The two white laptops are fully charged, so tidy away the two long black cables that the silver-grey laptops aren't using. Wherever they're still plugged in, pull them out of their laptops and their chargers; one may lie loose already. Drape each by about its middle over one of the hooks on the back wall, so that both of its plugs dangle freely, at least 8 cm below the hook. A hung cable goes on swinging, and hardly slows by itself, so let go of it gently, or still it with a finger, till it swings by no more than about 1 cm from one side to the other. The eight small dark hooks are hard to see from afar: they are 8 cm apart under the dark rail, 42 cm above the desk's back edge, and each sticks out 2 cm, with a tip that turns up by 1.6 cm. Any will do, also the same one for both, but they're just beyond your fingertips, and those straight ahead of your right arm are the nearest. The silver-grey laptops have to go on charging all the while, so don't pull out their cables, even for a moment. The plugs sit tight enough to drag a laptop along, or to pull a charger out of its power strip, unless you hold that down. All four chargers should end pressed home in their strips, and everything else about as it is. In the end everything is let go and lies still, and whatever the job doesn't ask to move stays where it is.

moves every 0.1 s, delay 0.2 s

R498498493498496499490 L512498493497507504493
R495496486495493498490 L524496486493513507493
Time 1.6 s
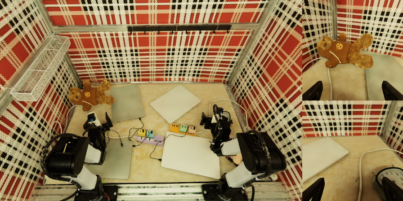C551 R584693379508523597600500492093 L418685371471505596595492529093

R492495480494489497485 L534494480490519510489
R490496477493487496490 L541496479488523512493
R488506475490486496485 L543508479484524514490
R486513473488485495490 L544520477480524516493
R486514473488485496485 L544525476478524517489
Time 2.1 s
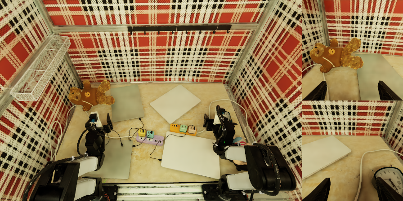C551 R583689374501526597600498500072 L426676366485503599599499515079

R486514473488485496490 L542524475478524517492
R486514472488485496485 L541520476479524516489
R485515471488484496490 L541514477481524516493
R485516471488484496485 L542512476482524515490
R485517470488484496490 L541511474483524515493
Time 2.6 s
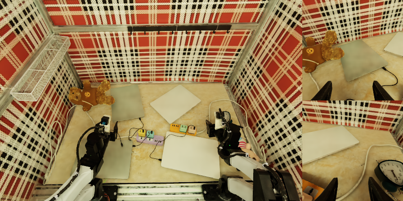C551 R580690365488536593599493515048 L442678357512521597597517485063

R485516470488484496485 L539509473485524515489
R485515470488484496490 L538507472486523515493
R485514470489484497485 L538505472487523515489
R484512471489483497490 L537504473487523514493
R485508472490483497487 L535504473488523514489
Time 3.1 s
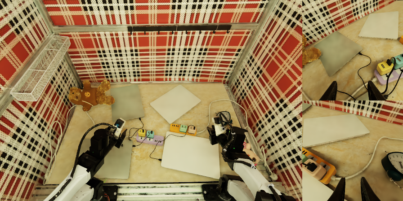C551 R577694355477547585595491531024 L458681348534542584584526453046

R484505473491483497492 L535507473488522514493
R485501473492483497488 L535508472488523513492
R485501473492483497493 L535506473489523513495
R485502473492484497500 L534506474489522512500
R485503472492483498500 L534505473489523511500
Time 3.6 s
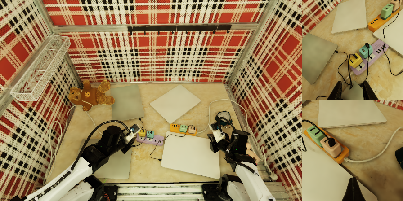C551 R573698346467559574588492546000 L473684338547561564561529427032

R485502471492483498500 L534508473489523511500
R485501472493484498500 L533510474489523511500
R484500472493483498500 L532514474489523511500
R485501471493484499500 L531516474489523511500
R486501472493484499500 L528519476489524510500
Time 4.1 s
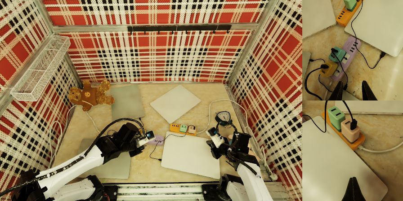C551 R570701337460567562580493559000 L486688330550576541537525410030

R486502471493484499500 L527522477489524510500
R486502473493484499500 L521523480490523509500
R487500476494486500500 L517522482491521508500
R488499480495488501500 L513518485492518506500
R490497486497491502500 L510509489494513503500
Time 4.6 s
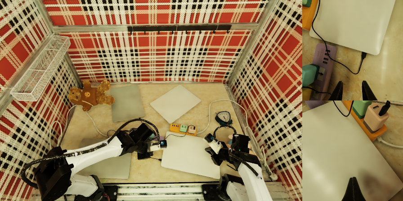C551 R567704328455575549569495572000 L496699323544588516508514401030

R491498488497492502500 L507506490495512502500
R492497490497493502500 L506505492495511501500
R492497491497494502500 L505507492495510502500
R492497492498494502500 L504507493495509502500
R493497493498494502500 L503506494495508502500
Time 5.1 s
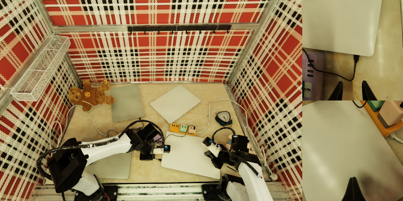C551 R566706323452578540562498578000 L499706320539592503491507401030

R493498493498495502500 L503505494495508501500
R493498493498495502500 L503505494495508501500
R494497493498495502500 L502505494495507502500
R494497494498496502500 L503501494496505501500
R495497494498497502500 L502498495496504500500
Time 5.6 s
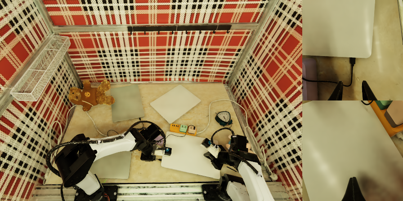C551 R565707322451579537559499581000 L500710319536593497483503402030

R495496496499497502500 L501497495497503499500
R495496496499498502500 L501497496497502499500
R495495496499498502500 L502497496497502500500
R495495496499498502500 L501497496497501500500
R496495497 L501498498
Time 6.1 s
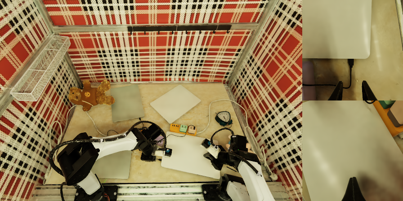C551 R564707321451579535558500582000 L500711318535593494480502402030

R497496499 L499501497
R497496500 L499501498
R498497500
R498498501
hold
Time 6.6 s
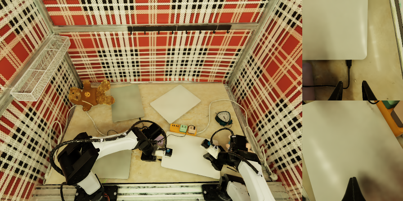C551 R564707320449579534557501582000 L500710317535593492479499402030

hold
hold
hold
R504505502 L509503502
R506509503 L516506502
R507511503 L519507504
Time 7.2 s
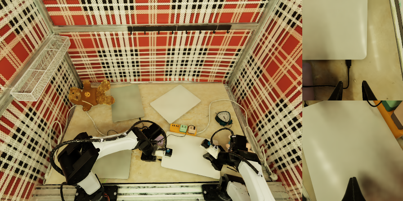C551 R563706320449579534556501583000 L500710317535593491479499402030

R505515502 L516508503
R503516500 L511508503
R502517498 L507509503502499498500
R502516498 L505509502
R502515498 L504509500
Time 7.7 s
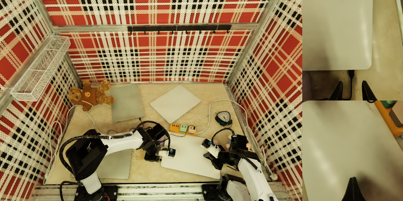C551 R565709321448579534556501583000 L504714318534593490478498402030

R501516498 L501510498
R501516497 L500511497
R501514497 L499511497
R500511497 L499509497
R500508497 L498507497
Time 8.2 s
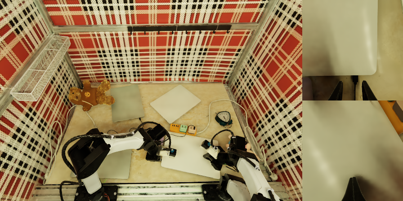C551 R565712322448579534556500583000 L506716319536593491478500402030

R500507496 L498506497
R500507495 L497506497
R500508495 L497506497
R500507495 L497505497
R500504497 L499502499
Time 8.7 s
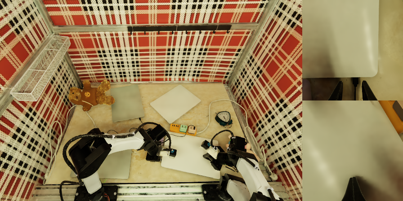C551 R565713322449578535556500583000 L506717319536593491478499402030

R500504497
R500503497
R501503497
R501504496
R501503497
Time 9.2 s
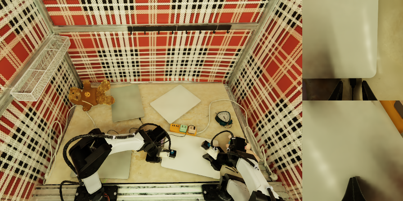C551 R565714322448578535556500583000 L506718318536593491479499402030

R501503496
R501503497
R501503497
R501503498
R503509492 L499502499500500500494
R503514487 L499505498500500500494
R503517484 L499509498500500500495
R504520481496499497500 L500512499
R506522480494499496500 L501510501
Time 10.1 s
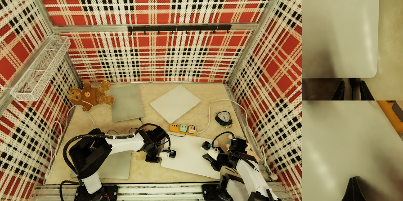C551 R565714322446575538557499582000 L505718318535593492479499402025

R507525478492499495500 L502507501
R507525478491499494500 L501506500500500500477
R506525478489499493500 L500506500500500501477
R507524479488500491500 L498506499499500501491
R507525479487500491500 L498506500499499501492
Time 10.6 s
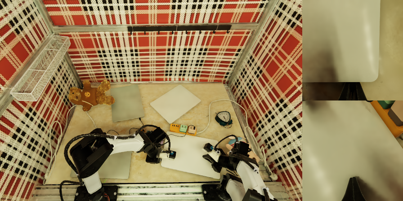C551 R565713322442570543556496583000 L506720318537593492479500402009

R507525478487501491500 L498506500499499501492
R509526478487501491500 L491501501
R511527478487501491500 L485496503
R511527479487501491500 L479495503
R510527478486500491500 L473494503
R510528478486500490500 L470494505
R511528478486501489500 L466494505500500504492
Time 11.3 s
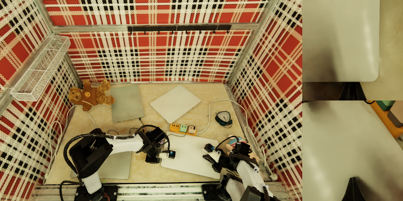C551 R565713322441568544556496583000 L506720318539592492479500402009

R511528478486501488500 L465494504500499506492
R511528478485501488500 L469494503500499506492
R511527478485501488500 L482494499500502504492
R511528478485501488500 L489494498500502502492
R509523481485501488500 L493494497
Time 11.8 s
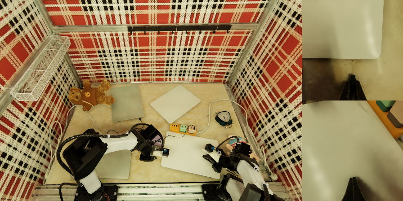C551 R565713322440567544556496583000 L498720320538592492481499402009

R507520483485501488500 L495494497
R506518485486502488500 L496494497
R506516486486503490500 L497493497
R506514488487504492500 L498494498
R505511490487503493500 L500494498
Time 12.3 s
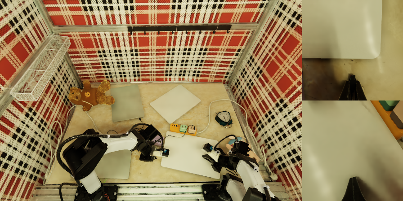C551 R565713322442570542554494584000 L498720320537592492480500402009

R504509491488503494500 L502494497
R504507493490503494500 L503494497
R504507493491503495500 L503494497
R504507493492503496500 L502494498
R504507492493503496500 L501494499
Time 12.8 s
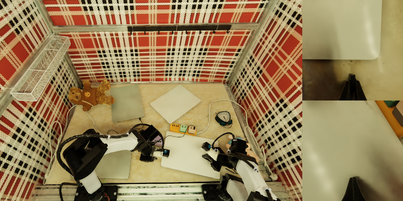C551 R564714322445574539554497584000 L498720320536593493479500402009

R504507492493502497500 L501494499
R504507492493502496500 L502494499
R504507492493502497500 L502495500
R504507493494502497500 L503495501
R504507493494502497500 L502496501
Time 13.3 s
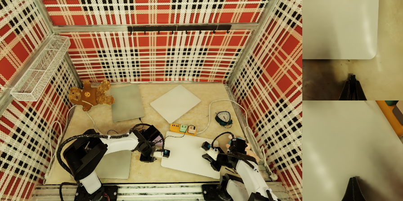C551 R564714322446575538555497583000 L498719319535593491479499402009

R504507492494502497500 L502497502
R504507492494502497500 L502498501
R504507492494501497500 L502498501
R504507492494501497500 L502498501
R504507492494501497500 L502498501
R504507492494502497500 L502498501
R504507493494502497500 L502498501
R504507492494501497500 L502498501
R504507492494501497500 L501498501
R504507492494501497500 L501498501
R504507492494502497500 L501498501
R504507492494502497500 L501498501
R504507492494501497500
R504507492494501497500
R504507492494501497500
R504507492494502497500
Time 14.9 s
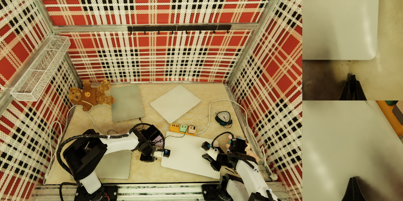C551 R564714322446575538555498583000 L498719319535593491479499402009

R504507492494502497500
R504507492494501497500
R502503496497501498500 L500500500500500500516
R500499500500500500500 L500500500500500501516
R500494502 L501485501499499500513
R500489503 L501471502498497500500
R500485504 L500464501496496501500
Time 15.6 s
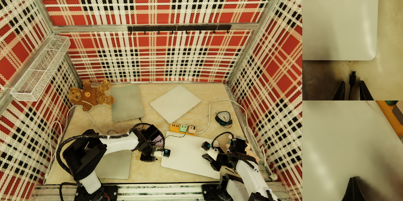C551 R564714322446575538555498583000 L499718319536593492479499402024

R500480508500499500500 L499461499491491501500
R499473514502497502500 L497465497485486502500
R498468522504495503500 L497468499480481503500
R497466526506494503500 L499467501478479503500
R496467527507493504500 L504469504477478502500
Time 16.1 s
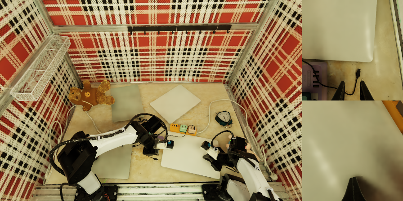C551 R565713321447578533555502584000 L503703322541591492485499401024

R495468527508492504500 L506474504476478503500
R495468528508492504514 L508482507475478504500
R493468529508492505507 L510484509474478504500
R492467530508492506506 L514486512474478504493
R492467530509492506500 L517487515475478503493
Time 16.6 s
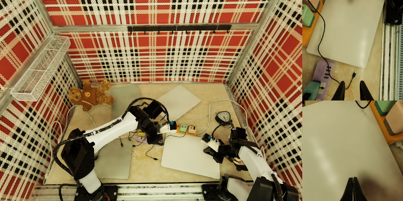C551 R565706328445579528550504587006 L509684329549586486511478403024

R491467530509491507506 L520492516475478503492
R490468530508491507505 L521495518475478503495
R490468530508491507506 L523500520475478503494
R490468530508492507500 L525503522475478502500
R490469530508492508506 L527508523475478502500
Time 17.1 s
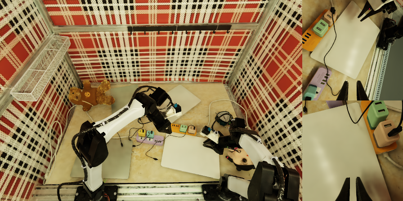C551 R565701336442578523543505590012 L519675338556581481534457416013

R489470530508492508500 L528512524475478502500
R488471530507492508506 L529517525475477502500
R488471530507492508500 L530522525476477502500
R488472530507492508500 L530528524476477501490
R488473531507492508500 L532531525478477500490
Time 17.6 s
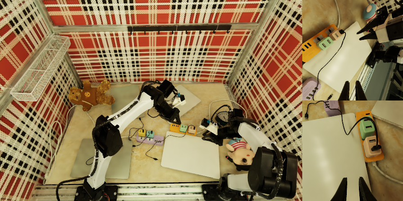C551 R564696343440577520537505593020 L530673348563575478549440437010

R487476530507492508500 L532536523479478500500
R487478529507492508500 L531536521481479499500
R488480523507494508500 L524531516485483499500
R488482519507496508500 L519530512489488499500
R488484516507497508500 L515533506492493501500
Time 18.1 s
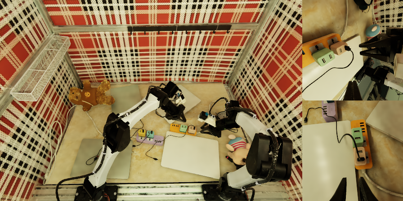C551 R562694352437576515529505596022 L541681356570568479562427471000

R489485516507497507500 L514538503494496502500
R490485517507498507500 L511541500494497503500
R491484518508498507500 L510540499495498503500
R491483519508499507500 L508536499495498503500
R491483519508499507500 L508534500496498503500
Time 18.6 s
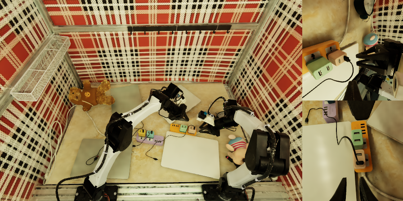C551 R561695353436576512527507596022 L546684359574565482562424480000

R491483519508499507500 L507534499496499503500
R491483518508499507500 L507535498496499504500
R491483518508499507500 L505535497496499504500
R491482517508499507500 L504533497496499504500
R491482517508499507500 L502530497497500504500
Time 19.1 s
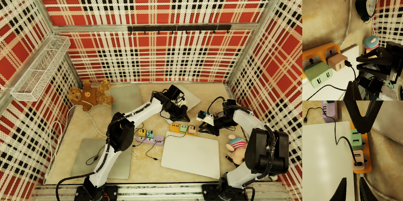C551 R561695354436576512526507596022 L548687360575564483562423483000

R491482516507499507500 L502527498497500504500
R492482516507499507500 L502527498497500504500
R493484513506499506500 L502527498497500504500
R494490508504500505500 L501524497498500504500
R496495503502500504500 L500515498499500503500
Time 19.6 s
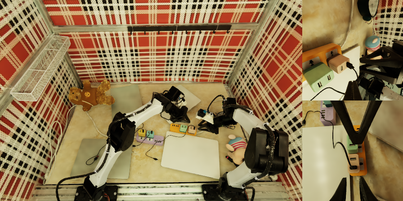C551 R560693357434574515525503597022 L549691360574565482563424484000

R498498501 L499506499
L500500502
L499500503
L499499502
hold
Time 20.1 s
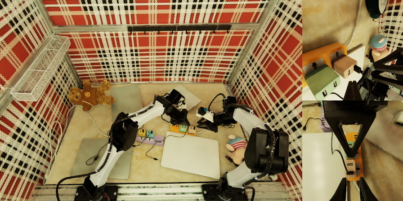C551 R558691358431570517525501597022 L549696359572566480564425485000

hold
hold
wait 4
R498505498 L504502498
R497508498 L509504496
R496511498 L512508494
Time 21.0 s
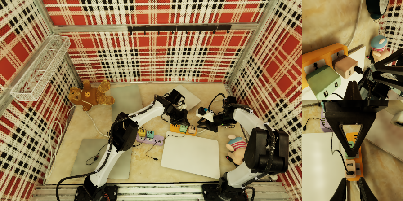C551 R558691358431570517525501597022 L549696359572567481565425485000

R495510498 L513511493
R495508499 L511512495
R495508500 L506514498
R495508501 L503515500
R495508501 L501514500
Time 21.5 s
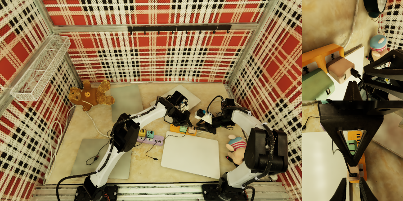C551 R557694357430570516525503597022 L552697357572566481564425484000

R495508501 L501515499
R495509501 L501516499
R495509501 L501516499
R497507500 L501513499
R498505501 L501510499
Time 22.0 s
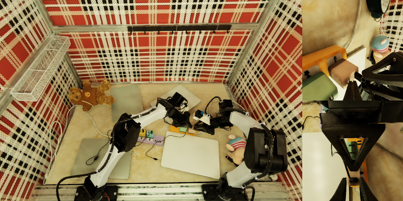C551 R555696357430570517525502597022 L552700357573566481564425484000

R499504500 L501508499
R499503500 L501508499
R500504499 L500508499
R500503499 L499507498
R500503499 L499507498
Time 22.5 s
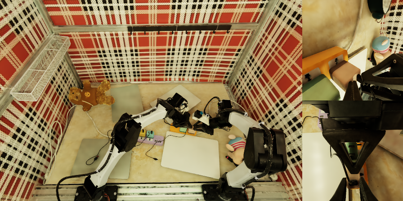C551 R554697358430570517525502597022 L553701358573566482564425484000

R500503499 L499507498
R500502499 L498507498
L498507498
L498507498
L498506498
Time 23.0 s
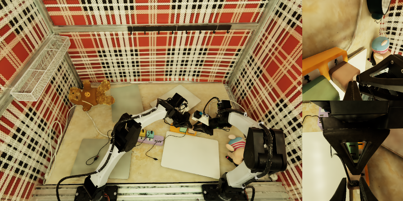C551 R554697357431570516525502597022 L553701358573565482563424484000

L498506498
L498506498
L498506498
L498506498
L498506498
L498506498
L498506498
L498505498
L498505498
L498505498
L498505498
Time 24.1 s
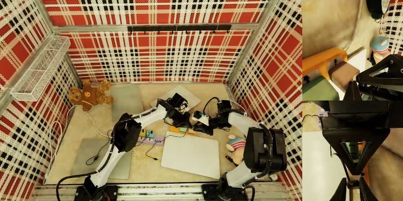C551 R554698357431571516525502597022 L553701358574565481563424484000

L499504498
L499504499
L499504499
L499504499
L499504499
L499504499
L499504499
L499504499
L499504499
R500500500500500500478 L499504499
R500500500500500500478 L499504499
R500500500500500500488 L499504499
R500500500500500500488 L499504499
R500500500499500500488 L498504499
L498504499
L498504499
L499504499
L498504499
L499504499
L498504499
L499504499
L498504499
L498504499
L499504499
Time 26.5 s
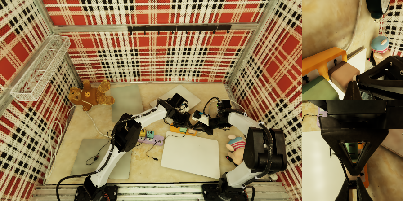C551 R554698358431571517525502597013 L553701357574565481563424484000

L498504499
L498504499
L498504499
L495516497497499506500
L491529495495498510500
R500497502502500500490 L487538493493497513500
R499494503503500501490 L483548492492497516500
R499491505504500501490 L481551491492497517500
R499488506505499501490 L480554490491497518500
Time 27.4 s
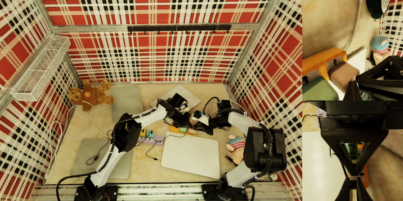C551 R554698358431571516525502597013 L553701357574565481563424484000

R498486507506499502490 L480554490492496518500
R498484507507499502490 L479555490492496518500
R497482508508499503490 L479555490492496519500
R497479509509499503490 L480554490492496518500
R496477510510499503490 L481552491493496518500
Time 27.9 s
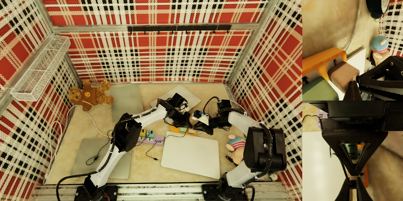C551 R554697358431571516525503597013 L554701357574564480562423484000

R496475511510499504490 L481551491493497517500
R496474511511499504490 L484543492494497515500
R496473512511499504490 L487536493495497513500
R496473512511499504490 L489532494495497511500
R496473512511499504490 L490528495496498510500
R496473512511499504490 L491524495497498509500
R496474512511499504490 L492522496497498508500
R496473512511499504490 L493519496497498507500
R496474511511499504490 L494516496498498507500
R496476511511499504490 L495514497498498506500
R496485510509499504490 L496511497498499505500
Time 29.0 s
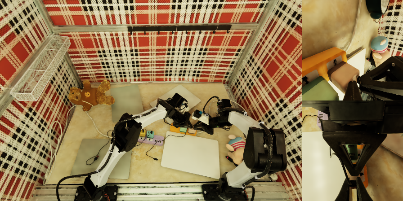C551 R554696358432571517525501597013 L554701358574564480562423484000

R500510498 L496511497498499505500
R503525490490501498490 L496511497499499505500
R504526489489501497490 L496511497499498505500
R503522490491501497490 L496511497498499505500
R503514492494501497490 L496511497498499505500
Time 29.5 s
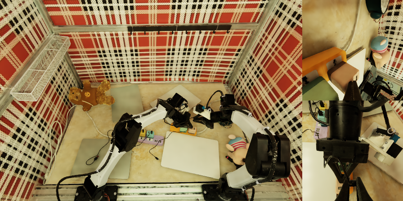C551 R552686363427563526524488596013 L554701357574564480562423484000

R504508495497501497490 L496511497499499505500
R503504498498501498490 L496511497499499505500
R502502499 L495511497498499506500
L496511497499499506500
L496511497499499505500
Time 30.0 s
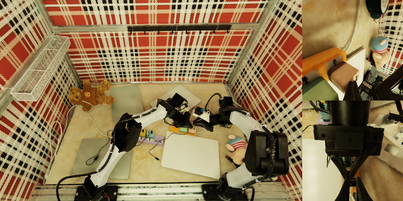C551 R553690361428566522524494597013 L554701357574564480562423485000

L495511498499499505500
L495511497499499505500
L496511497499499505500
L496511497499499505500
R498478501 L498498499499499503500
R497456503 L500484500500500500500
R494441507497502503490 L490468503504499499500
R490436508494504505490 L481453505508499498500
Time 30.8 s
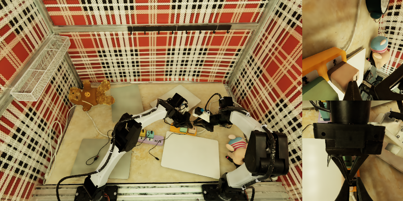C551 R553689361429567521524495597013 L554701357574564480562423485000

R486445503486506509490 L472441508516498496500
R484454500480507512490 L467430512524497493500
R487472498482506511490 L477431515523498491500
R490485496487504509490 L492431521522499487500
R487481498487504510490 L493424526527499484500
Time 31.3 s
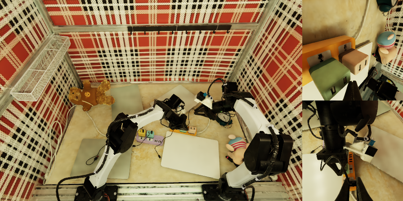C551 R551670366427565521529501596013 L546701354569569481568428484000

R488481501491503509490 L495430521524500485500
R489482503495502507490 L498430520521500485500
R492487501497501506490 L506428522520500484500
R488478504493503508490 L497422523525500483500
R489478505494502508490 L496423521524500483500
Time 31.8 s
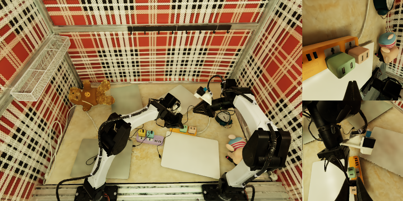C551 R549666366424563516535518592013 L540697355569572490569431477000

R490481505497501507490 L498424520522500483500
R493488501498500505490 L504426520520500483500
R488480505493502508490 L495424521525500483500
R488481506494502508490 L494428518523500484500
R489482506496501507490 L496427518522500485500
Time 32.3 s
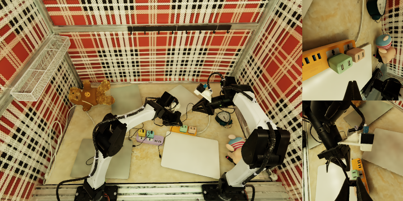C551 R547663366422561514537526589013 L538693357571570496567431472000

R492488501498501506490 L504427520521500484500
R488479506494503508490 L495422521526500483500
R488480507495502508490 L495425519525500484500
R489481506497501507490 L496425518523500484500
R492488502498500506490 L502426519521500484500
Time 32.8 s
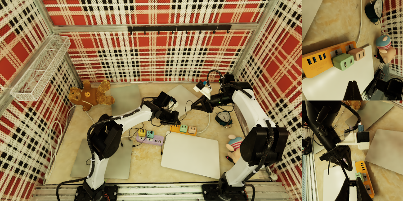C551 R545660368420558513538534586013 L534691358572569501566432467000

R487481506493503508490 L493423519526500484500
R487481507494502508490 L492426517524500485500
R489483506497501507490 L494426517523500485500
R493488502499500505490 L501427518521500485500
R487480507494503508490 L492423518526500484500
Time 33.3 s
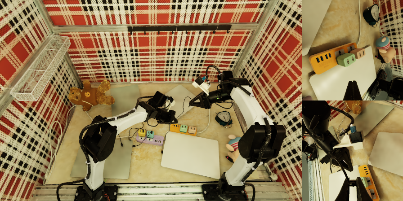C551 R543657370418556512539541582013 L531688359573568507565434463000

R488481507495502508490 L491426517525500485514
R489482506496501507490 L493426516523500485507
R493488502498500506490 L500427517522501485500
R487481508494503508490 L491423517527500484500
R487482508495502508490 L491426516525500485500
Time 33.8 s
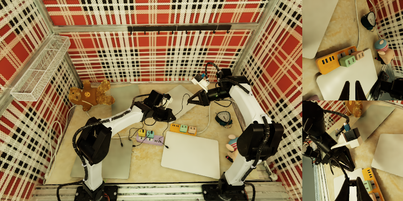C551 R541654371416553511540547579013 L527683361575565513564435458009

R488483507497501507490 L492426515524500485500
R492488503499500506490 L500427516522501486500
R487481509495503508490 L490423516527501485500
R487481509496502508490 L490425515526500486500
R489482508498501507490 L491426514524500486500
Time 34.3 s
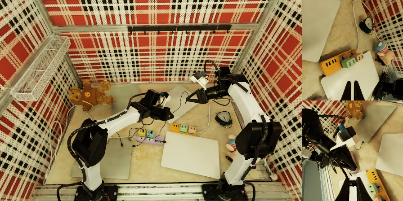C551 R538652372414551510541554574013 L525680363576562518562437453005

R493487505500500505490 L498427513522501486500
R487482511496502508490 L490423515527500485500
R487482510497502508490 L489426514526500486500
R489484509498501507490 L491426513524500486500
R493487505501500505490 L497427512522501486500
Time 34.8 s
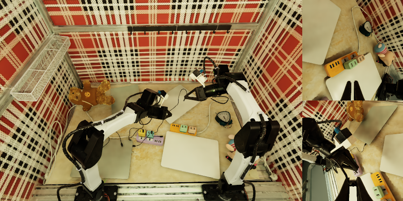C551 R536649374413548509541562567013 L521678365578559523561440448005

R487481511497502508490 L489422513528501486500
R487482511498502508490 L489424512526500486500
R489483510500501507490 L490425511525500486500
R493486506502500505490 L497427509523501487500
R494487506502499505490 L498431507521502488500
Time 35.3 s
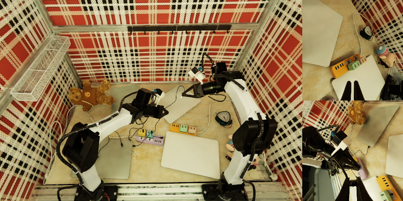C551 R533647376411545509540568561013 L517674367578555529560443444005

R486481512497502508490 L486425511527501487507
R487482512498501508490 L487425511527500487507
R488484509499501507490 L489425510525501487505
R493486506502500505490 L497426507523502487500
R487481512498502508490 L488421510528501486500
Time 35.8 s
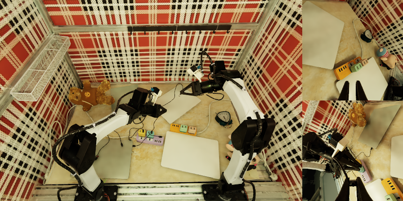C551 R531646378410542509540572556013 L514673369579552532560446441011

R487482511499501507490 L488423509527501486500
R489483510501500507490 L489424507526502487500
R493486507503499505490 L496426504523503487500
R495487506503499505490 L499429502522503488500
R487482513498502508490 L487421506528502487505
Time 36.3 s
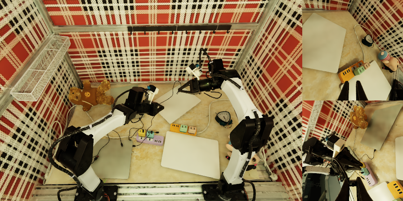C551 R528644380409539510539577550012 L511669372579548538560449438011

R487482512498501507490 L487422506528502487505
R489485510500501506490 L489424505526502487500
R494489505502500504490 L496426502524503488500
R489486510497502507490 L488421504529503487500
R489487509497502506490 L487423503527503488500
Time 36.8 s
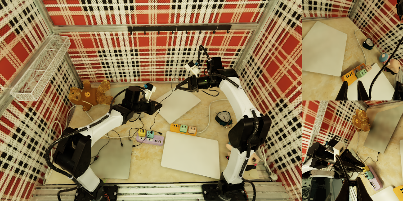C551 R525641383407535510536581546012 L508666374580543542559452435016

R490489507498501505490 L488425503526503488500
R494493505500500503490 L495426500524503489500
R496494505 L497428497523504490500
R488489512497502506490 L487421503529502489505
R489488511498502506490 L487422503529502489505
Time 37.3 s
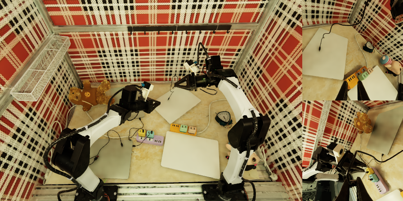C551 R523640384406532511534585540012 L506664376581539544558455432016

R490488508499501505490 L488423502527502489500
R495491504501500503490 L493426498524503490500
R490489511496502505490 L486420502530503489500
R491490511497502505490 L486421502529502489500
R492491509498501504490 L487423501528502489500
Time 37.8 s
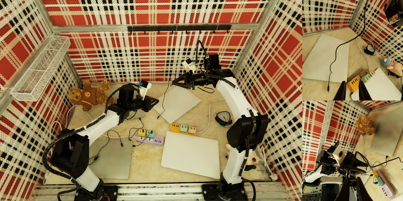C551 R521638387405529512532588536012 L503662378581535547558459430020

R496493505 L493427495525503490500
R497493504 L495428493524503491500
R489488512497503505490 L488420501530502490500
R490489511497503505490 L488420502530502490500
R492491508499502504490 L488423500528502491500
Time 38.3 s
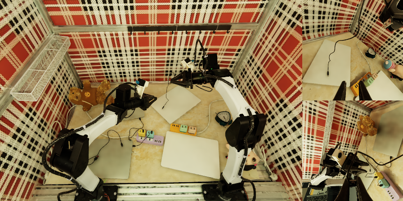C551 R519637389404527512529591529012 L501659381582529550558462428020

R489489514495504506490 L485419504532502490500
R492492512495503505490 L488423501530502491500
R493495510497502504490 L489426500528502492500
R496497506498501502490 L493433496524503493500
R491492514495504505490 L496428506529502492500
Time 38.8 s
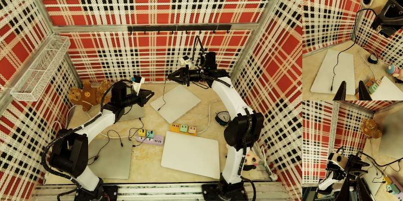C551 R515634392403522514524595521012 L497652385582519554558469424020

R486488520491505507490 L496422516534501491500
R488489518494505506490 L495424514533501491500
R493491512497504504490 L494424505530501492500
R499492507500503502490 L494424495527501493500
R500494506502503501490 L494425493525502493500
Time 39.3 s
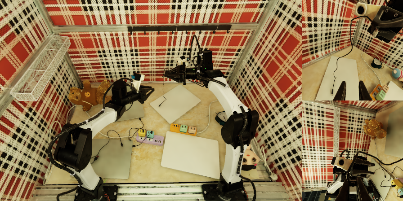C551 R511633396403517515519598510012 L497651391582513556557474422020

R500496505503502500490 L494428492524502494500
R499495507502503501490 L494427496525501493500
R497494511499504502490 L500431501524501494500
R496494514496504503490 L505443504520501495500
R495495515495504503490 L509457505515501496500
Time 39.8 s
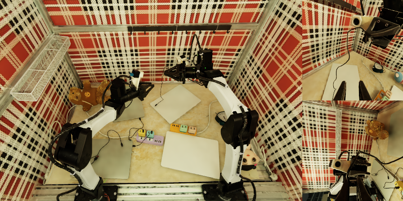C551 R511631397403516516517598509012 L497643392582504556556481419020

R495496514496504503490 L510471507511500497500
R496497511496504502490 L509482506507500498500
R497496509497503502490 L510483504507500498500
R497495509498503502490 L509480503507500498500
R497496509499503502490 L507478504507499498500
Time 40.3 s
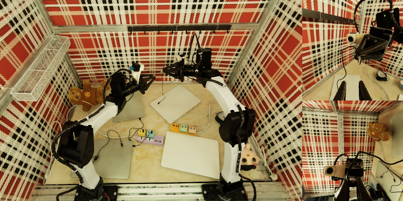C551 R509630401403513518514599502012 L499635396583496556555489417020

R497497509499503502490 L507479504507499498500
R497497508499503501490 L506481504506499498500
R498498507 L504484502506499498500
R499498505 L502486500505499498500
R499499504 L501485499505499498500
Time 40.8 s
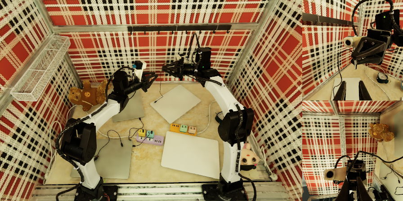C551 R508629403403511520511599498012 L502633398583495555555490417020

R499499504 L501484498505499498500
R499499504 L501484498505499498500
R499500503 L501484498505499498500
L500486498505499498500
L500490499503499499500
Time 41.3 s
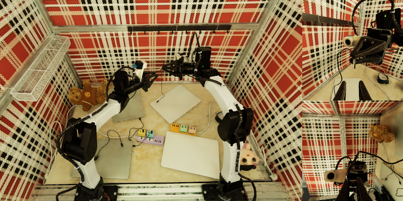C551 R508629404403511521511599498012 L502633399583494556555491417020

L499493499
L499495498
L499497498
L500498498
L500498498
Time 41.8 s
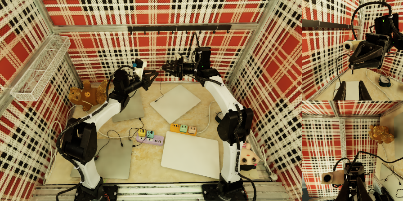C551 R508629404403511522511599498012 L503630399582491556556493417020

L500498498
L500498498
L499498498
L499499498
hold
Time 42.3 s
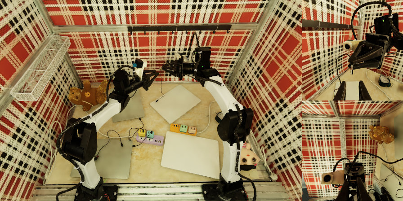C551 R508629404403511522511599498012 L503630399582491556556493417020

hold
L500502500
L500504501
L500503501
L500502501
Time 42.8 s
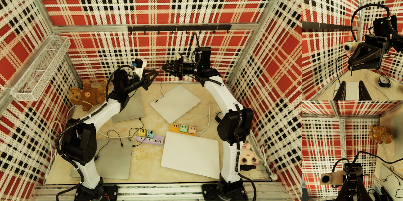C551 R508629404403511522511599499012 L503628398582491556556493417020

L500502501
L500502501
hold
hold
hold
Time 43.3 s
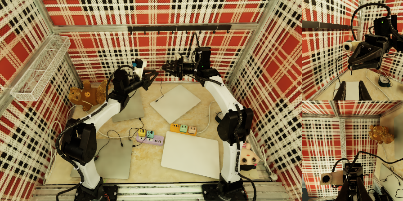C551 R508629404403511522511599499012 L503629398582491556556493417020

hold
hold
hold
hold
hold
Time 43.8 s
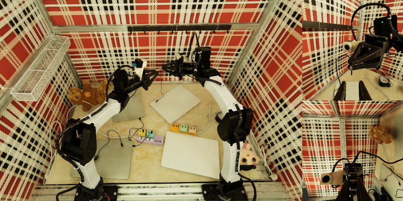C551 R508629404403511522511599499012 L503629398582491556556493417020

hold
hold
hold
hold
hold
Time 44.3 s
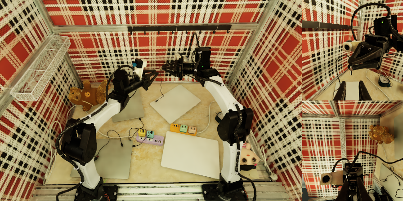C551 R508629404403511522511599499012 L503629398582491556556493417020

hold
hold
hold
hold
hold
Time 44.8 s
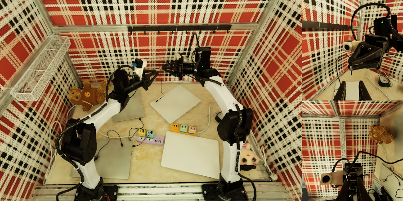C551 R508629404403511522511599499013 L503629398582491556556493417020

hold
hold
hold
hold
hold
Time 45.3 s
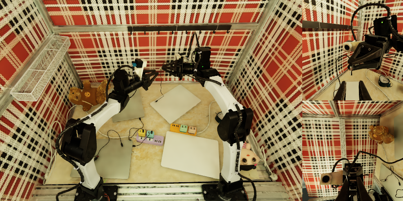C551 R508629404403512522511599498013 L503629398582491556556493417020

hold
hold
hold
hold
hold
hold
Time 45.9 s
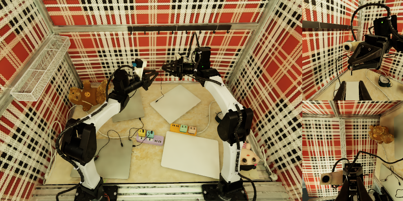C551 R508629404403512522511599498013 L503629398582491556556493417020

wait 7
L505500503
L509499507
L512498510
L513497508
L512497506
L508498504
L507498505
L507499505
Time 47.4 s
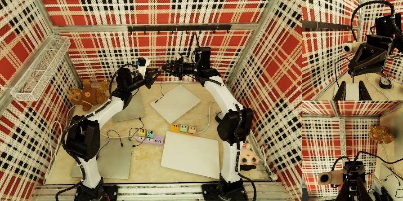C551 R508629404403511521511599498013 L506629401583491555555493417020

L509498506
L509499505
L507499504
L504500502
L502500501
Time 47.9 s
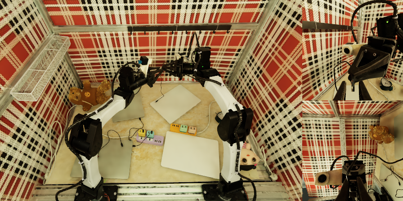C551 R508629404403511521511599498013 L509629403583491555555493417020

L502499501
L502499501
L502499501
L502499501
hold
hold
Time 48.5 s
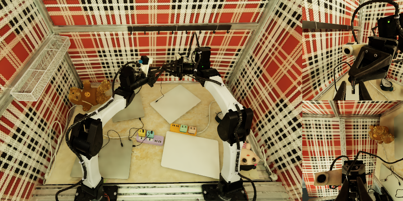C551 R508629404403511521511599498013 L509629404583491556555493417020

hold
hold
hold
hold
hold
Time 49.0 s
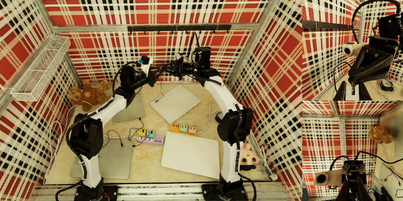C551 R508629404403511521511599498013 L509629404582492556556493417020

L500500499501500500480
L500500499501500500480
L500500499501500500493
L499500500500500500495
L500500500500500500495
L500500500500500500495
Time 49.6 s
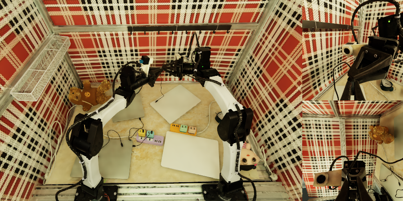C551 R508629404403511522511599499013 L510629404582492556555493417006

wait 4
R500500500500500500514
R500500500500500500512
R511498498500503500511
R521497497500506500500
R526494496501513500500
R526486494502518500500 L498495500
R525481496503522500500 L483486507505493498495
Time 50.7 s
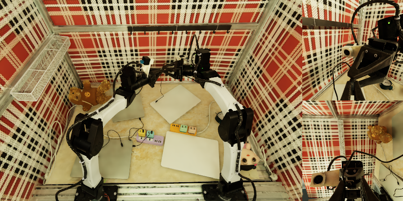C551 R509632404403512523512599496025 L511631403583494555555492417006

R524480500504523500500 L466480516507486497495
R521482505504520500500 L464481517507485497495
R521482506505521501500 L462481517506484497495
R521481505505522501500 L463479514506483497495
R520481502505520501500 L468479511506485498495
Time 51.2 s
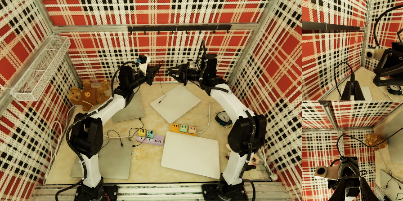C551 R516632401410515541512599492025 L504628409577490563563494423006

R521476502506520501500 L464477512506484498495
R521476502507521501500 L462477515506483498495
R519479501506519500500 L466478513506485498495
R514480501505514501500 L464475515507484497495
R510480502505510501500 L463472516508483497495
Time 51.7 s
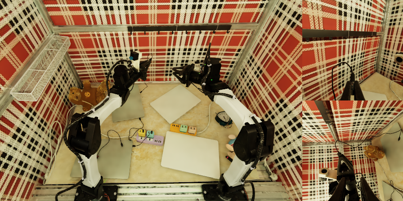C551 R522632402420516559512599490025 L492625417562485577577497436006

R508483501505507501500 L468473515507484497495
R506484499504505501500 L466477519507483498495
R506484498504504501500 L466483524506482498495
R505483497505503501500 L470490524504485498495
R504484497505503501500 L470496529503484498495
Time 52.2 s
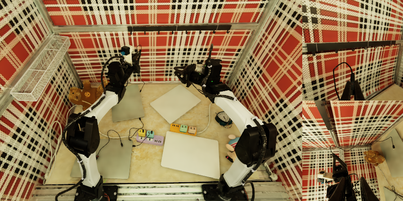C551 R524632403425515564511599489025 L480617422547477585587499452006

R503488498504502500500 L471498529502484499495
R501495500 L473496528502484499495
L481499519501489499495
R500503501 L486501517500493500495
R499503501 L490504518499495500495
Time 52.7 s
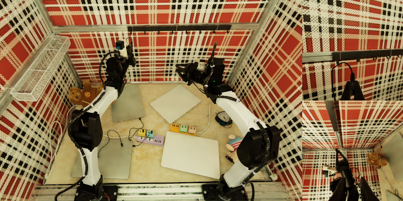C551 R525627402427512567510599494025 L468611433527468591596500472006

R499503501 L491504520499496500495
R499502501 L492507519497497501495
R499502501 L494510517496498501495
R500502501 L495511515495499501495
R500502501 L496512515495499501495
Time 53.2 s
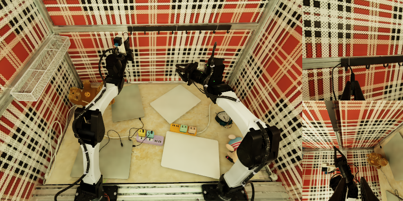C551 R525627402427512567510599494025 L464608438520464591598499478006

R500502501 L496513515495499501495
R500502501 L497513516495499501495
R500502501 L498514513495499501495
R500502501 L499515511495500501495
R500502501 L499515508495500502495
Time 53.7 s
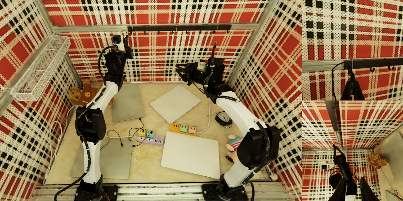C551 R525627402427512567511599494025 L463607441518463591598499480006

R500502501 L500514507495500501495
L500513507495500501495
L500513507495501501495
L500512506496501501495
L500509504497501501495
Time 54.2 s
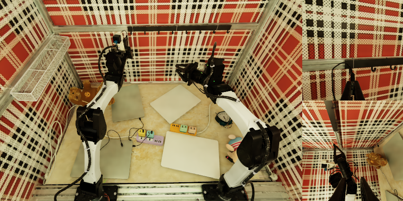C551 R525627402427512567511599494025 L462608442518465592598499481006

L501505502
hold
L502499499
L502498499
L502498499
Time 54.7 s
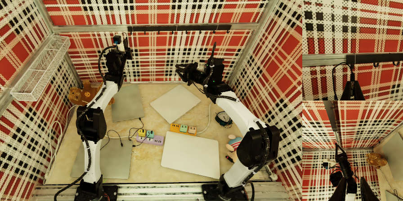C551 R525627402427512567511599494025 L461611444518468593598499481006

L502499499
hold
hold
hold
hold
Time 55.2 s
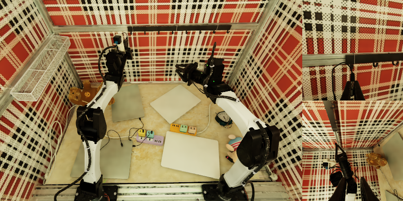C551 R525627402427512567511599494025 L462611444518468593598499481006

hold
hold
hold
hold
hold
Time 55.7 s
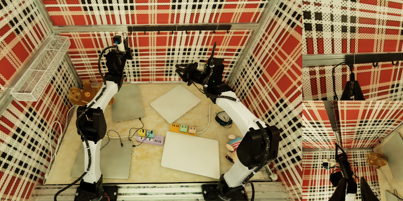C551 R525627402427512567511599494025 L462611444518468593598500480006

hold
hold
hold
hold
hold
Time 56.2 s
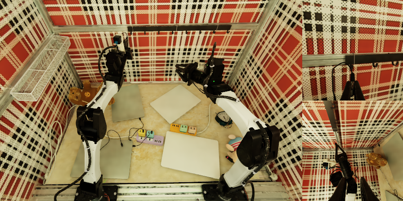C551 R525627402427512567511599494025 L462611443518468593598500480006

hold
hold
hold
hold
hold
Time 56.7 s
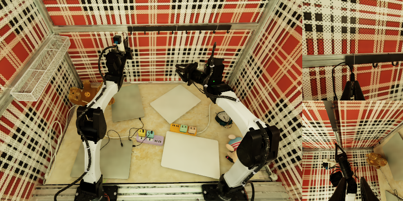C551 R525627402427512567511599494025 L462610443518468593598500480006

hold
hold
hold
hold
hold
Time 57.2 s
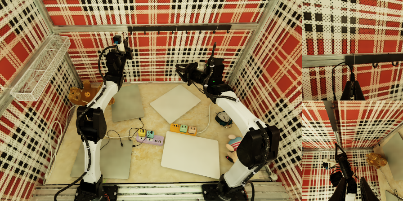C551 R525627402427512567511599494025 L462610443518468593598500480006

hold
hold
hold
hold
hold
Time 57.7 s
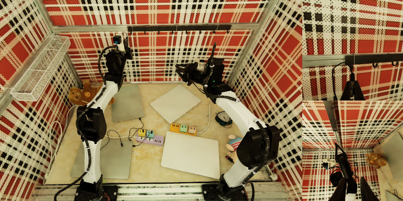C551 R525627402427512567511599494025 L462610443518468593598500480006

hold
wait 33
L508499505500502500495
L514498509500504500495
L514497510500504500495
L515498510499504500495
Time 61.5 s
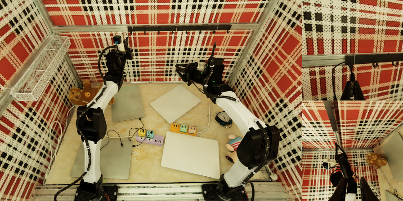C551 R525627402427512567511599494025 L462611444518467593598500480006

L517498508499505500495
L518497508499505500495
L517498507499505500495
L513500507498504500495
L510501508498504500495
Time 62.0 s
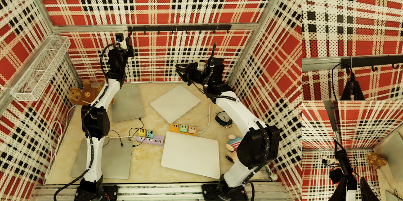C551 R525627402427512567511599494025 L465610448521467592598500478006

L509501509498503500495
L508501509499503500495
L507502506
L506503503498502500495
L505502501
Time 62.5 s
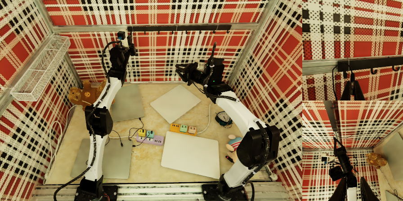C551 R525627402427512567511599494025 L467609451522466592597500477006

L505499500
L505498500
L505497499
L504499499
L504501500
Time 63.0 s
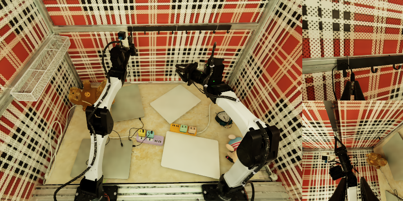C551 R525627402427512567511599494025 L467610452522468592597500476006

L503501500
L502500500
hold
hold
hold
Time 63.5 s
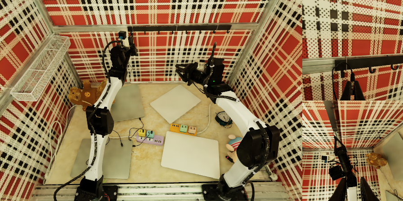C551 R525627402427512567511599494025 L468610452524468592597499475006

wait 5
L502501504
L504502508
L504506507
L503513505
L501518504497500501495
L500516501
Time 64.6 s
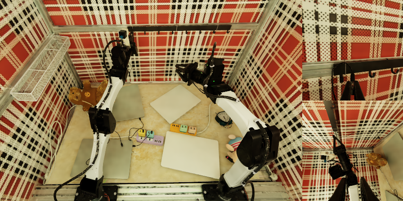C551 R525627402427512567511599494025 L469609453524466591597500475006

L498508496
L497499492504500499495
L496491488506500499495
L495485485507500498495
L496490485507499499495
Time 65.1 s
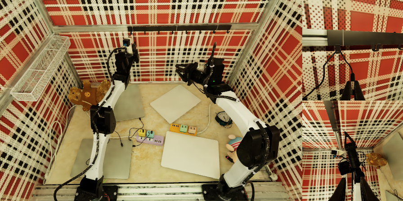C551 R525627402427512567511599494025 L471627458525475594597499474006

L497500488505499499495
L500511492503499500495
L503520496500499500495
L506529500
L510540504494499502495
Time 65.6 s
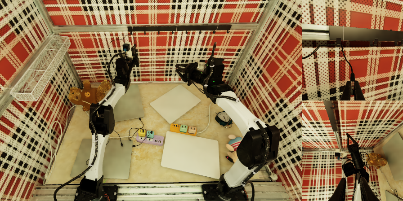C551 R525627402427512567511599494025 L470629455524468592597499474006

L514551508492499503495
L517562511490499503495
L515562512489499504495
L515568514487499505495
L512564513488499505495
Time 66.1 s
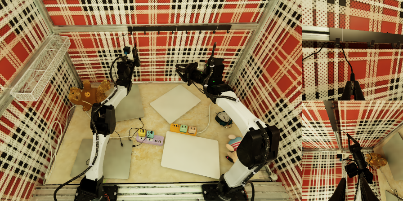C551 R525627402427512567511599494025 L471629454522462590597498475006

L506549510491498504495
L506545509491499504495
L507551510489499504495
L508553510489499505495
L509555511488499505495
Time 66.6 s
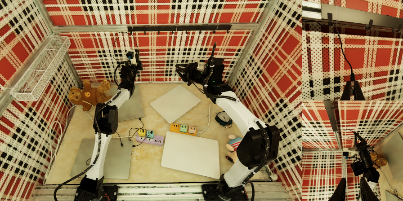C551 R525627402427512567511599494025 L474639456522465591597498475006

L507551509489499505495
L502534505493499504495
L498520502496498503495
L498516501498498502495
L498516501498498502495
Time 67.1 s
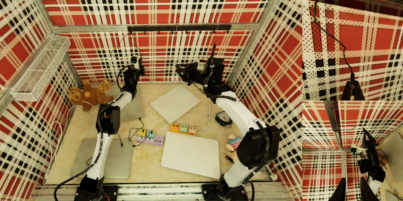C551 R525627402427512567511599494025 L478653458524474594597498474006

L498516501498498502495
L498515501498498502495
L498513501498498502495
L498510500
L498505500
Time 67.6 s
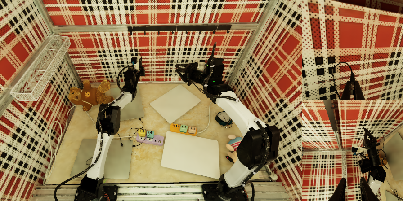C551 R525627402427512567511599494025 L478654458524475594597498474006

hold
L499496500
L499496500
L500497500
L500497500
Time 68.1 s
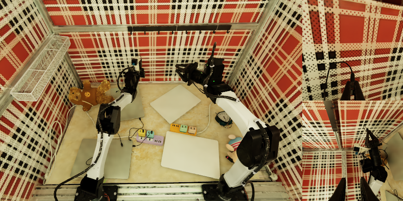C551 R525627402427512567511599494025 L477658459523477595597499476006

L500497500
L500497500
L500498500
L500498500
L500497500
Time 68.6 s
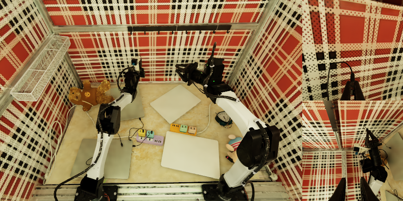C551 R525627402427512567511599494025 L477658459523477595597499476006

L497483486502500500495
L495468471
L493450464503501500495
L494435470507500498495
L495430480511500497495
L494434478509500498495
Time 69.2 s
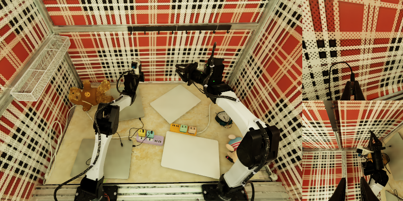C551 R525627402427512567511599494025 L476664454524485596597500476006

L493440481505501499495
L492432481504501499495
L491417484506501499495
L491430487505501499495
L490428488505501499495
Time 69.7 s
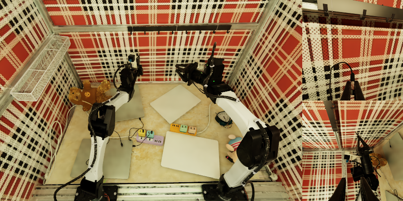C551 R525627402427512567511599494025 L475641449523475594597499476006

L491433491503502499495
L491429493503502499495
L490441498502502499495
L490466505
L492496512495502501495
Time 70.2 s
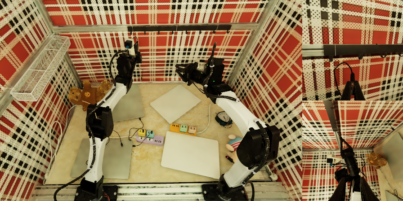C551 R525627402427512567511599494025 L475615446523466591597500475006

L495520519492502502495
L498529522490502502495
L498522519492502501495
L496510513495502500495
L494502510496501500495
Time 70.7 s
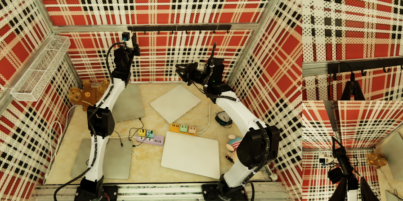C551 R525627402427512567511599494025 L473608449523464590597501475006

L493500507497501500495
L494503506496501500495
L495508505495502500495
L495508505496502500495
L495508504496502500495
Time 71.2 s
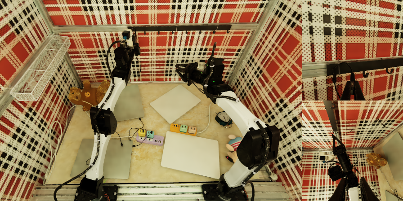C551 R525627402427512567511599494025 L473608452523465591597501475006

L495506504497501500495
L495505503
L498503502
hold
hold
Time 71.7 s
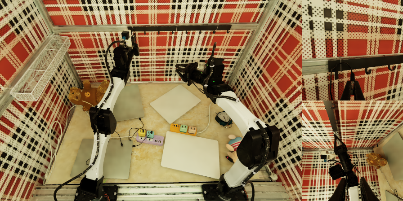C551 R525627402427512567511599494025 L472611453524468591597500475006

L501499499
L501498499
L501498499
L501498499
L500498499
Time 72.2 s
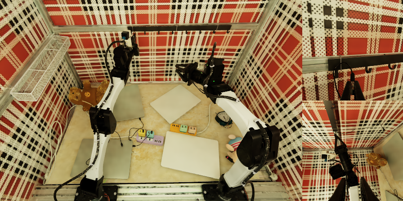C551 R525627402427512567511599494025 L472611453525468592597500474006

L500498499
L500498499
L501498499
L500498499
L499498499
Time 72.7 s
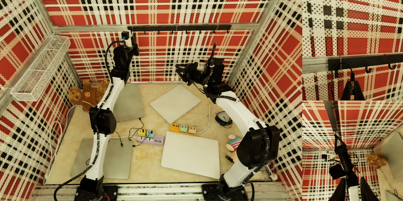C551 R525627402427512567511599494025 L472611453525468592597500474006

L499498499
L500498499
hold
hold
hold
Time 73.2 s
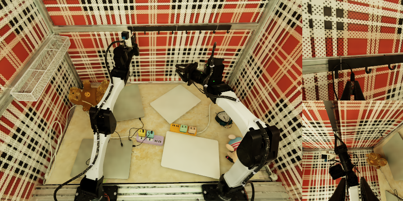C551 R525627402427512567511599494025 L472611453525468591597500474006

hold
hold
hold
hold
hold
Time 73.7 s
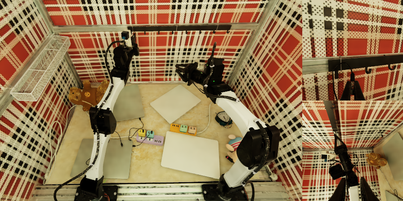C551 R525627402427512567511599494025 L472611453525468591597500474006

hold
hold
hold
hold
hold
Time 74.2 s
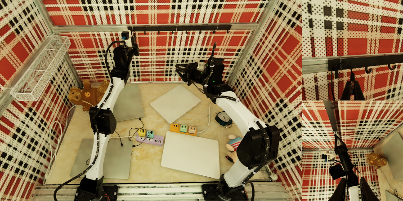C551 R525627402427512567511599494025 L472611453525468591597500474006

hold
hold
hold
hold
hold
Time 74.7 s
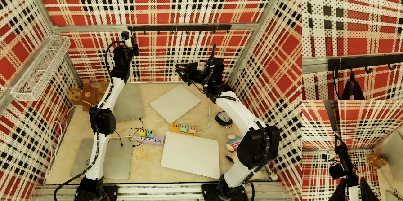C551 R525627402427512567511599494025 L472611453525468592597500474006

hold
hold
hold
hold
hold
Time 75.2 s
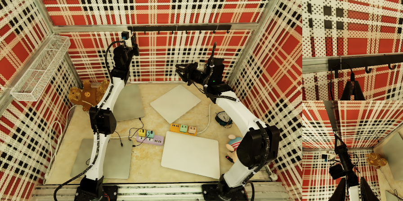C551 R525627402427512567511599494025 L472611453525468592597500474006

hold
hold
hold
hold
hold
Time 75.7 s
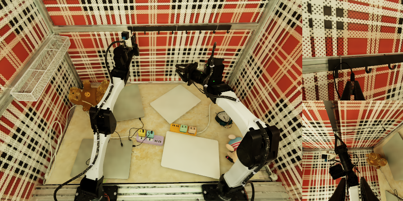C551 R525627402427512567511599494025 L472611453525468592597500474006

hold
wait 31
L498502501
L497504502
L497506502
L498506501
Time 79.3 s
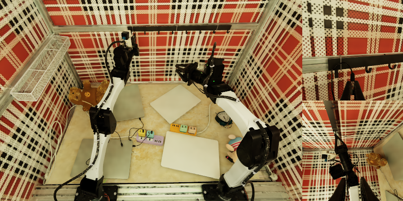C551 R525627402427512567511599494025 L472611453525468592597500474006

L497507499
L497505498
L497503497503500499495
L496500496504500499495
L496500497504500499495
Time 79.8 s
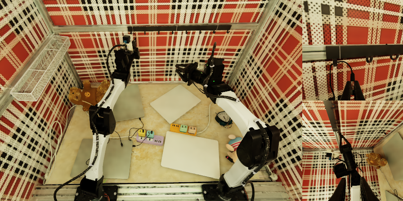C551 R525627402427512567511599494025 L472619454525472593597500474006

L496500497504500499495
L497501498503500499495
L497503499
L497503499
L496501499
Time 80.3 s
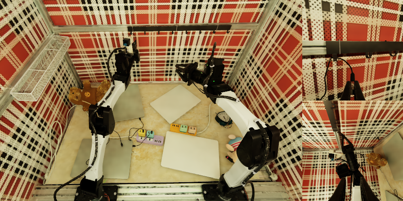C551 R525627402427512567511599494025 L472621454525470592596500474006

L496499500
L496497500
L496497500
L497497500
L497497500
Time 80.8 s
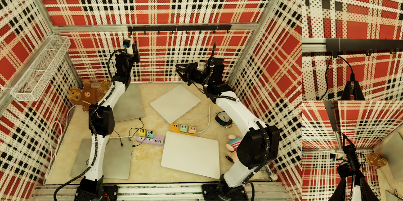C551 R525627402427512567511599494025 L472623453525470592596500474006

L497497500
L497498500
L498499500
hold
hold
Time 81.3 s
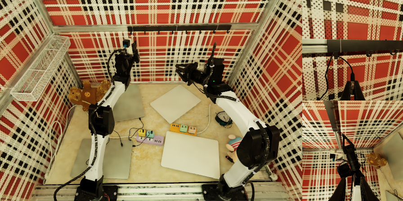C551 R525627402427512567511599494025 L471622453525469592596500474006

hold
hold
hold
hold
hold
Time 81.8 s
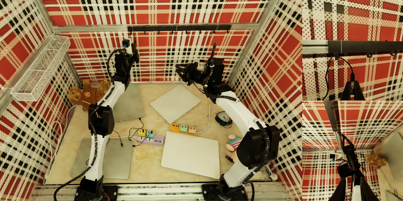C551 R525627402427512567511599494025 L471622453525468592596500474006

hold
hold
hold
hold
hold
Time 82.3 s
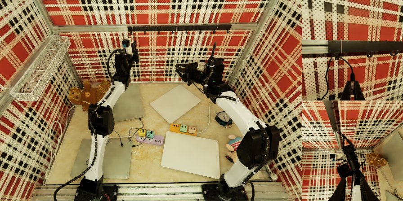C551 R525627402427512567511599494025 L471622453525468592596500474006

hold
hold
hold
hold
hold
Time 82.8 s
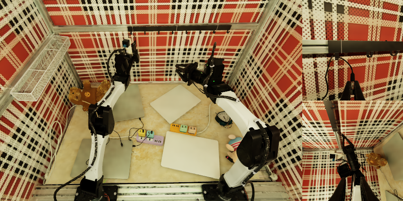C551 R525627402427512567511599494025 L471622453525468592596500474006

hold
hold
hold
hold
hold
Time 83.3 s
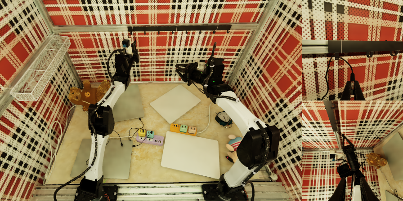C551 R525627402427512567511599494025 L471622453525468592596500474006

hold
hold
hold
hold
hold
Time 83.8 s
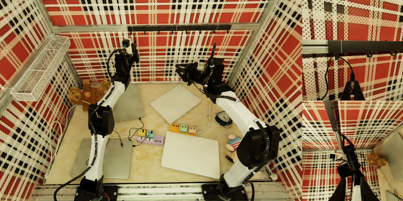C551 R525627402427512567511599494025 L471622453525468592596500474006

hold
hold
hold
hold
hold
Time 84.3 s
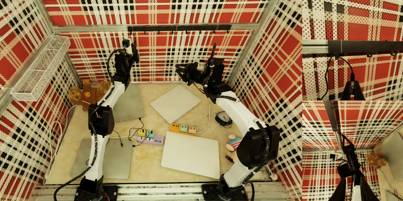C551 R525627402427512567511599494025 L471622453525468592596500474006

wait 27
L508508503
L517516505499501500495
L523524508
L528532511498501501495
L530542514497501501495
L529551516495500502495
L526557515494501503495
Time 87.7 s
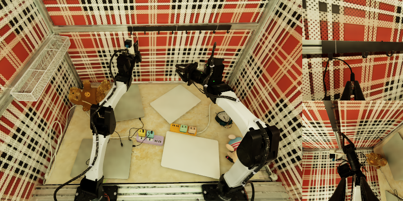C551 R525627402427512567511599494025 L474622453525467591596499473006

L529563514494502503495
L526567512493502504495
L516567512494501504495
L502561510495499503495
L494552509498498503495
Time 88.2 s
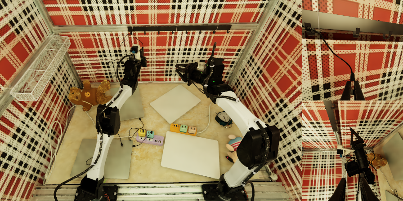C551 R525627402427512567511599494025 L482636456526472592596498472006

L492545508499498502495
L493541507498498502495
L492539507498498503495
L492537507498498503495
L491532507499498502495
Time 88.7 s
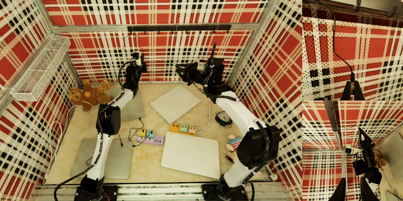C551 R525627402427512567511599494025 L482645457526474593596498473006

L492529506
L492530506
L493531506498498502495
L494529506498499502495
L496527506498499502495
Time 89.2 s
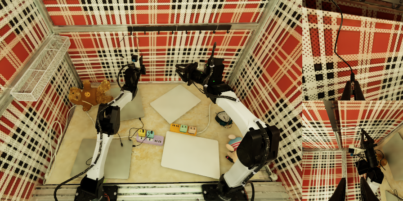C551 R525627402427512567511599494025 L479649457524474594597498474006

L497524506
L498524506
L498524506
L498524506
L499523505
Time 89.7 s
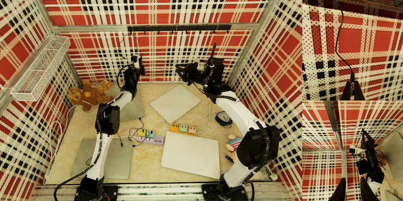C551 R525627402427512567511599494025 L478651457524475594597498475006

L499518504
L500509502
hold
L501497500
L501497500
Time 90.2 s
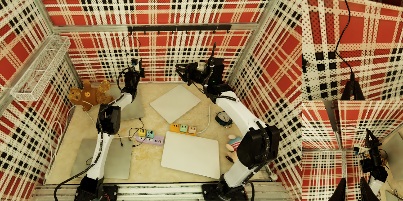C551 R525627402427512567511599494025 L477658458523477594597499476006

L501497500
L501497500
L501497500
L501497500
L501497500
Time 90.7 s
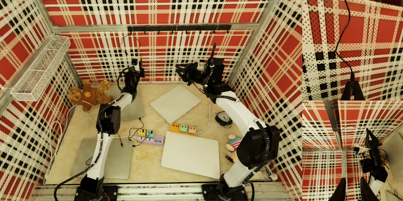C551 R525627402427512567511599494025 L477658458523477594597499476006

L501497500
L500498500
L500498500
L501500500
hold
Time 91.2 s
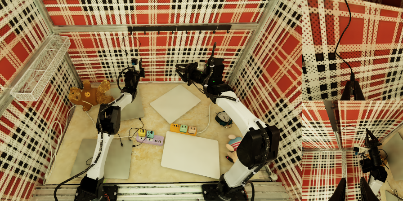C551 R525627402427512567511599494025 L477657458523477594597499476006

hold
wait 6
L500500500500500500514
hold
hold
L500500500500500500490
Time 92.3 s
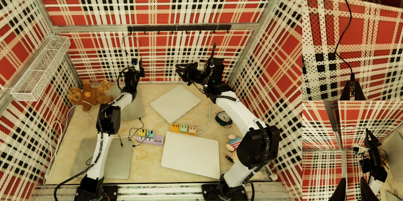C551 R525627402427512567511599494025 L477657458524477594597499476008

L500500499500500500490
L500500500500500500495
hold
hold
hold
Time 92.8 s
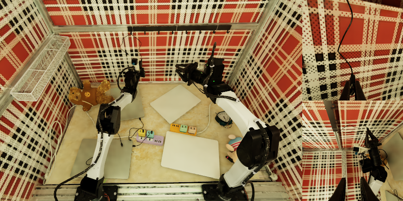C551 R525627402427512567511599494025 L477657458524477594597499476008

hold
hold
hold
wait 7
L500500500500500500506
L500500500500500500506
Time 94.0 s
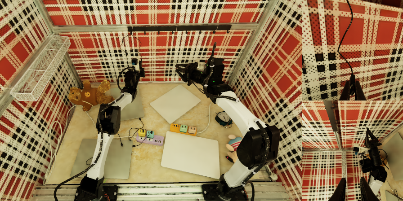C551 R525627402427512567511599494025 L477657458524477594597499476008

hold
hold
hold
hold
L500500500500500500505
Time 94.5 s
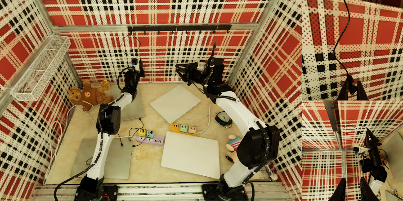C551 R525627402427512567511599494025 L477657458524477594597499476013

L500500500500500500505
hold
hold
hold
hold
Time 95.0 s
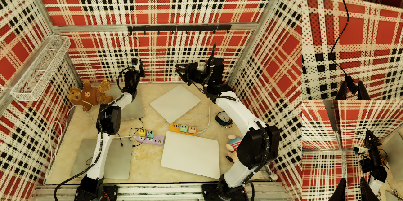C551 R525627402427512567511599494025 L477657458524477594597499476018

L500500500500500500505
L500500500500500500505
hold
hold
hold
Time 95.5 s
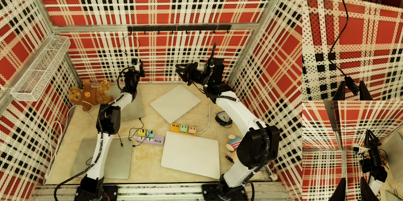C551 R525627402427512567511599494025 L477657458524477594597499476022

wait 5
L500500500500500500506
L500500500500500500506
hold
hold
hold
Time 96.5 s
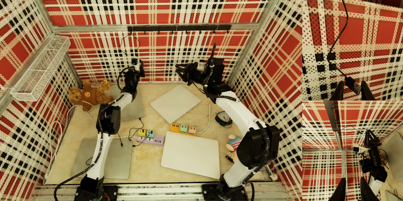C551 R525627402427512567511599494025 L477657459524477594597499476028

hold
L500500500500500500505
L500500500500500500505
hold
hold
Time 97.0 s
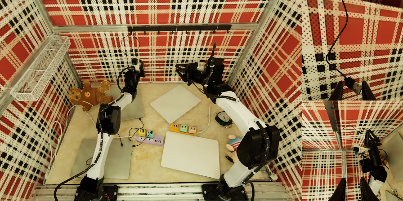C551 R525627402427512567511599494025 L477657459524477594597499476031

hold
hold
L500500500500500500506
L500500500500500500506
hold
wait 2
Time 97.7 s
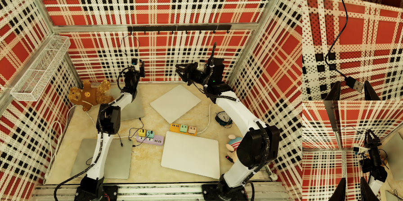C551 R525627402427512567511599494025 L477657459524477594597499476037

hold
L500500500500500500506
L500500500500500500506
hold
hold
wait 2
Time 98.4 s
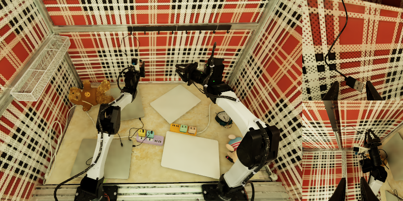C551 R525627402427512567511599494025 L477657459524477594597499476043

L500500500500500500506
L500500500500500500506
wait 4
L500500500500500500507
L500500500500500500507
hold
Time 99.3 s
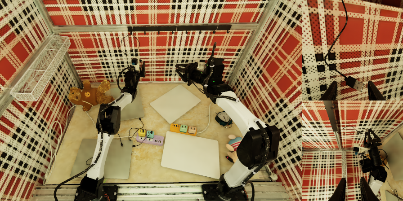C551 R525627402427512567511599494025 L477657459524477594597499476048

hold
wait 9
R493506489501499496500 L499501495
R485512477503499491500 L497503490
R479518466505498487500 L496504485
R484509470505499489500 L496493486
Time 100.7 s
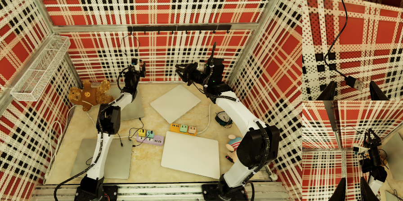C551 R524629402427513567512599494025 L477659458524477595597499476055

R485507472507499488500 L491471474507500499505
R484510474507501486500 L486456462510500498505
R479521471507500484500 L481453452511500497500
R483517476505500487500 L484451463512500497500
R486517478505501487500 L479452465512500497505
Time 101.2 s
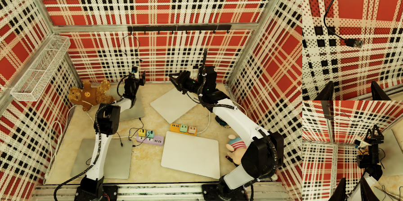C551 R516634390427520566526596500025 L476671451525487596597499475059

R485517478506502486500 L476457464510501498500
R482521474507501484500 L471463458507502498500
R484515478506500487500 L478461467508502498500
R486516480506501487500 L478456468508504498500
R486518480506502486500 L478456466507505498500
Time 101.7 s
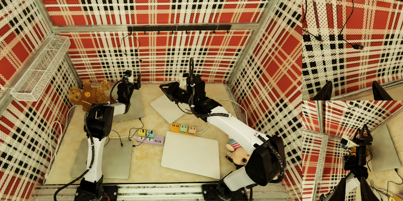C551 R505642380429528565541591507025 L468666438525485596597500475063

R482522476507502484500 L474460461505507498500
R486516479506500487500 L478462469506505497500
R488517482506501487500 L479461470506506497507
R487519482506502486500 L480464469504507498507
R483524479507502484500 L476465464502508498500
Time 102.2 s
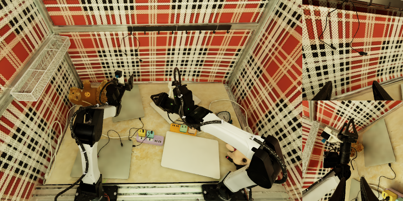C551 R497649371431534564554583513025 L459658429528483594596500471063

R485520482505501487500 L480467471503506498500
R486525486505502486505 L480467472502506498500
R485530487505503484505 L481472472500507499500
R480537484505502482500 L476474468498508499500
R483531485504501485500 L480477474499507499500
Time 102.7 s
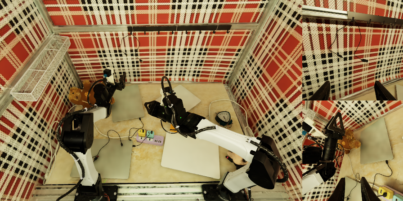C551 R490653364435537566564574521027 L449647421533479592594500466070

R486530487504502485500 L480475474499507499500
R486529487505503485500 L482476474498508499500
R481533484506502483500 L478475471497509499500
R483527486505501486500 L482478474498507499500
R484523489506501486500 L492486481498505499500
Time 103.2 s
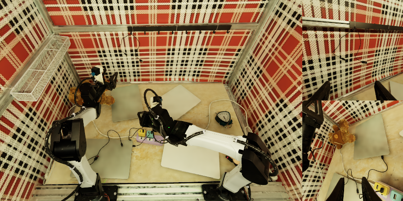C551 R480664355442544569576560525029 L439638413540480589591500459070

R483519490507502487500 L503495488498504499500
R478522487508502485500 L506499492498503498500
R482520488506501488500 L505497492
R484523489506501487500 L504496492
R485524491506502486500 L504496492
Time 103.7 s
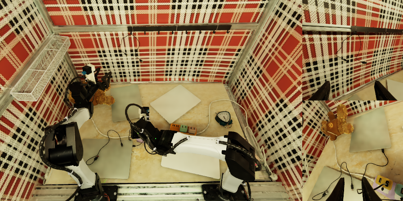C551 R472673349448549570583546530029 L434634409543481588590500456070

R479527488507502484500 L503495493
R484523488505501486500 L503494495
R486527489506501485500 L502495497
R488529492506502484500
R484531492507502484500
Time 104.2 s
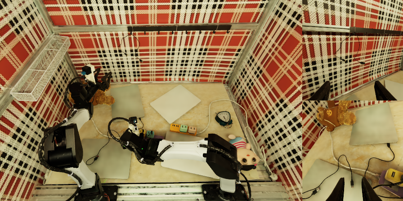C551 R463683342454552572589530535029 L435633407544480588589498455070

R488529491506501485500
R494528494505501486500
R497523500505502488500
R497520502505502489500
R498520500504501490500
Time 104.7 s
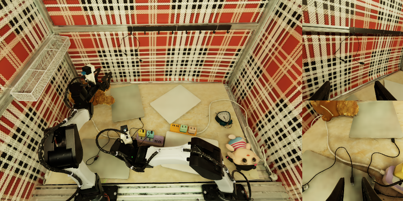C551 R456693338461553575592515537029 L435633407544480588589498455070

R499519499504501490500
R499516499503501492500
R499514500503501492500
R500513499503501493500
R500513499503501493500
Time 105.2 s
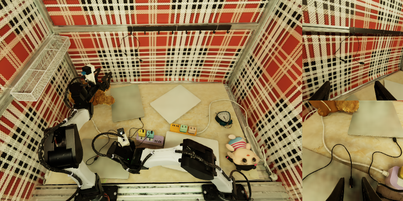C551 R454699339465553577593508537029 L435633407544480588589498455070

R500514498502501493500
R500512499502501493500
R502509499502501494500
R503507499502501495500
R503506499501501495500
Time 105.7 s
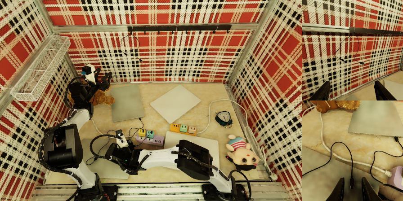C551 R453702339467553578593504537029 L435633407544480588589498455070

R503506499501501496500
R503506499501501496500
R503506499501501496500
R502505499501500497500
R502503500
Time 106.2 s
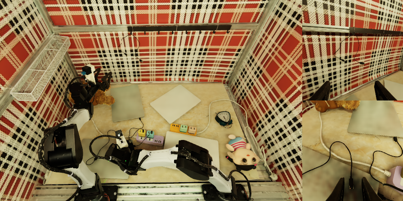C551 R454702339468553578593501537029 L435633407544480588589498455070

hold
hold
hold
R497507502500499501500
R495512504500498501500
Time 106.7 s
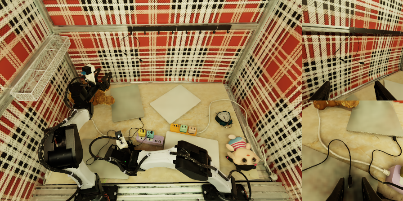C551 R454703338469553579593498537029 L435633407544480588589498455070

R493516505499497501500
R495515504
R494514502499497501500
R495512502499497501500
R495513503498497501500
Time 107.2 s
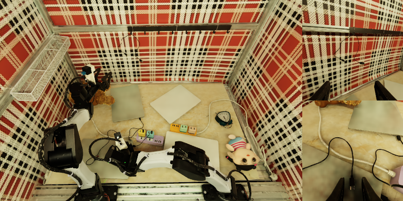C551 R452706339468553579592497539029 L435633407544480588589498455070

R496515503498497501500
R497515503498497501500
R497515502498496501500
R498513501498497501500
R498510501498497501500
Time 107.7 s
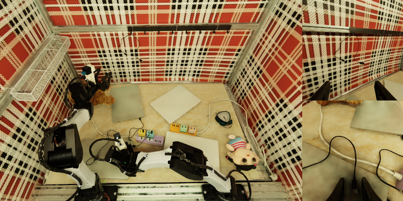C551 R451709339466552578591497541029 L435633407544480588589498455070

R499508501498498501500
R499507501
R500507501
R500507501
R501507501
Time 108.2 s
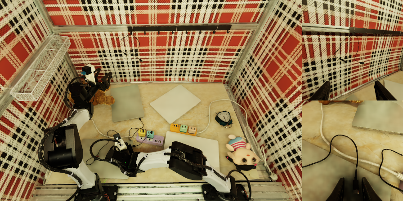C551 R450710339465552578591498542029 L435633407544480588589498455070

R500505501
R500503500
hold
hold
hold
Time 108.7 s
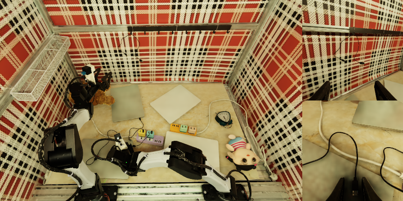C551 R451712340464554576590499543029 L435633407544480588589498455070

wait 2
R502501501500501500495
R503503503500501500495
R503503503
R502505503
R500507502
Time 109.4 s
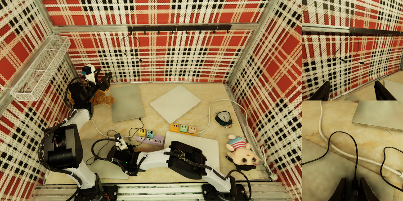C551 R451713340464554576590499543025 L435633407544480588589498455070

R500507501
R500507500
R501507500
R502507500500501499476
R502507500500501498476
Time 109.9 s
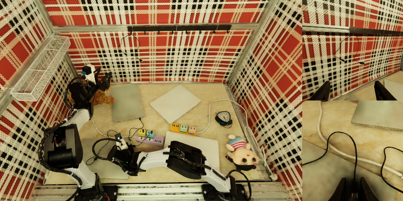C551 R451713340464553577590500543025 L435633407544480588589498455070

R503507500499501498492
R503507499499501498492
R503506500499501498492
R503506500
R503506499
R503506499
R503506499
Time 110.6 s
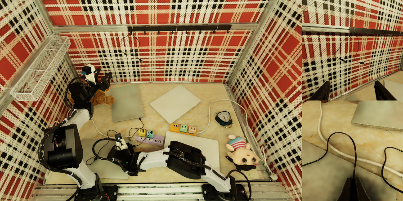C551 R450713341464552577591501542009 L435633407544480588589498455070

R503506499
R503506499
R503506499
R503506499
R503506499
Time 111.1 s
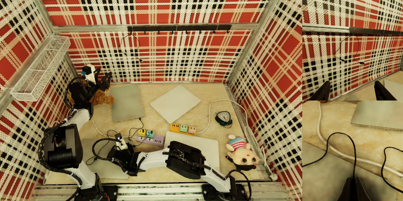C551 R450713341464552577591501542009 L435633407544480588589498455070

R502505499
R502505499
R502504499
R502504499
R502504499
R502504499
R502504499
R502504499
R502504499
R502504499
R502504499
R502504500
R502504500
R501491499
R499479499
R499464499501499499492
R498450498502499501492
R496443498503499503492
R492428499507499507492
R487430502508500511492
R485430504508500514492
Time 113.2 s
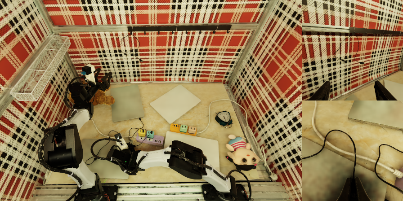C551 R454713340470558575590492542009 L435633407544480588589498455070

R481430505509501517492
R480430506509501518492
R479430506509501519492
R479430506509501519492
R479418505511501521492
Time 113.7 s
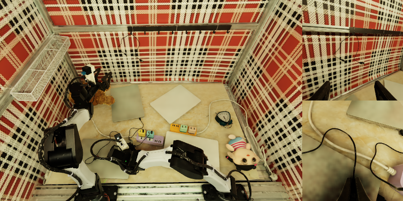C551 R456713339472560575589487544009 L435633407544480588589498455070

R481427504510501519492
R485430503510501517492
R489450503508501512492
R492452502509500510492
R492444501510500511492
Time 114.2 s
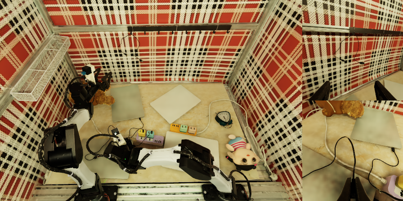C551 R452695340465550579590494543009 L435633407544480588589498455070

R492433501512500513492
R493438501510500513492
R494436501511500513492
R494436501511500513492
R494432501512499513492
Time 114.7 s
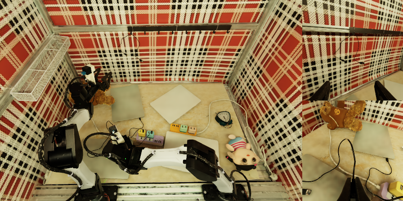C551 R451684339463542583590493544009 L435633407544480588589498455070

R495439501510499513492
R496435501510500514492
R498433501511500514492
R499429500512499514492
R499438500510499513492
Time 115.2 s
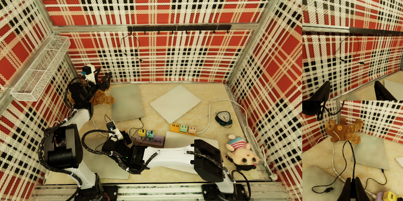C551 R450670340460531586589493544009 L435633407544480588589498455070

R502436501510499514492
R505435501510499514492
R508431501511499514493
R508438501510499513492
R513439503510499513492
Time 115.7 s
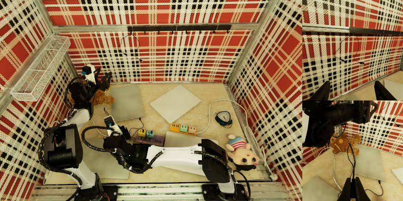C551 R450653340457519588589492545009 L435633407544480588589498455070

R518442506510499513492
R523442507511499512492
R518452505509498511492
R523456509510498511493
R527460510510497511492
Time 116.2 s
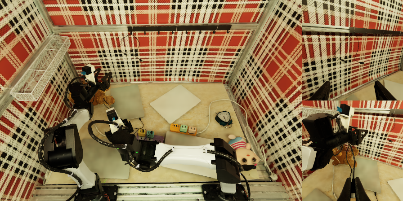C551 R455636340456506589589494545009 L435633407544480588589498455070

R533460512512497511493
R526460509510496512493
R528460508510496512493
R531463509510496512492
R537467511510496510493
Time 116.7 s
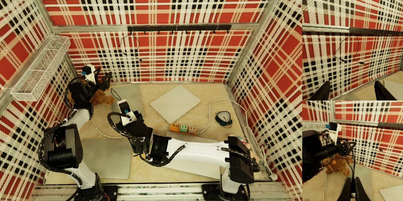C551 R465628345457497590590493543009 L435633407544480588589498455070

R529470509509496510492
R530470508508496510492
R531474508506496509492
R537477511505497507492
R530478509505497507493
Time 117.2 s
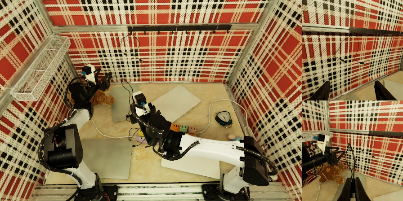C551 R478620351458489590591495542009 L435633407544480588589498455070

R531480510505497506492
R530486510504496505493
R534489513504496504493
R526489509503496504493
R526488509503496505492 L508499501500501500500
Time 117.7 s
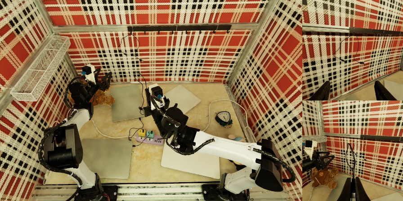C551 R493615358460485590592496540009 L435633407544480588589498455070

R526491511503496505492 L515498502500503500500
R532494515503496504493 L522497503500504500500
R525493511503496504493 L517497504
R524491510504495505493 L515498505499502500500
R524491511504495505493 L515500507499501500500
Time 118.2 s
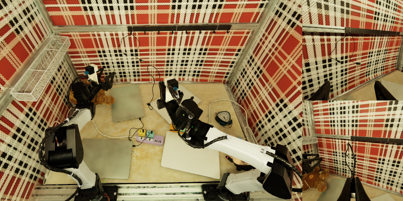C551 R507614366464483592593496536009 L440632407547480586587498451070

R529493515504495504493 L518500508499502500500
R524493512503496505493 L514501508
R521492511504494505493 L513501508498500500500
R521493514504494505492 L514501509498500500500
R526494518504494504493 L518500509499501501500
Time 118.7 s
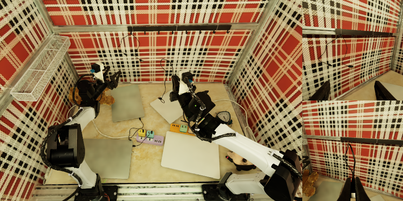C551 R520613374467482593594497533009 L448631407552479583584498446070

R521493513504495504492 L513502509
R516493514504494504493 L512503509499500501500
R515494517505494504493 L513502509499500501500
R520494524505495504493 L518500509499501500500
R516493521505496504493 L515501508
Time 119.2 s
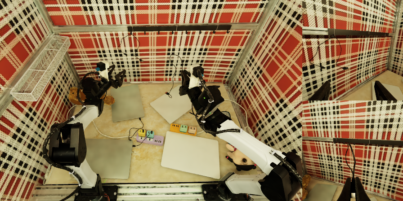C551 R531613382468481593595498532009 L455630409556480581582498443070

R512488522506495504493 L514501508499500500500
R512481525508495505493 L514502509499500501500
R515478530510495505493 L518501510499501501500
R512480523509496505493 L514501509
R508482524509496505493 L514502509499500501500
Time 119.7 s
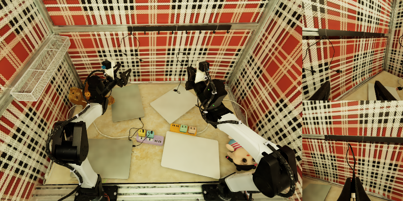C551 R540616394470483594595498530009 L463629410559479578579498439070

R507480527509496505493 L515502509498500501500
R509479534510496504493 L518502509499500501500
R510483527509497504493 L515503508
R507485527508497503493 L516503509499500501500
R504483529509497503493 L518502510499501500500
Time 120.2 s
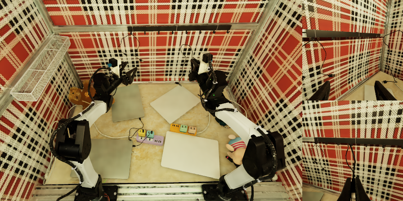C551 R545616406471481594596499529009 L470628411562480576577499436070

R504481532510497503493 L519501510499501500500
R504486535509497503493 L524501510499502501500
R506489538508498503493 L528501510498503501500
R503487527507498503493 L521502510
R501488525507498503493 L523503510498502501500
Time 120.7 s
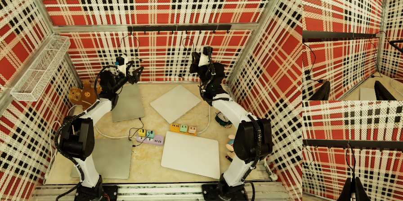C551 R549616420473479594596499527009 L478627412566479572574499433070

R501488525507498503493 L525504511498502501500
R501489526506498502493 L528502512498502501500
R502496523504498502493 L528503510498502501500
R501500517503497502493 L523504509498501501500
R499498510503497502493 L513505509
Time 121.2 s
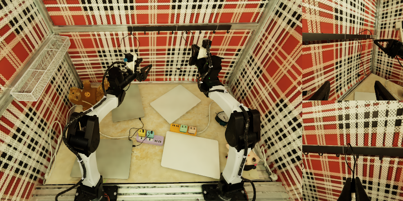C551 R550613433475473593597500525009 L491625414571479567568499427070

R499497507503497501493 L510506510498499501500
R499497505503497501493 L508506509
R499496504504497501493 L510505509499499501500
R499498505503497501493 L510505508
R499499505503497501493 L510505508499500501500
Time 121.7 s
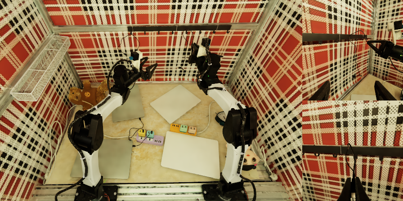C551 R550613437476474593597500525009 L497624415573480565566498425070

R499498505503497501493 L509505508
R500498505503497501493 L509505508
R500498504503497501493 L507506506
R500498503503497501493 L504506506
R499498502503497501493 L501506506
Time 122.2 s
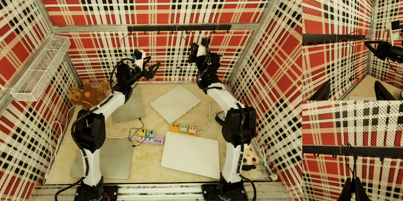C551 R550613438476474593597500525008 L501624416574480564565498424070

R499497502504497501493 L500506507
R499497502504497501493 L500506507
R500497501504498502493 L500505507
R500495500503499502493 L500505506
R500493498503499501493 L500504504
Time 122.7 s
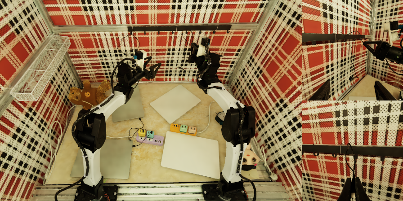C551 R550614439475474593596500526008 L502624416574480564565498424070

R499494498
R500496499
hold
hold
hold
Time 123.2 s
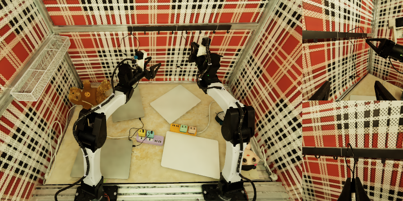C551 R550613439473470592596500528008 L502626417573481565566498425070

hold
hold
hold
hold
hold
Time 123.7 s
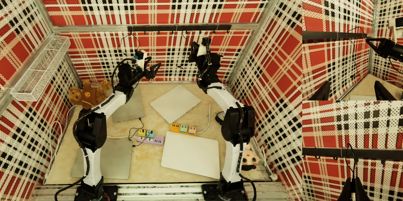C551 R550612439473470592596500528008 L502626417573481565566498425070

hold
hold
hold
hold
hold
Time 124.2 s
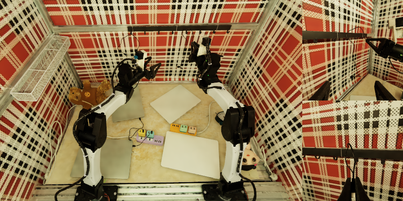C551 R550612439473470592596500528008 L502626417573481565566498425070

hold
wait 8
R499500499499497503493
R498500499498495506493
R497500498497492509493
R496500498497490510493
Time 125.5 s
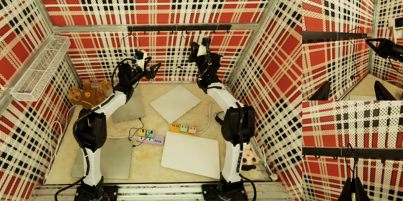C551 R550613439473471592596501528008 L502626417573481565566498425070

R495500497496489511493
R495499497496489511493
R494499497496489512493
R494499497496488512493
R494500497496488512493
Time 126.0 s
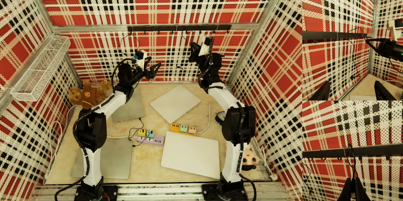C551 R550613438468471590592514537008 L502626417573481565566498425070

R494500497496488512493
R494500497496488512493
R494500497497488512493
R494499497497489512493
R494497497498489512492
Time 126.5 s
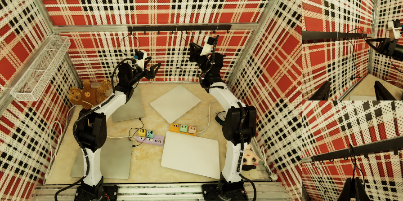C551 R548614438461472588584528546009 L502625417573481565566498425070

R494496496498489511492
R495495496499488511492
R495495495499488512492
R495496495499489512492
R495497496499491509492
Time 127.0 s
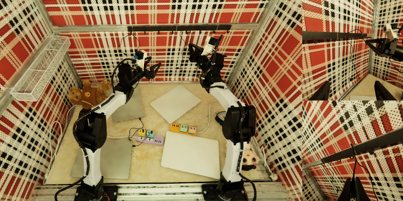C551 R547614438455470584573542554009 L502625417573481565566498425070

R496496496500494505492
R498497497501496503492
R499497498502498502492
R499497498
R499497498
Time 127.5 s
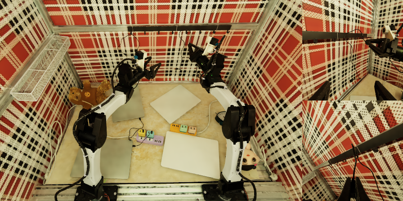C551 R546614437451469582565549558009 L502625417573481565566498425070

R499498499
hold
hold
hold
hold
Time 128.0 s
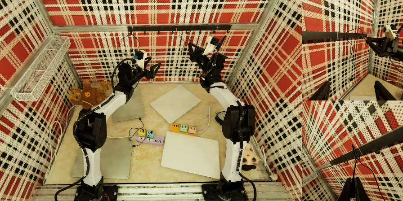C551 R545613437451466580564549559009 L502625417573481565566498425070

hold
hold
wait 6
R505503506
R511505512
R516507517
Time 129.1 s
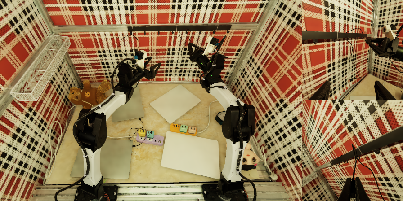C551 R545613437451466580564548560009 L502625417573481565566498425070

R519510519
R517509518
R514507517
R509507515
R507508514
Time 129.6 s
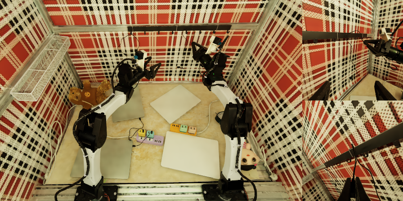C551 R552616444452465580565548559009 L502625417573481565566498425070

R505513511497499499492
R505516509497499499492
R509516507497499500492
R513514506
R519510506
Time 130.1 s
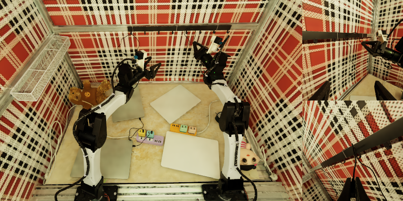C551 R554619448451466580564548560009 L502625417573481565566498425070

R523506504
R524504504501502499492
R523505503502503497492
R520507504504507494492
R516510504506510491492
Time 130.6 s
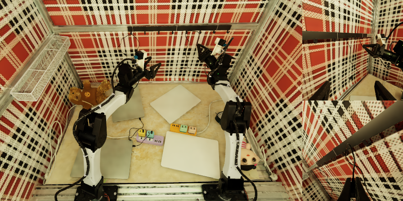C551 R562623450451468581564550558009 L502625417573481565566498425070

R514513504506511490492
R511514505504510492492
R512514505502510493492
R513513505502510494492
R514514505502510494492
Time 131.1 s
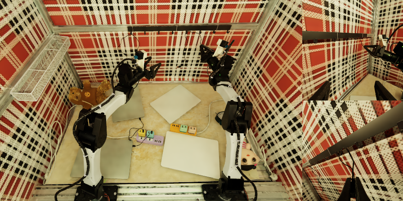C551 R566625451454467583572541556009 L502625417573481565566498425070

R515514505502510494492
R515513505503510494492
R516514505502510494492
R513514505501509496492
R511514504500507497492
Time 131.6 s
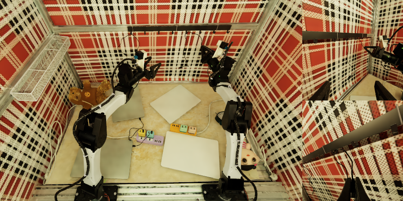C551 R569626452458466584579533552009 L502625417573481565566498425070

R510512504499506499492
R509512504499505499492
R509511504498504500492
R508511504498504500492
R507511503498503500492
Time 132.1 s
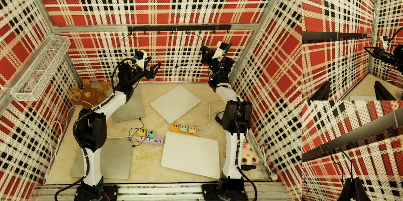C551 R570627452461466585581530550009 L502625417573481565566498425070

R506508502
R504504502
R503501501
R503500501
R502500500
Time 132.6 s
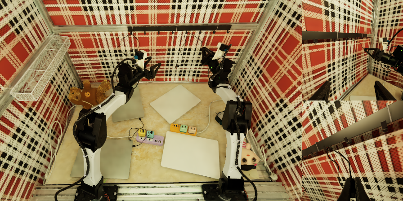C551 R571630452463467587583531547009 L502625417573481565566498425070

hold
hold
hold
hold
hold
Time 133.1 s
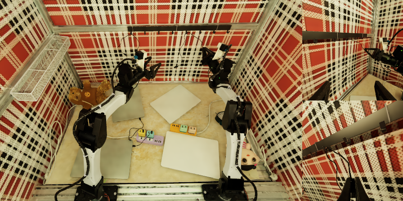C551 R572630453463467587583531547009 L502625417573481565566498425070

hold
hold
hold
hold
hold
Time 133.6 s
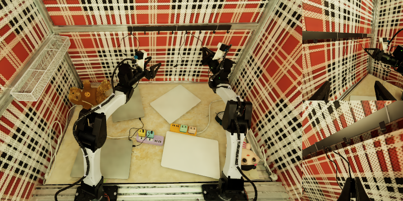C551 R572630453463467587583531547009 L502625417573481565566498425070

hold
hold
hold
hold
hold
hold
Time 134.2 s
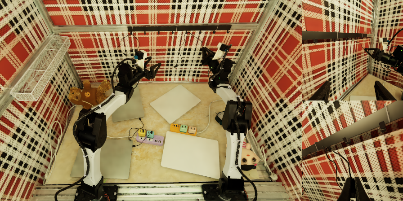C551 R572630453463467587583531547009 L502625417573481565566498425070

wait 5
R503511502501500498492
R507523504502500496492
R509534506502500494492
R510542507502500492492
R510543507502500491492
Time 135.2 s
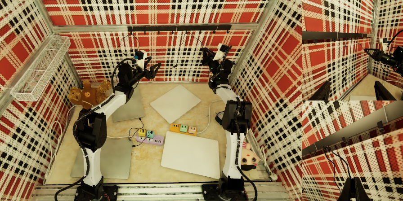C551 R573632453463466586583529547009 L502625417573481565566498425070

R508540506503499491492
R497533503505497489492
R486527501507495488492
R483513499507495490492
R480507499508495490492
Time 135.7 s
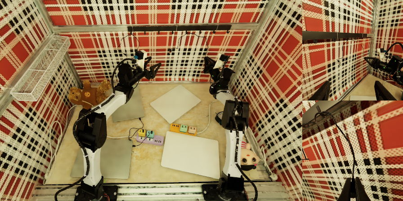C551 R581650457465469588587524543009 L502625417573481565566498425070

R479502499509495490492
R478501499509495490492
R480499498508495491492
R480499498506495492492
R479497499506495493492
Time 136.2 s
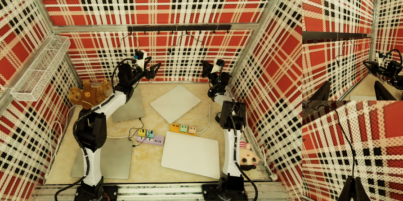C551 R580658458461469587588515545009 L502625417573481565566498425070

R479496499507495493492
R478499499506494493492
R478501499505494493492
R477502499505494494492
R478499499505495494492
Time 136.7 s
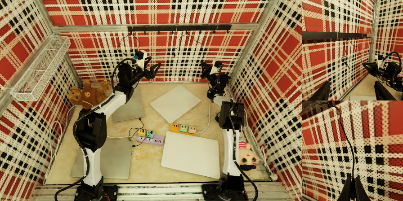C551 R579661458459468586589509545009 L502625417573481565566498425070

R479496499504495495492
R480494498504495496492
R482492498504495497492
R482492498503495497492
R483493498503495497492
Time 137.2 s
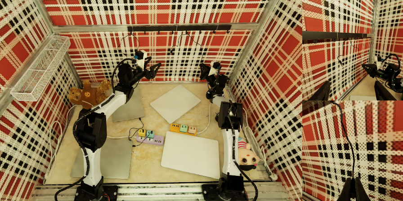C551 R578663459458468585589505546009 L502625417573481565566498425070

R484495498502496497492
R489497499501497498492
R495500499
hold
R502501500
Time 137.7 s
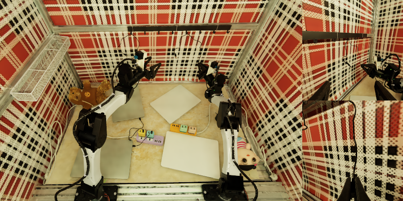C551 R573661458454467582587502549009 L502625417573481565566498425070

R502500501
R502500501
R502500501
R502500501
R502501500
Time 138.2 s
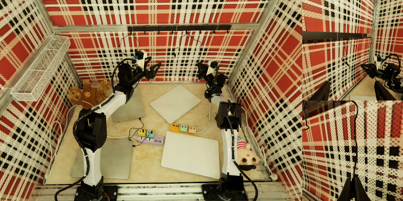C551 R572661458453467582586501550009 L502625417573481565566498425070

R501501500
hold
hold
hold
R501488492498499503492
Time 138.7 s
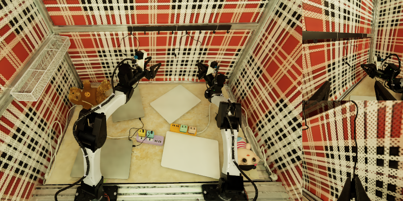C551 R572661458453467582586501550009 L502625417573481565566498425070

R500475483496497506492
R499462475495495509492
R497437468499494511492
R498433474503495508492
R497434473503495508492
R496444473500495509492
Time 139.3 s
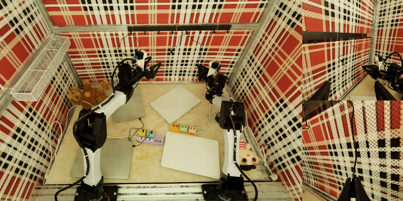C551 R572660453453472584584513552009 L502625417573481565566498425070

R493449471497494510492
R489443470497494511492
R485438470497494512492
R483438470497494512492
R478441472496494512492
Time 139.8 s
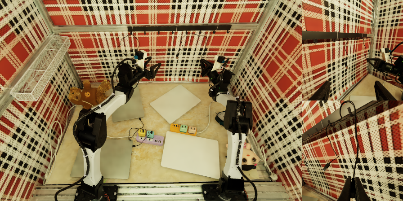C551 R571646447453470583581522554009 L502625417573481565566498425070

R475446474494494512492
R476449475493494513492
R478451475493494513492
R480451475493495513492
R480451474493495513492
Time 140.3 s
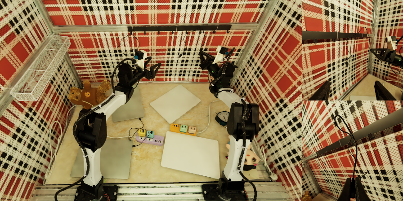C551 R563625438451467581572536559009 L502625417573481565566498425070

R486461479495497510492
R492471484498498507492
R498479489500500504492
R501483491
R500482490
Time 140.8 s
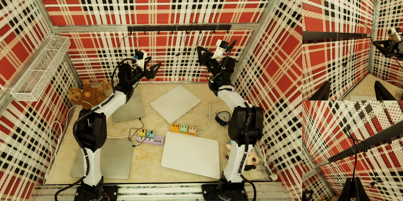C551 R557616433450468581565547559009 L502625417573481565566498425070

R500480489503500502492
R499480489503499501492
R499483491
R499491494
hold
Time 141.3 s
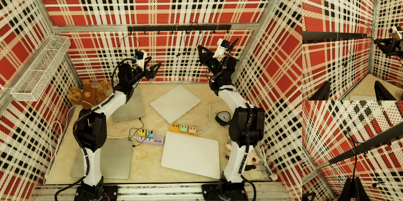C551 R557613432451468581565549558009 L502625417573481565566498425070

R499503501
R499504502
R499503501
R499504502
R499503502
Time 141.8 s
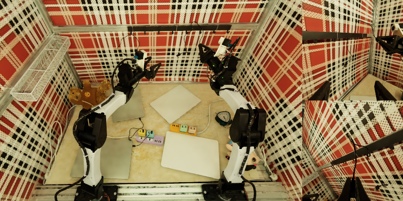C551 R557611431451466581564548559009 L502625417573481565566498425070

R499503502
R500503502
R500503502
R500503502
R506515507500502499492
R513528512501503497492
R514530513501503497492
R517542516501504496492
R522545517502505495492
R519536513503505495492
R519537514504505494492
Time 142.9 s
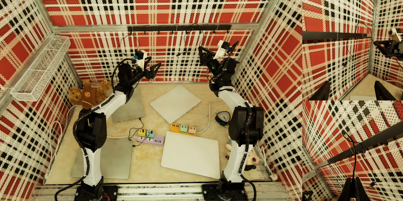C551 R560618433452467581566547559009 L502625417573481565566498425070

R519537514504505494492
R516532511504504494492
R516537515503505495492
R515539517504505495492
R512532514504504495492
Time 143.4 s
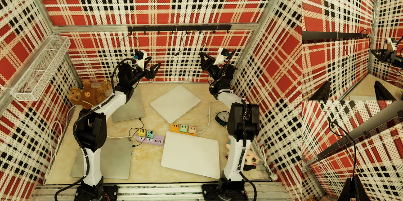C551 R566630439454467582570543557009 L502625417573481565566498425070

R511532518502506499492
R510527520503508502492
R508525524504510505492
R508531529502511507492
R503533530501511509492
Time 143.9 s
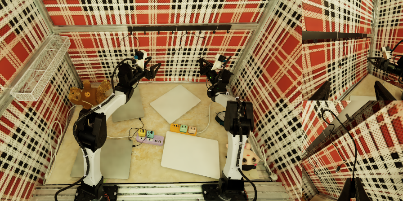C551 R569643445457468584574542553009 L502625417573481565566498425070

R499530530500511510492
R496519527500510514492
R495511524500510517492
R494503520499509521492
R492502519498508524492
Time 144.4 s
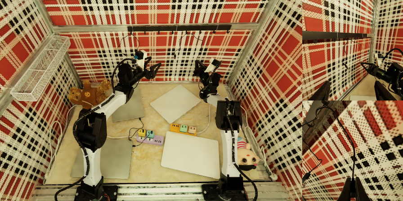C551 R566654456469464588574550546009 L502625417573481565566498425070

R492503518497507525492
R494506517496507523492
R496510516495506520492
R502514512494505514492
R504514511495505512492
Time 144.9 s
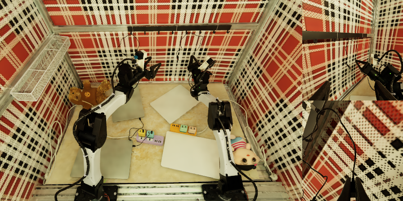C551 R559649461484456589561566544009 L502625417573481565566498425070

R503515511495504510492
R500512511496504510492
R497513510496503509492
R495514509495502509492
R495515510495502508492
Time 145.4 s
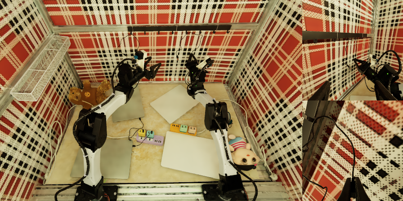C551 R558648463494456590552575540009 L502625417573481565566498425070

R498516509495503506492
R501517508496503504492
R503519506496502502492
R503519506496502501492
R503518505497502500492
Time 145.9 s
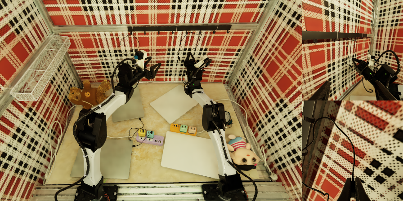C551 R556647465498456590546579539009 L502625417573481565566498425070

R502517505497502500493
R502515504497501500492
R501509503
hold
hold
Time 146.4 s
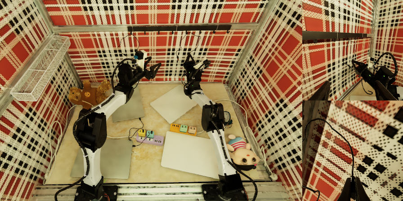C551 R557652466500459591546581536009 L502625417573481565566498425070

R501498499
hold
hold
hold
hold
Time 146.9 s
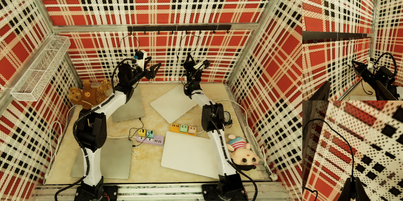C551 R557652466500460592546581536009 L502625417573481565566498425070

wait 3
R500499499500500500514
hold
R499498499501500500496
R500495499501500500488
R500494499
R501495499
R500495499
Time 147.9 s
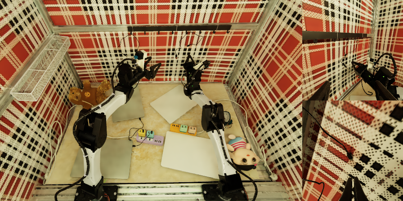C551 R557653466500461592546581535006 L502625417573481565566498425070

R500495499
R500495499
R500495499
R500495499
R500495499
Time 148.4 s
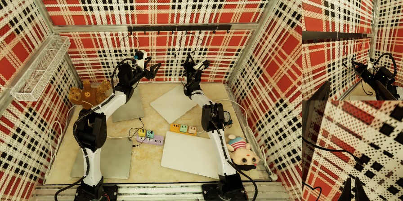C551 R557653466500461592546581535008 L502625417573481565566498425070

R500495499
R500495499
R500496499
R500496499
R500496499
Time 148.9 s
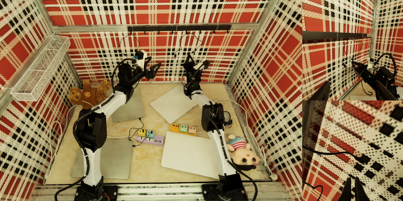C551 R557653466500460592546581535008 L502625417573481565566498425070

R500496500
R500496500
R500497500501500500506
R500499500500500500506
hold
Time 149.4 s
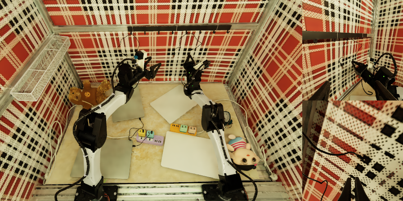C551 R557652466500460592546581536009 L502625417573481565566498425070

hold
hold
hold
hold
hold
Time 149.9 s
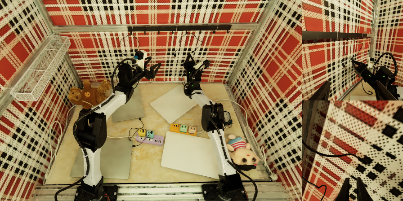C551 R557652466500459591546581536013 L502625417573481565566498425070

hold
hold
hold
R500501500500500500507
R500501500500500500507
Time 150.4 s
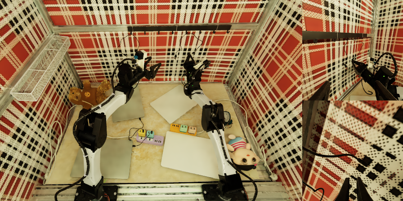C551 R557652466500459591546581536013 L502625417573481565566498425070

hold
hold
hold
hold
R500501500500500500506
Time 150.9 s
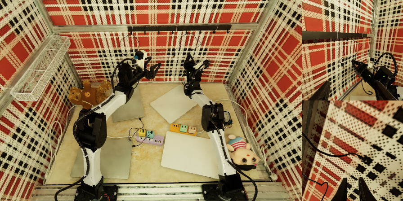C551 R557652466500459591546581536020 L502625417573481565566498425070

R500501500500500500506
hold
hold
hold
hold
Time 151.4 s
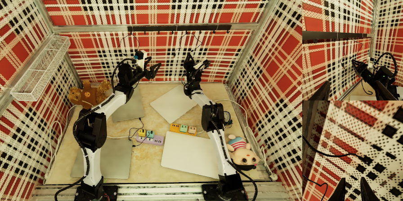C551 R557652466500459591546581536025 L502625417573481565566498425070

hold
hold
hold
hold
hold
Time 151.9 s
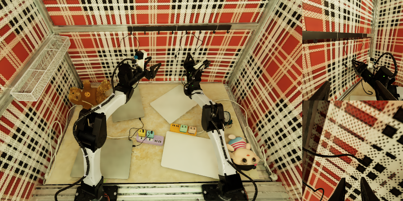C551 R557652466500459591546581536025 L502625417573481565566498425070

hold
hold
hold
hold
hold
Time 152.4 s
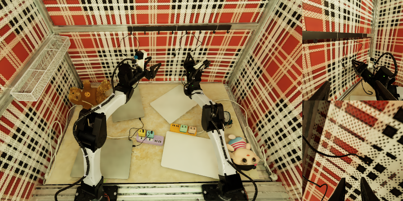C551 R557651466500459591546581536025 L502625417573481565566498425070

hold
hold
hold
hold
hold
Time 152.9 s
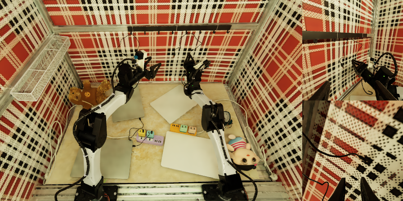C551 R557651466500459591546581536025 L502625417573481565566498425070

hold
hold
hold
hold
hold
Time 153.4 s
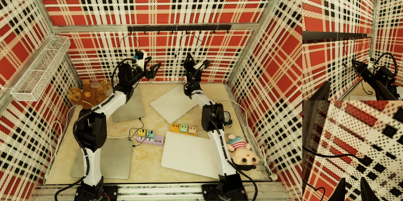C551 R557652466500459591546581536025 L502625417573481565566498425070

hold
hold
hold
hold
hold
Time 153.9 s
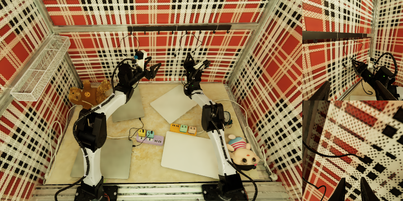C551 R557652466500459591546581536025 L502625417573481565566498425070

hold
hold
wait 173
R498503493498501492500
R497505487497503485500
R495502480497503478500
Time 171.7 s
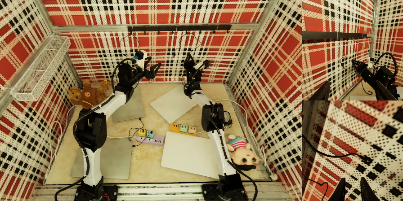C551 R557652466500460592547581536025 L502626417573481565566498425070

R493481474501503476500
R492464472505503474496
R491458472507503474500
R489462475506503473500
R486472479503502472500
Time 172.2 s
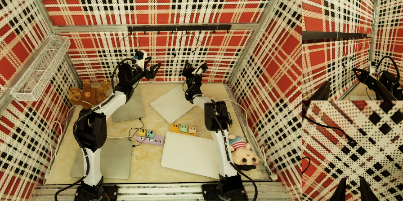C551 R556663460494473596567570524023 L502626417573481565566498425070

R483477483501502472500
R482479485500502472500
R481479488499503472500
R481480489498503472500
R481481491498503474495
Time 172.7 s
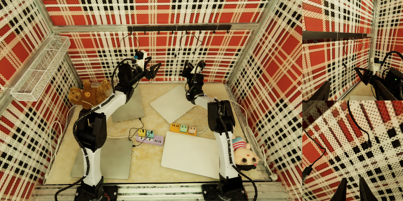C551 R553657454489476596587545521022 L502626417573481565566498425070

R484483492498503476495
R487485493498503479500
R489486494498503482500
R491484494498503483500
R491482493498503484500
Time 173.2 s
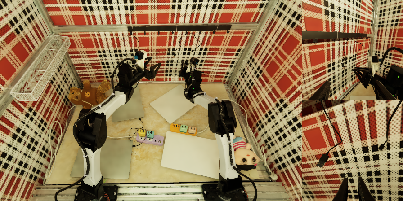C551 R546655452485483597597518518017 L502626417573481565566498425070

R492479493500503486500
R495477494501502491500
R497477495502502495500
R499478496503502498500
R500476496503501500500
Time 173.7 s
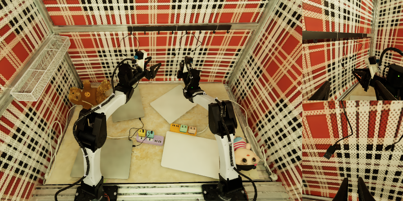C551 R543656451484490598599502517017 L502626417573481565566498425070

R499474496504501501500
R499474496504501501500
R499475496505501501500
R499479497504500501500
R500488498
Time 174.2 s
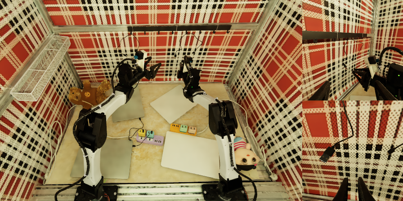C551 R543654451485491598599500516017 L502626417573481565566498425070

R501497500
R501503501
R500504501
R500504501
R501504501
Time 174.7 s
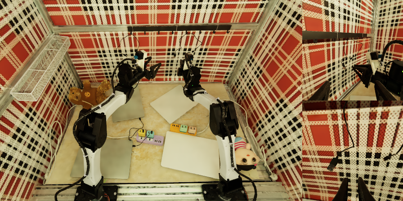C551 R543649450485488598599500516017 L502626417573481565566498425070

R500504501
R500504501
R501504501
R500504501
R500504501
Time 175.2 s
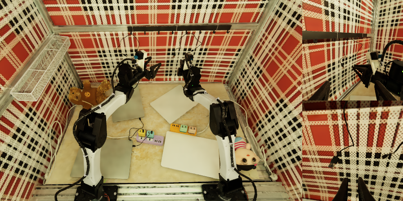C551 R543649450485488598599500516017 L502626417573481565566498425070

R501504501
R501504501
R500504501
R500504501
R500504501
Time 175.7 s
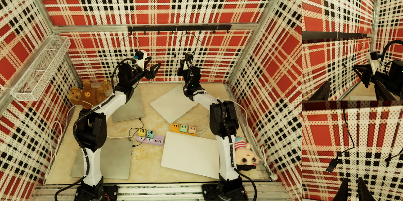C551 R543649450485488598599500516017 L502626417573481565566498425070

R500504501
R500503500
R500504501
R500504501
R500504501
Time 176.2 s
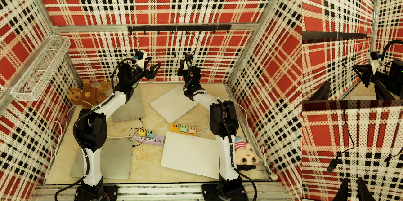C551 R543649450485487598599500516017 L502626417573481565566498425070

R499504500
R500504501
R500504501
R500504501
R500504500
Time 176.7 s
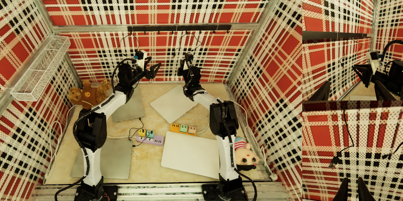C551 R543648450485487598599500516017 L502626417573481565566498425070

R500503500
R500502500
R500502500
R500502500
R500502500
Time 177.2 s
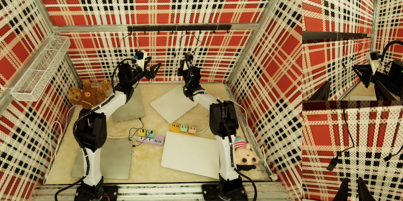C551 R543649450485487598599500516017 L502626417573481565566498425070

R500502500
R500502500
R500502500
R500502500
hold
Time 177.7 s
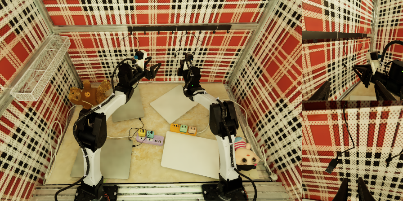C551 R543649450485487598599500516017 L502626417573481565566498425070

hold
hold
hold
hold
hold
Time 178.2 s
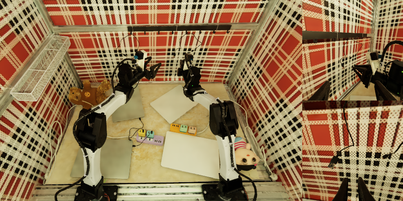C551 R543649450485488598599500516017 L502626417573481565566498425070

hold
hold
hold
hold
hold
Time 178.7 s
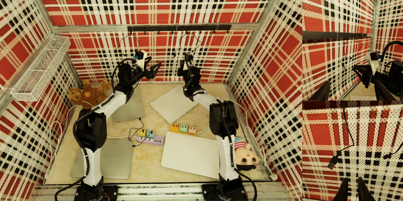C551 R543649450485488598599500516017 L502626417573481565566498425070

hold
hold
hold
hold
hold
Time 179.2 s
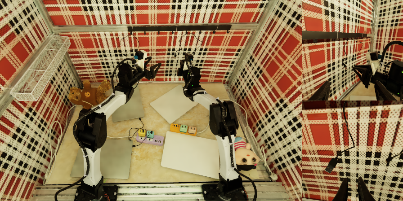C551 R543649450485488598599500516017 L502626417573481565566498425070

hold
hold
hold
hold
hold
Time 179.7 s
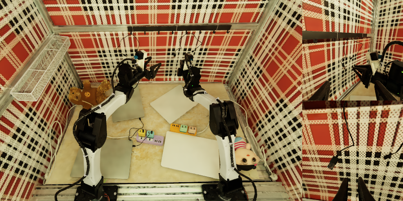C551 R543649450485488598599500516017 L502626417573481565566498425070

hold
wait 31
R498497508
R497495517
R495491524
R495489524
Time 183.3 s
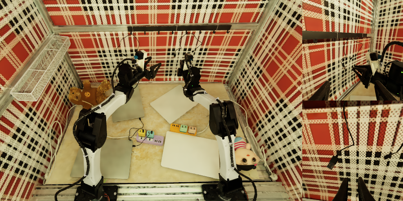C551 R543650451485488598599500516017 L502626417573481565566498425070

R497490516
R498492514
R498495513
R497495513
R498497512
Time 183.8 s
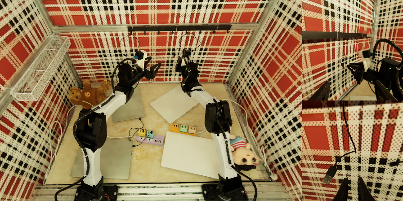C551 R541648459485487598599501516017 L502626417573481565566498425070

R499497508
R500496505499500500515
R501495502499500500515
R501493501500500500526
R501493500500500500518
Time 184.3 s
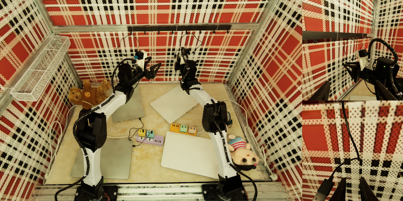C551 R540648462484488598599500516028 L502626417573481565566498425070

R501492500501500500520
R501492500501500500511
R501494500501500500513
R501498500500500500507
hold
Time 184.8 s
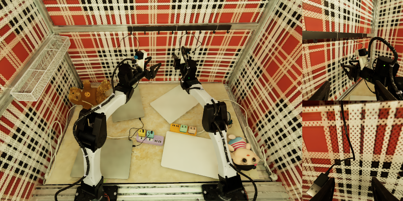C551 R540647462484488598599501516062 L502626417573481565566498425070

R500501500
hold
R499501500
R500500500
R500499500
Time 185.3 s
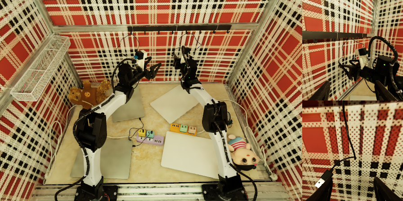C551 R540647462485488598599500516067 L502626417573481565566498425070

R499500500
hold
hold
hold
R500499500500500500493
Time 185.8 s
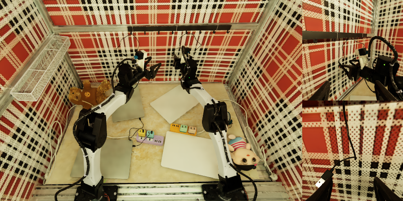C551 R540647462485488598599500516067 L502626417573481565566498425070

R499500500500500500493
R499500500500500500492
R500499500
R500499500500500500494
R500500500
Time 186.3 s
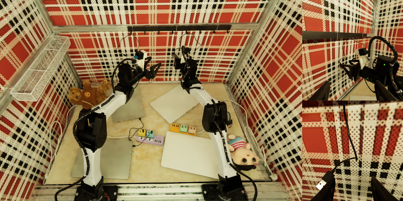C551 R540647462485488598599500516058 L502626417573481565566498425070

R500501500500500500494
R500500500
R500501500500500500494
hold
R500501500500500500494
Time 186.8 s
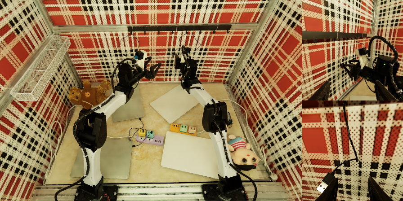C551 R540646462485488598599500516049 L502626417573481565566498425070

R500500500500500500495
R500501500500500500494
hold
R500501500500500500494
R500500500500500500495
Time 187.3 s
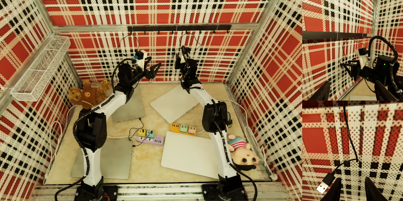C551 R540646462485488598599500516039 L502626417573481565566498425070

hold
hold
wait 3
R500501499500500500493
R500501497500500500493
R502502490500500500492
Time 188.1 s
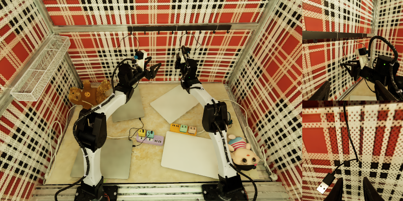C551 R540646462485488598599500516032 L502626417573481565566498425070

R504502483500500500495
R508493468
R511468456507500502500
R510445460513500503500
R507434473516500503518
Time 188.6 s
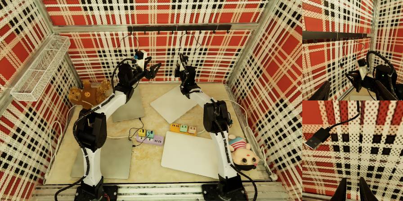C551 R541664458485501599599499515022 L502626417573481565566498425070

R507443473515500503518
R509464467509500502510
R510476464506500502500
R508470471507500502500
R507464475509500502530
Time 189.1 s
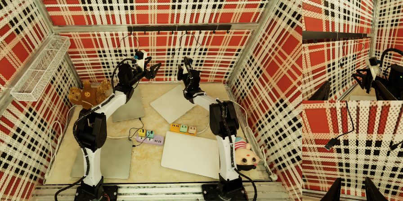C551 R544658447485495599599500515040 L502626417573481565566498425070

R507463477509500502530
R507466477508500502516
R506468480508500502500
R506469482507500502500
R506470483507500502500
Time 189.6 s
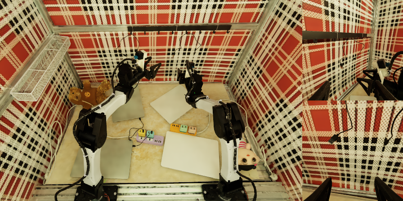C551 R546658440485494599599500515070 L502626417573481565566498425070

R506471482507500501500
R506470482507500502500
R505470485507500502500
R504470488506500502500
R504471490506500501500
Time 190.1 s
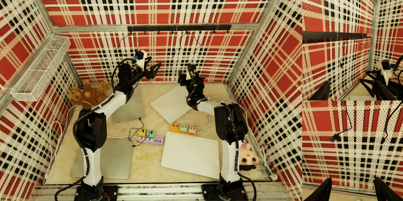C551 R547658437485494599599500515070 L502626417573481565566498425070

R503473491506500501500
R503473491506500501500
R503473491505500501500
R503475492505500501500
R502482495504499501500
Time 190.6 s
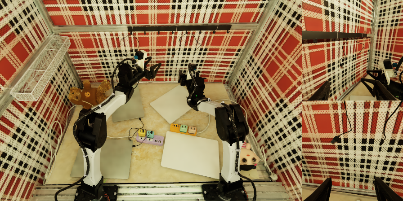C551 R547656436485492599599500515070 L502626417573481565566498425070

R501495498
R500506501
R499510502
R498508502
R499507502
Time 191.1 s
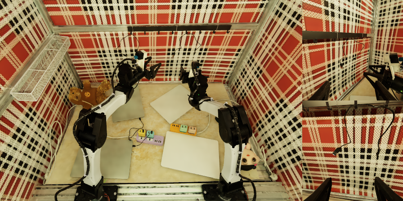C551 R548648434485486598599500516070 L502626417573481565566498425070

R499507502
R499507502
R499507502
R499507502
R499507502
R499506502
R500505502
R500505501
R499503501
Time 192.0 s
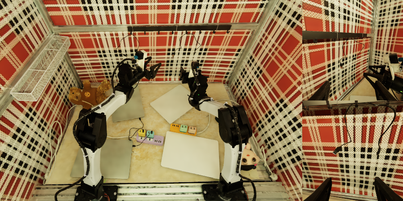C551 R548649434484487598599500516070 L502626417573481565566498425070

hold
hold
hold
hold
hold
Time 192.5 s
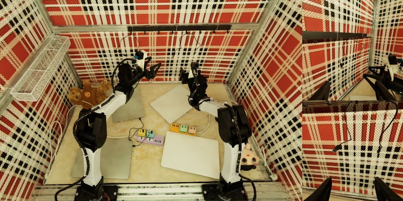C551 R548650434484488598599500516070 L502626417573481565566498425070

hold
hold
hold
hold
hold
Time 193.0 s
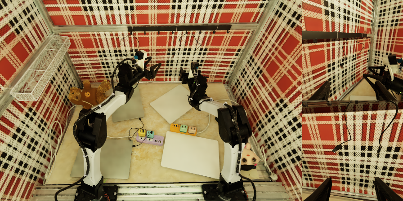C551 R548650434484488598599500516070 L502626417573481565566498425070

hold
hold
hold
hold
hold
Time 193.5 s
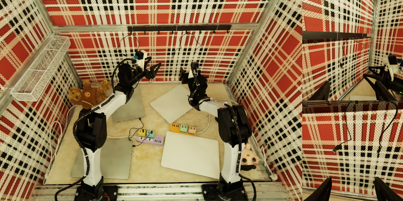C551 R548650434484488598599500516070 L502626417573481565566498425070

hold
hold
hold
hold
hold
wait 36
done
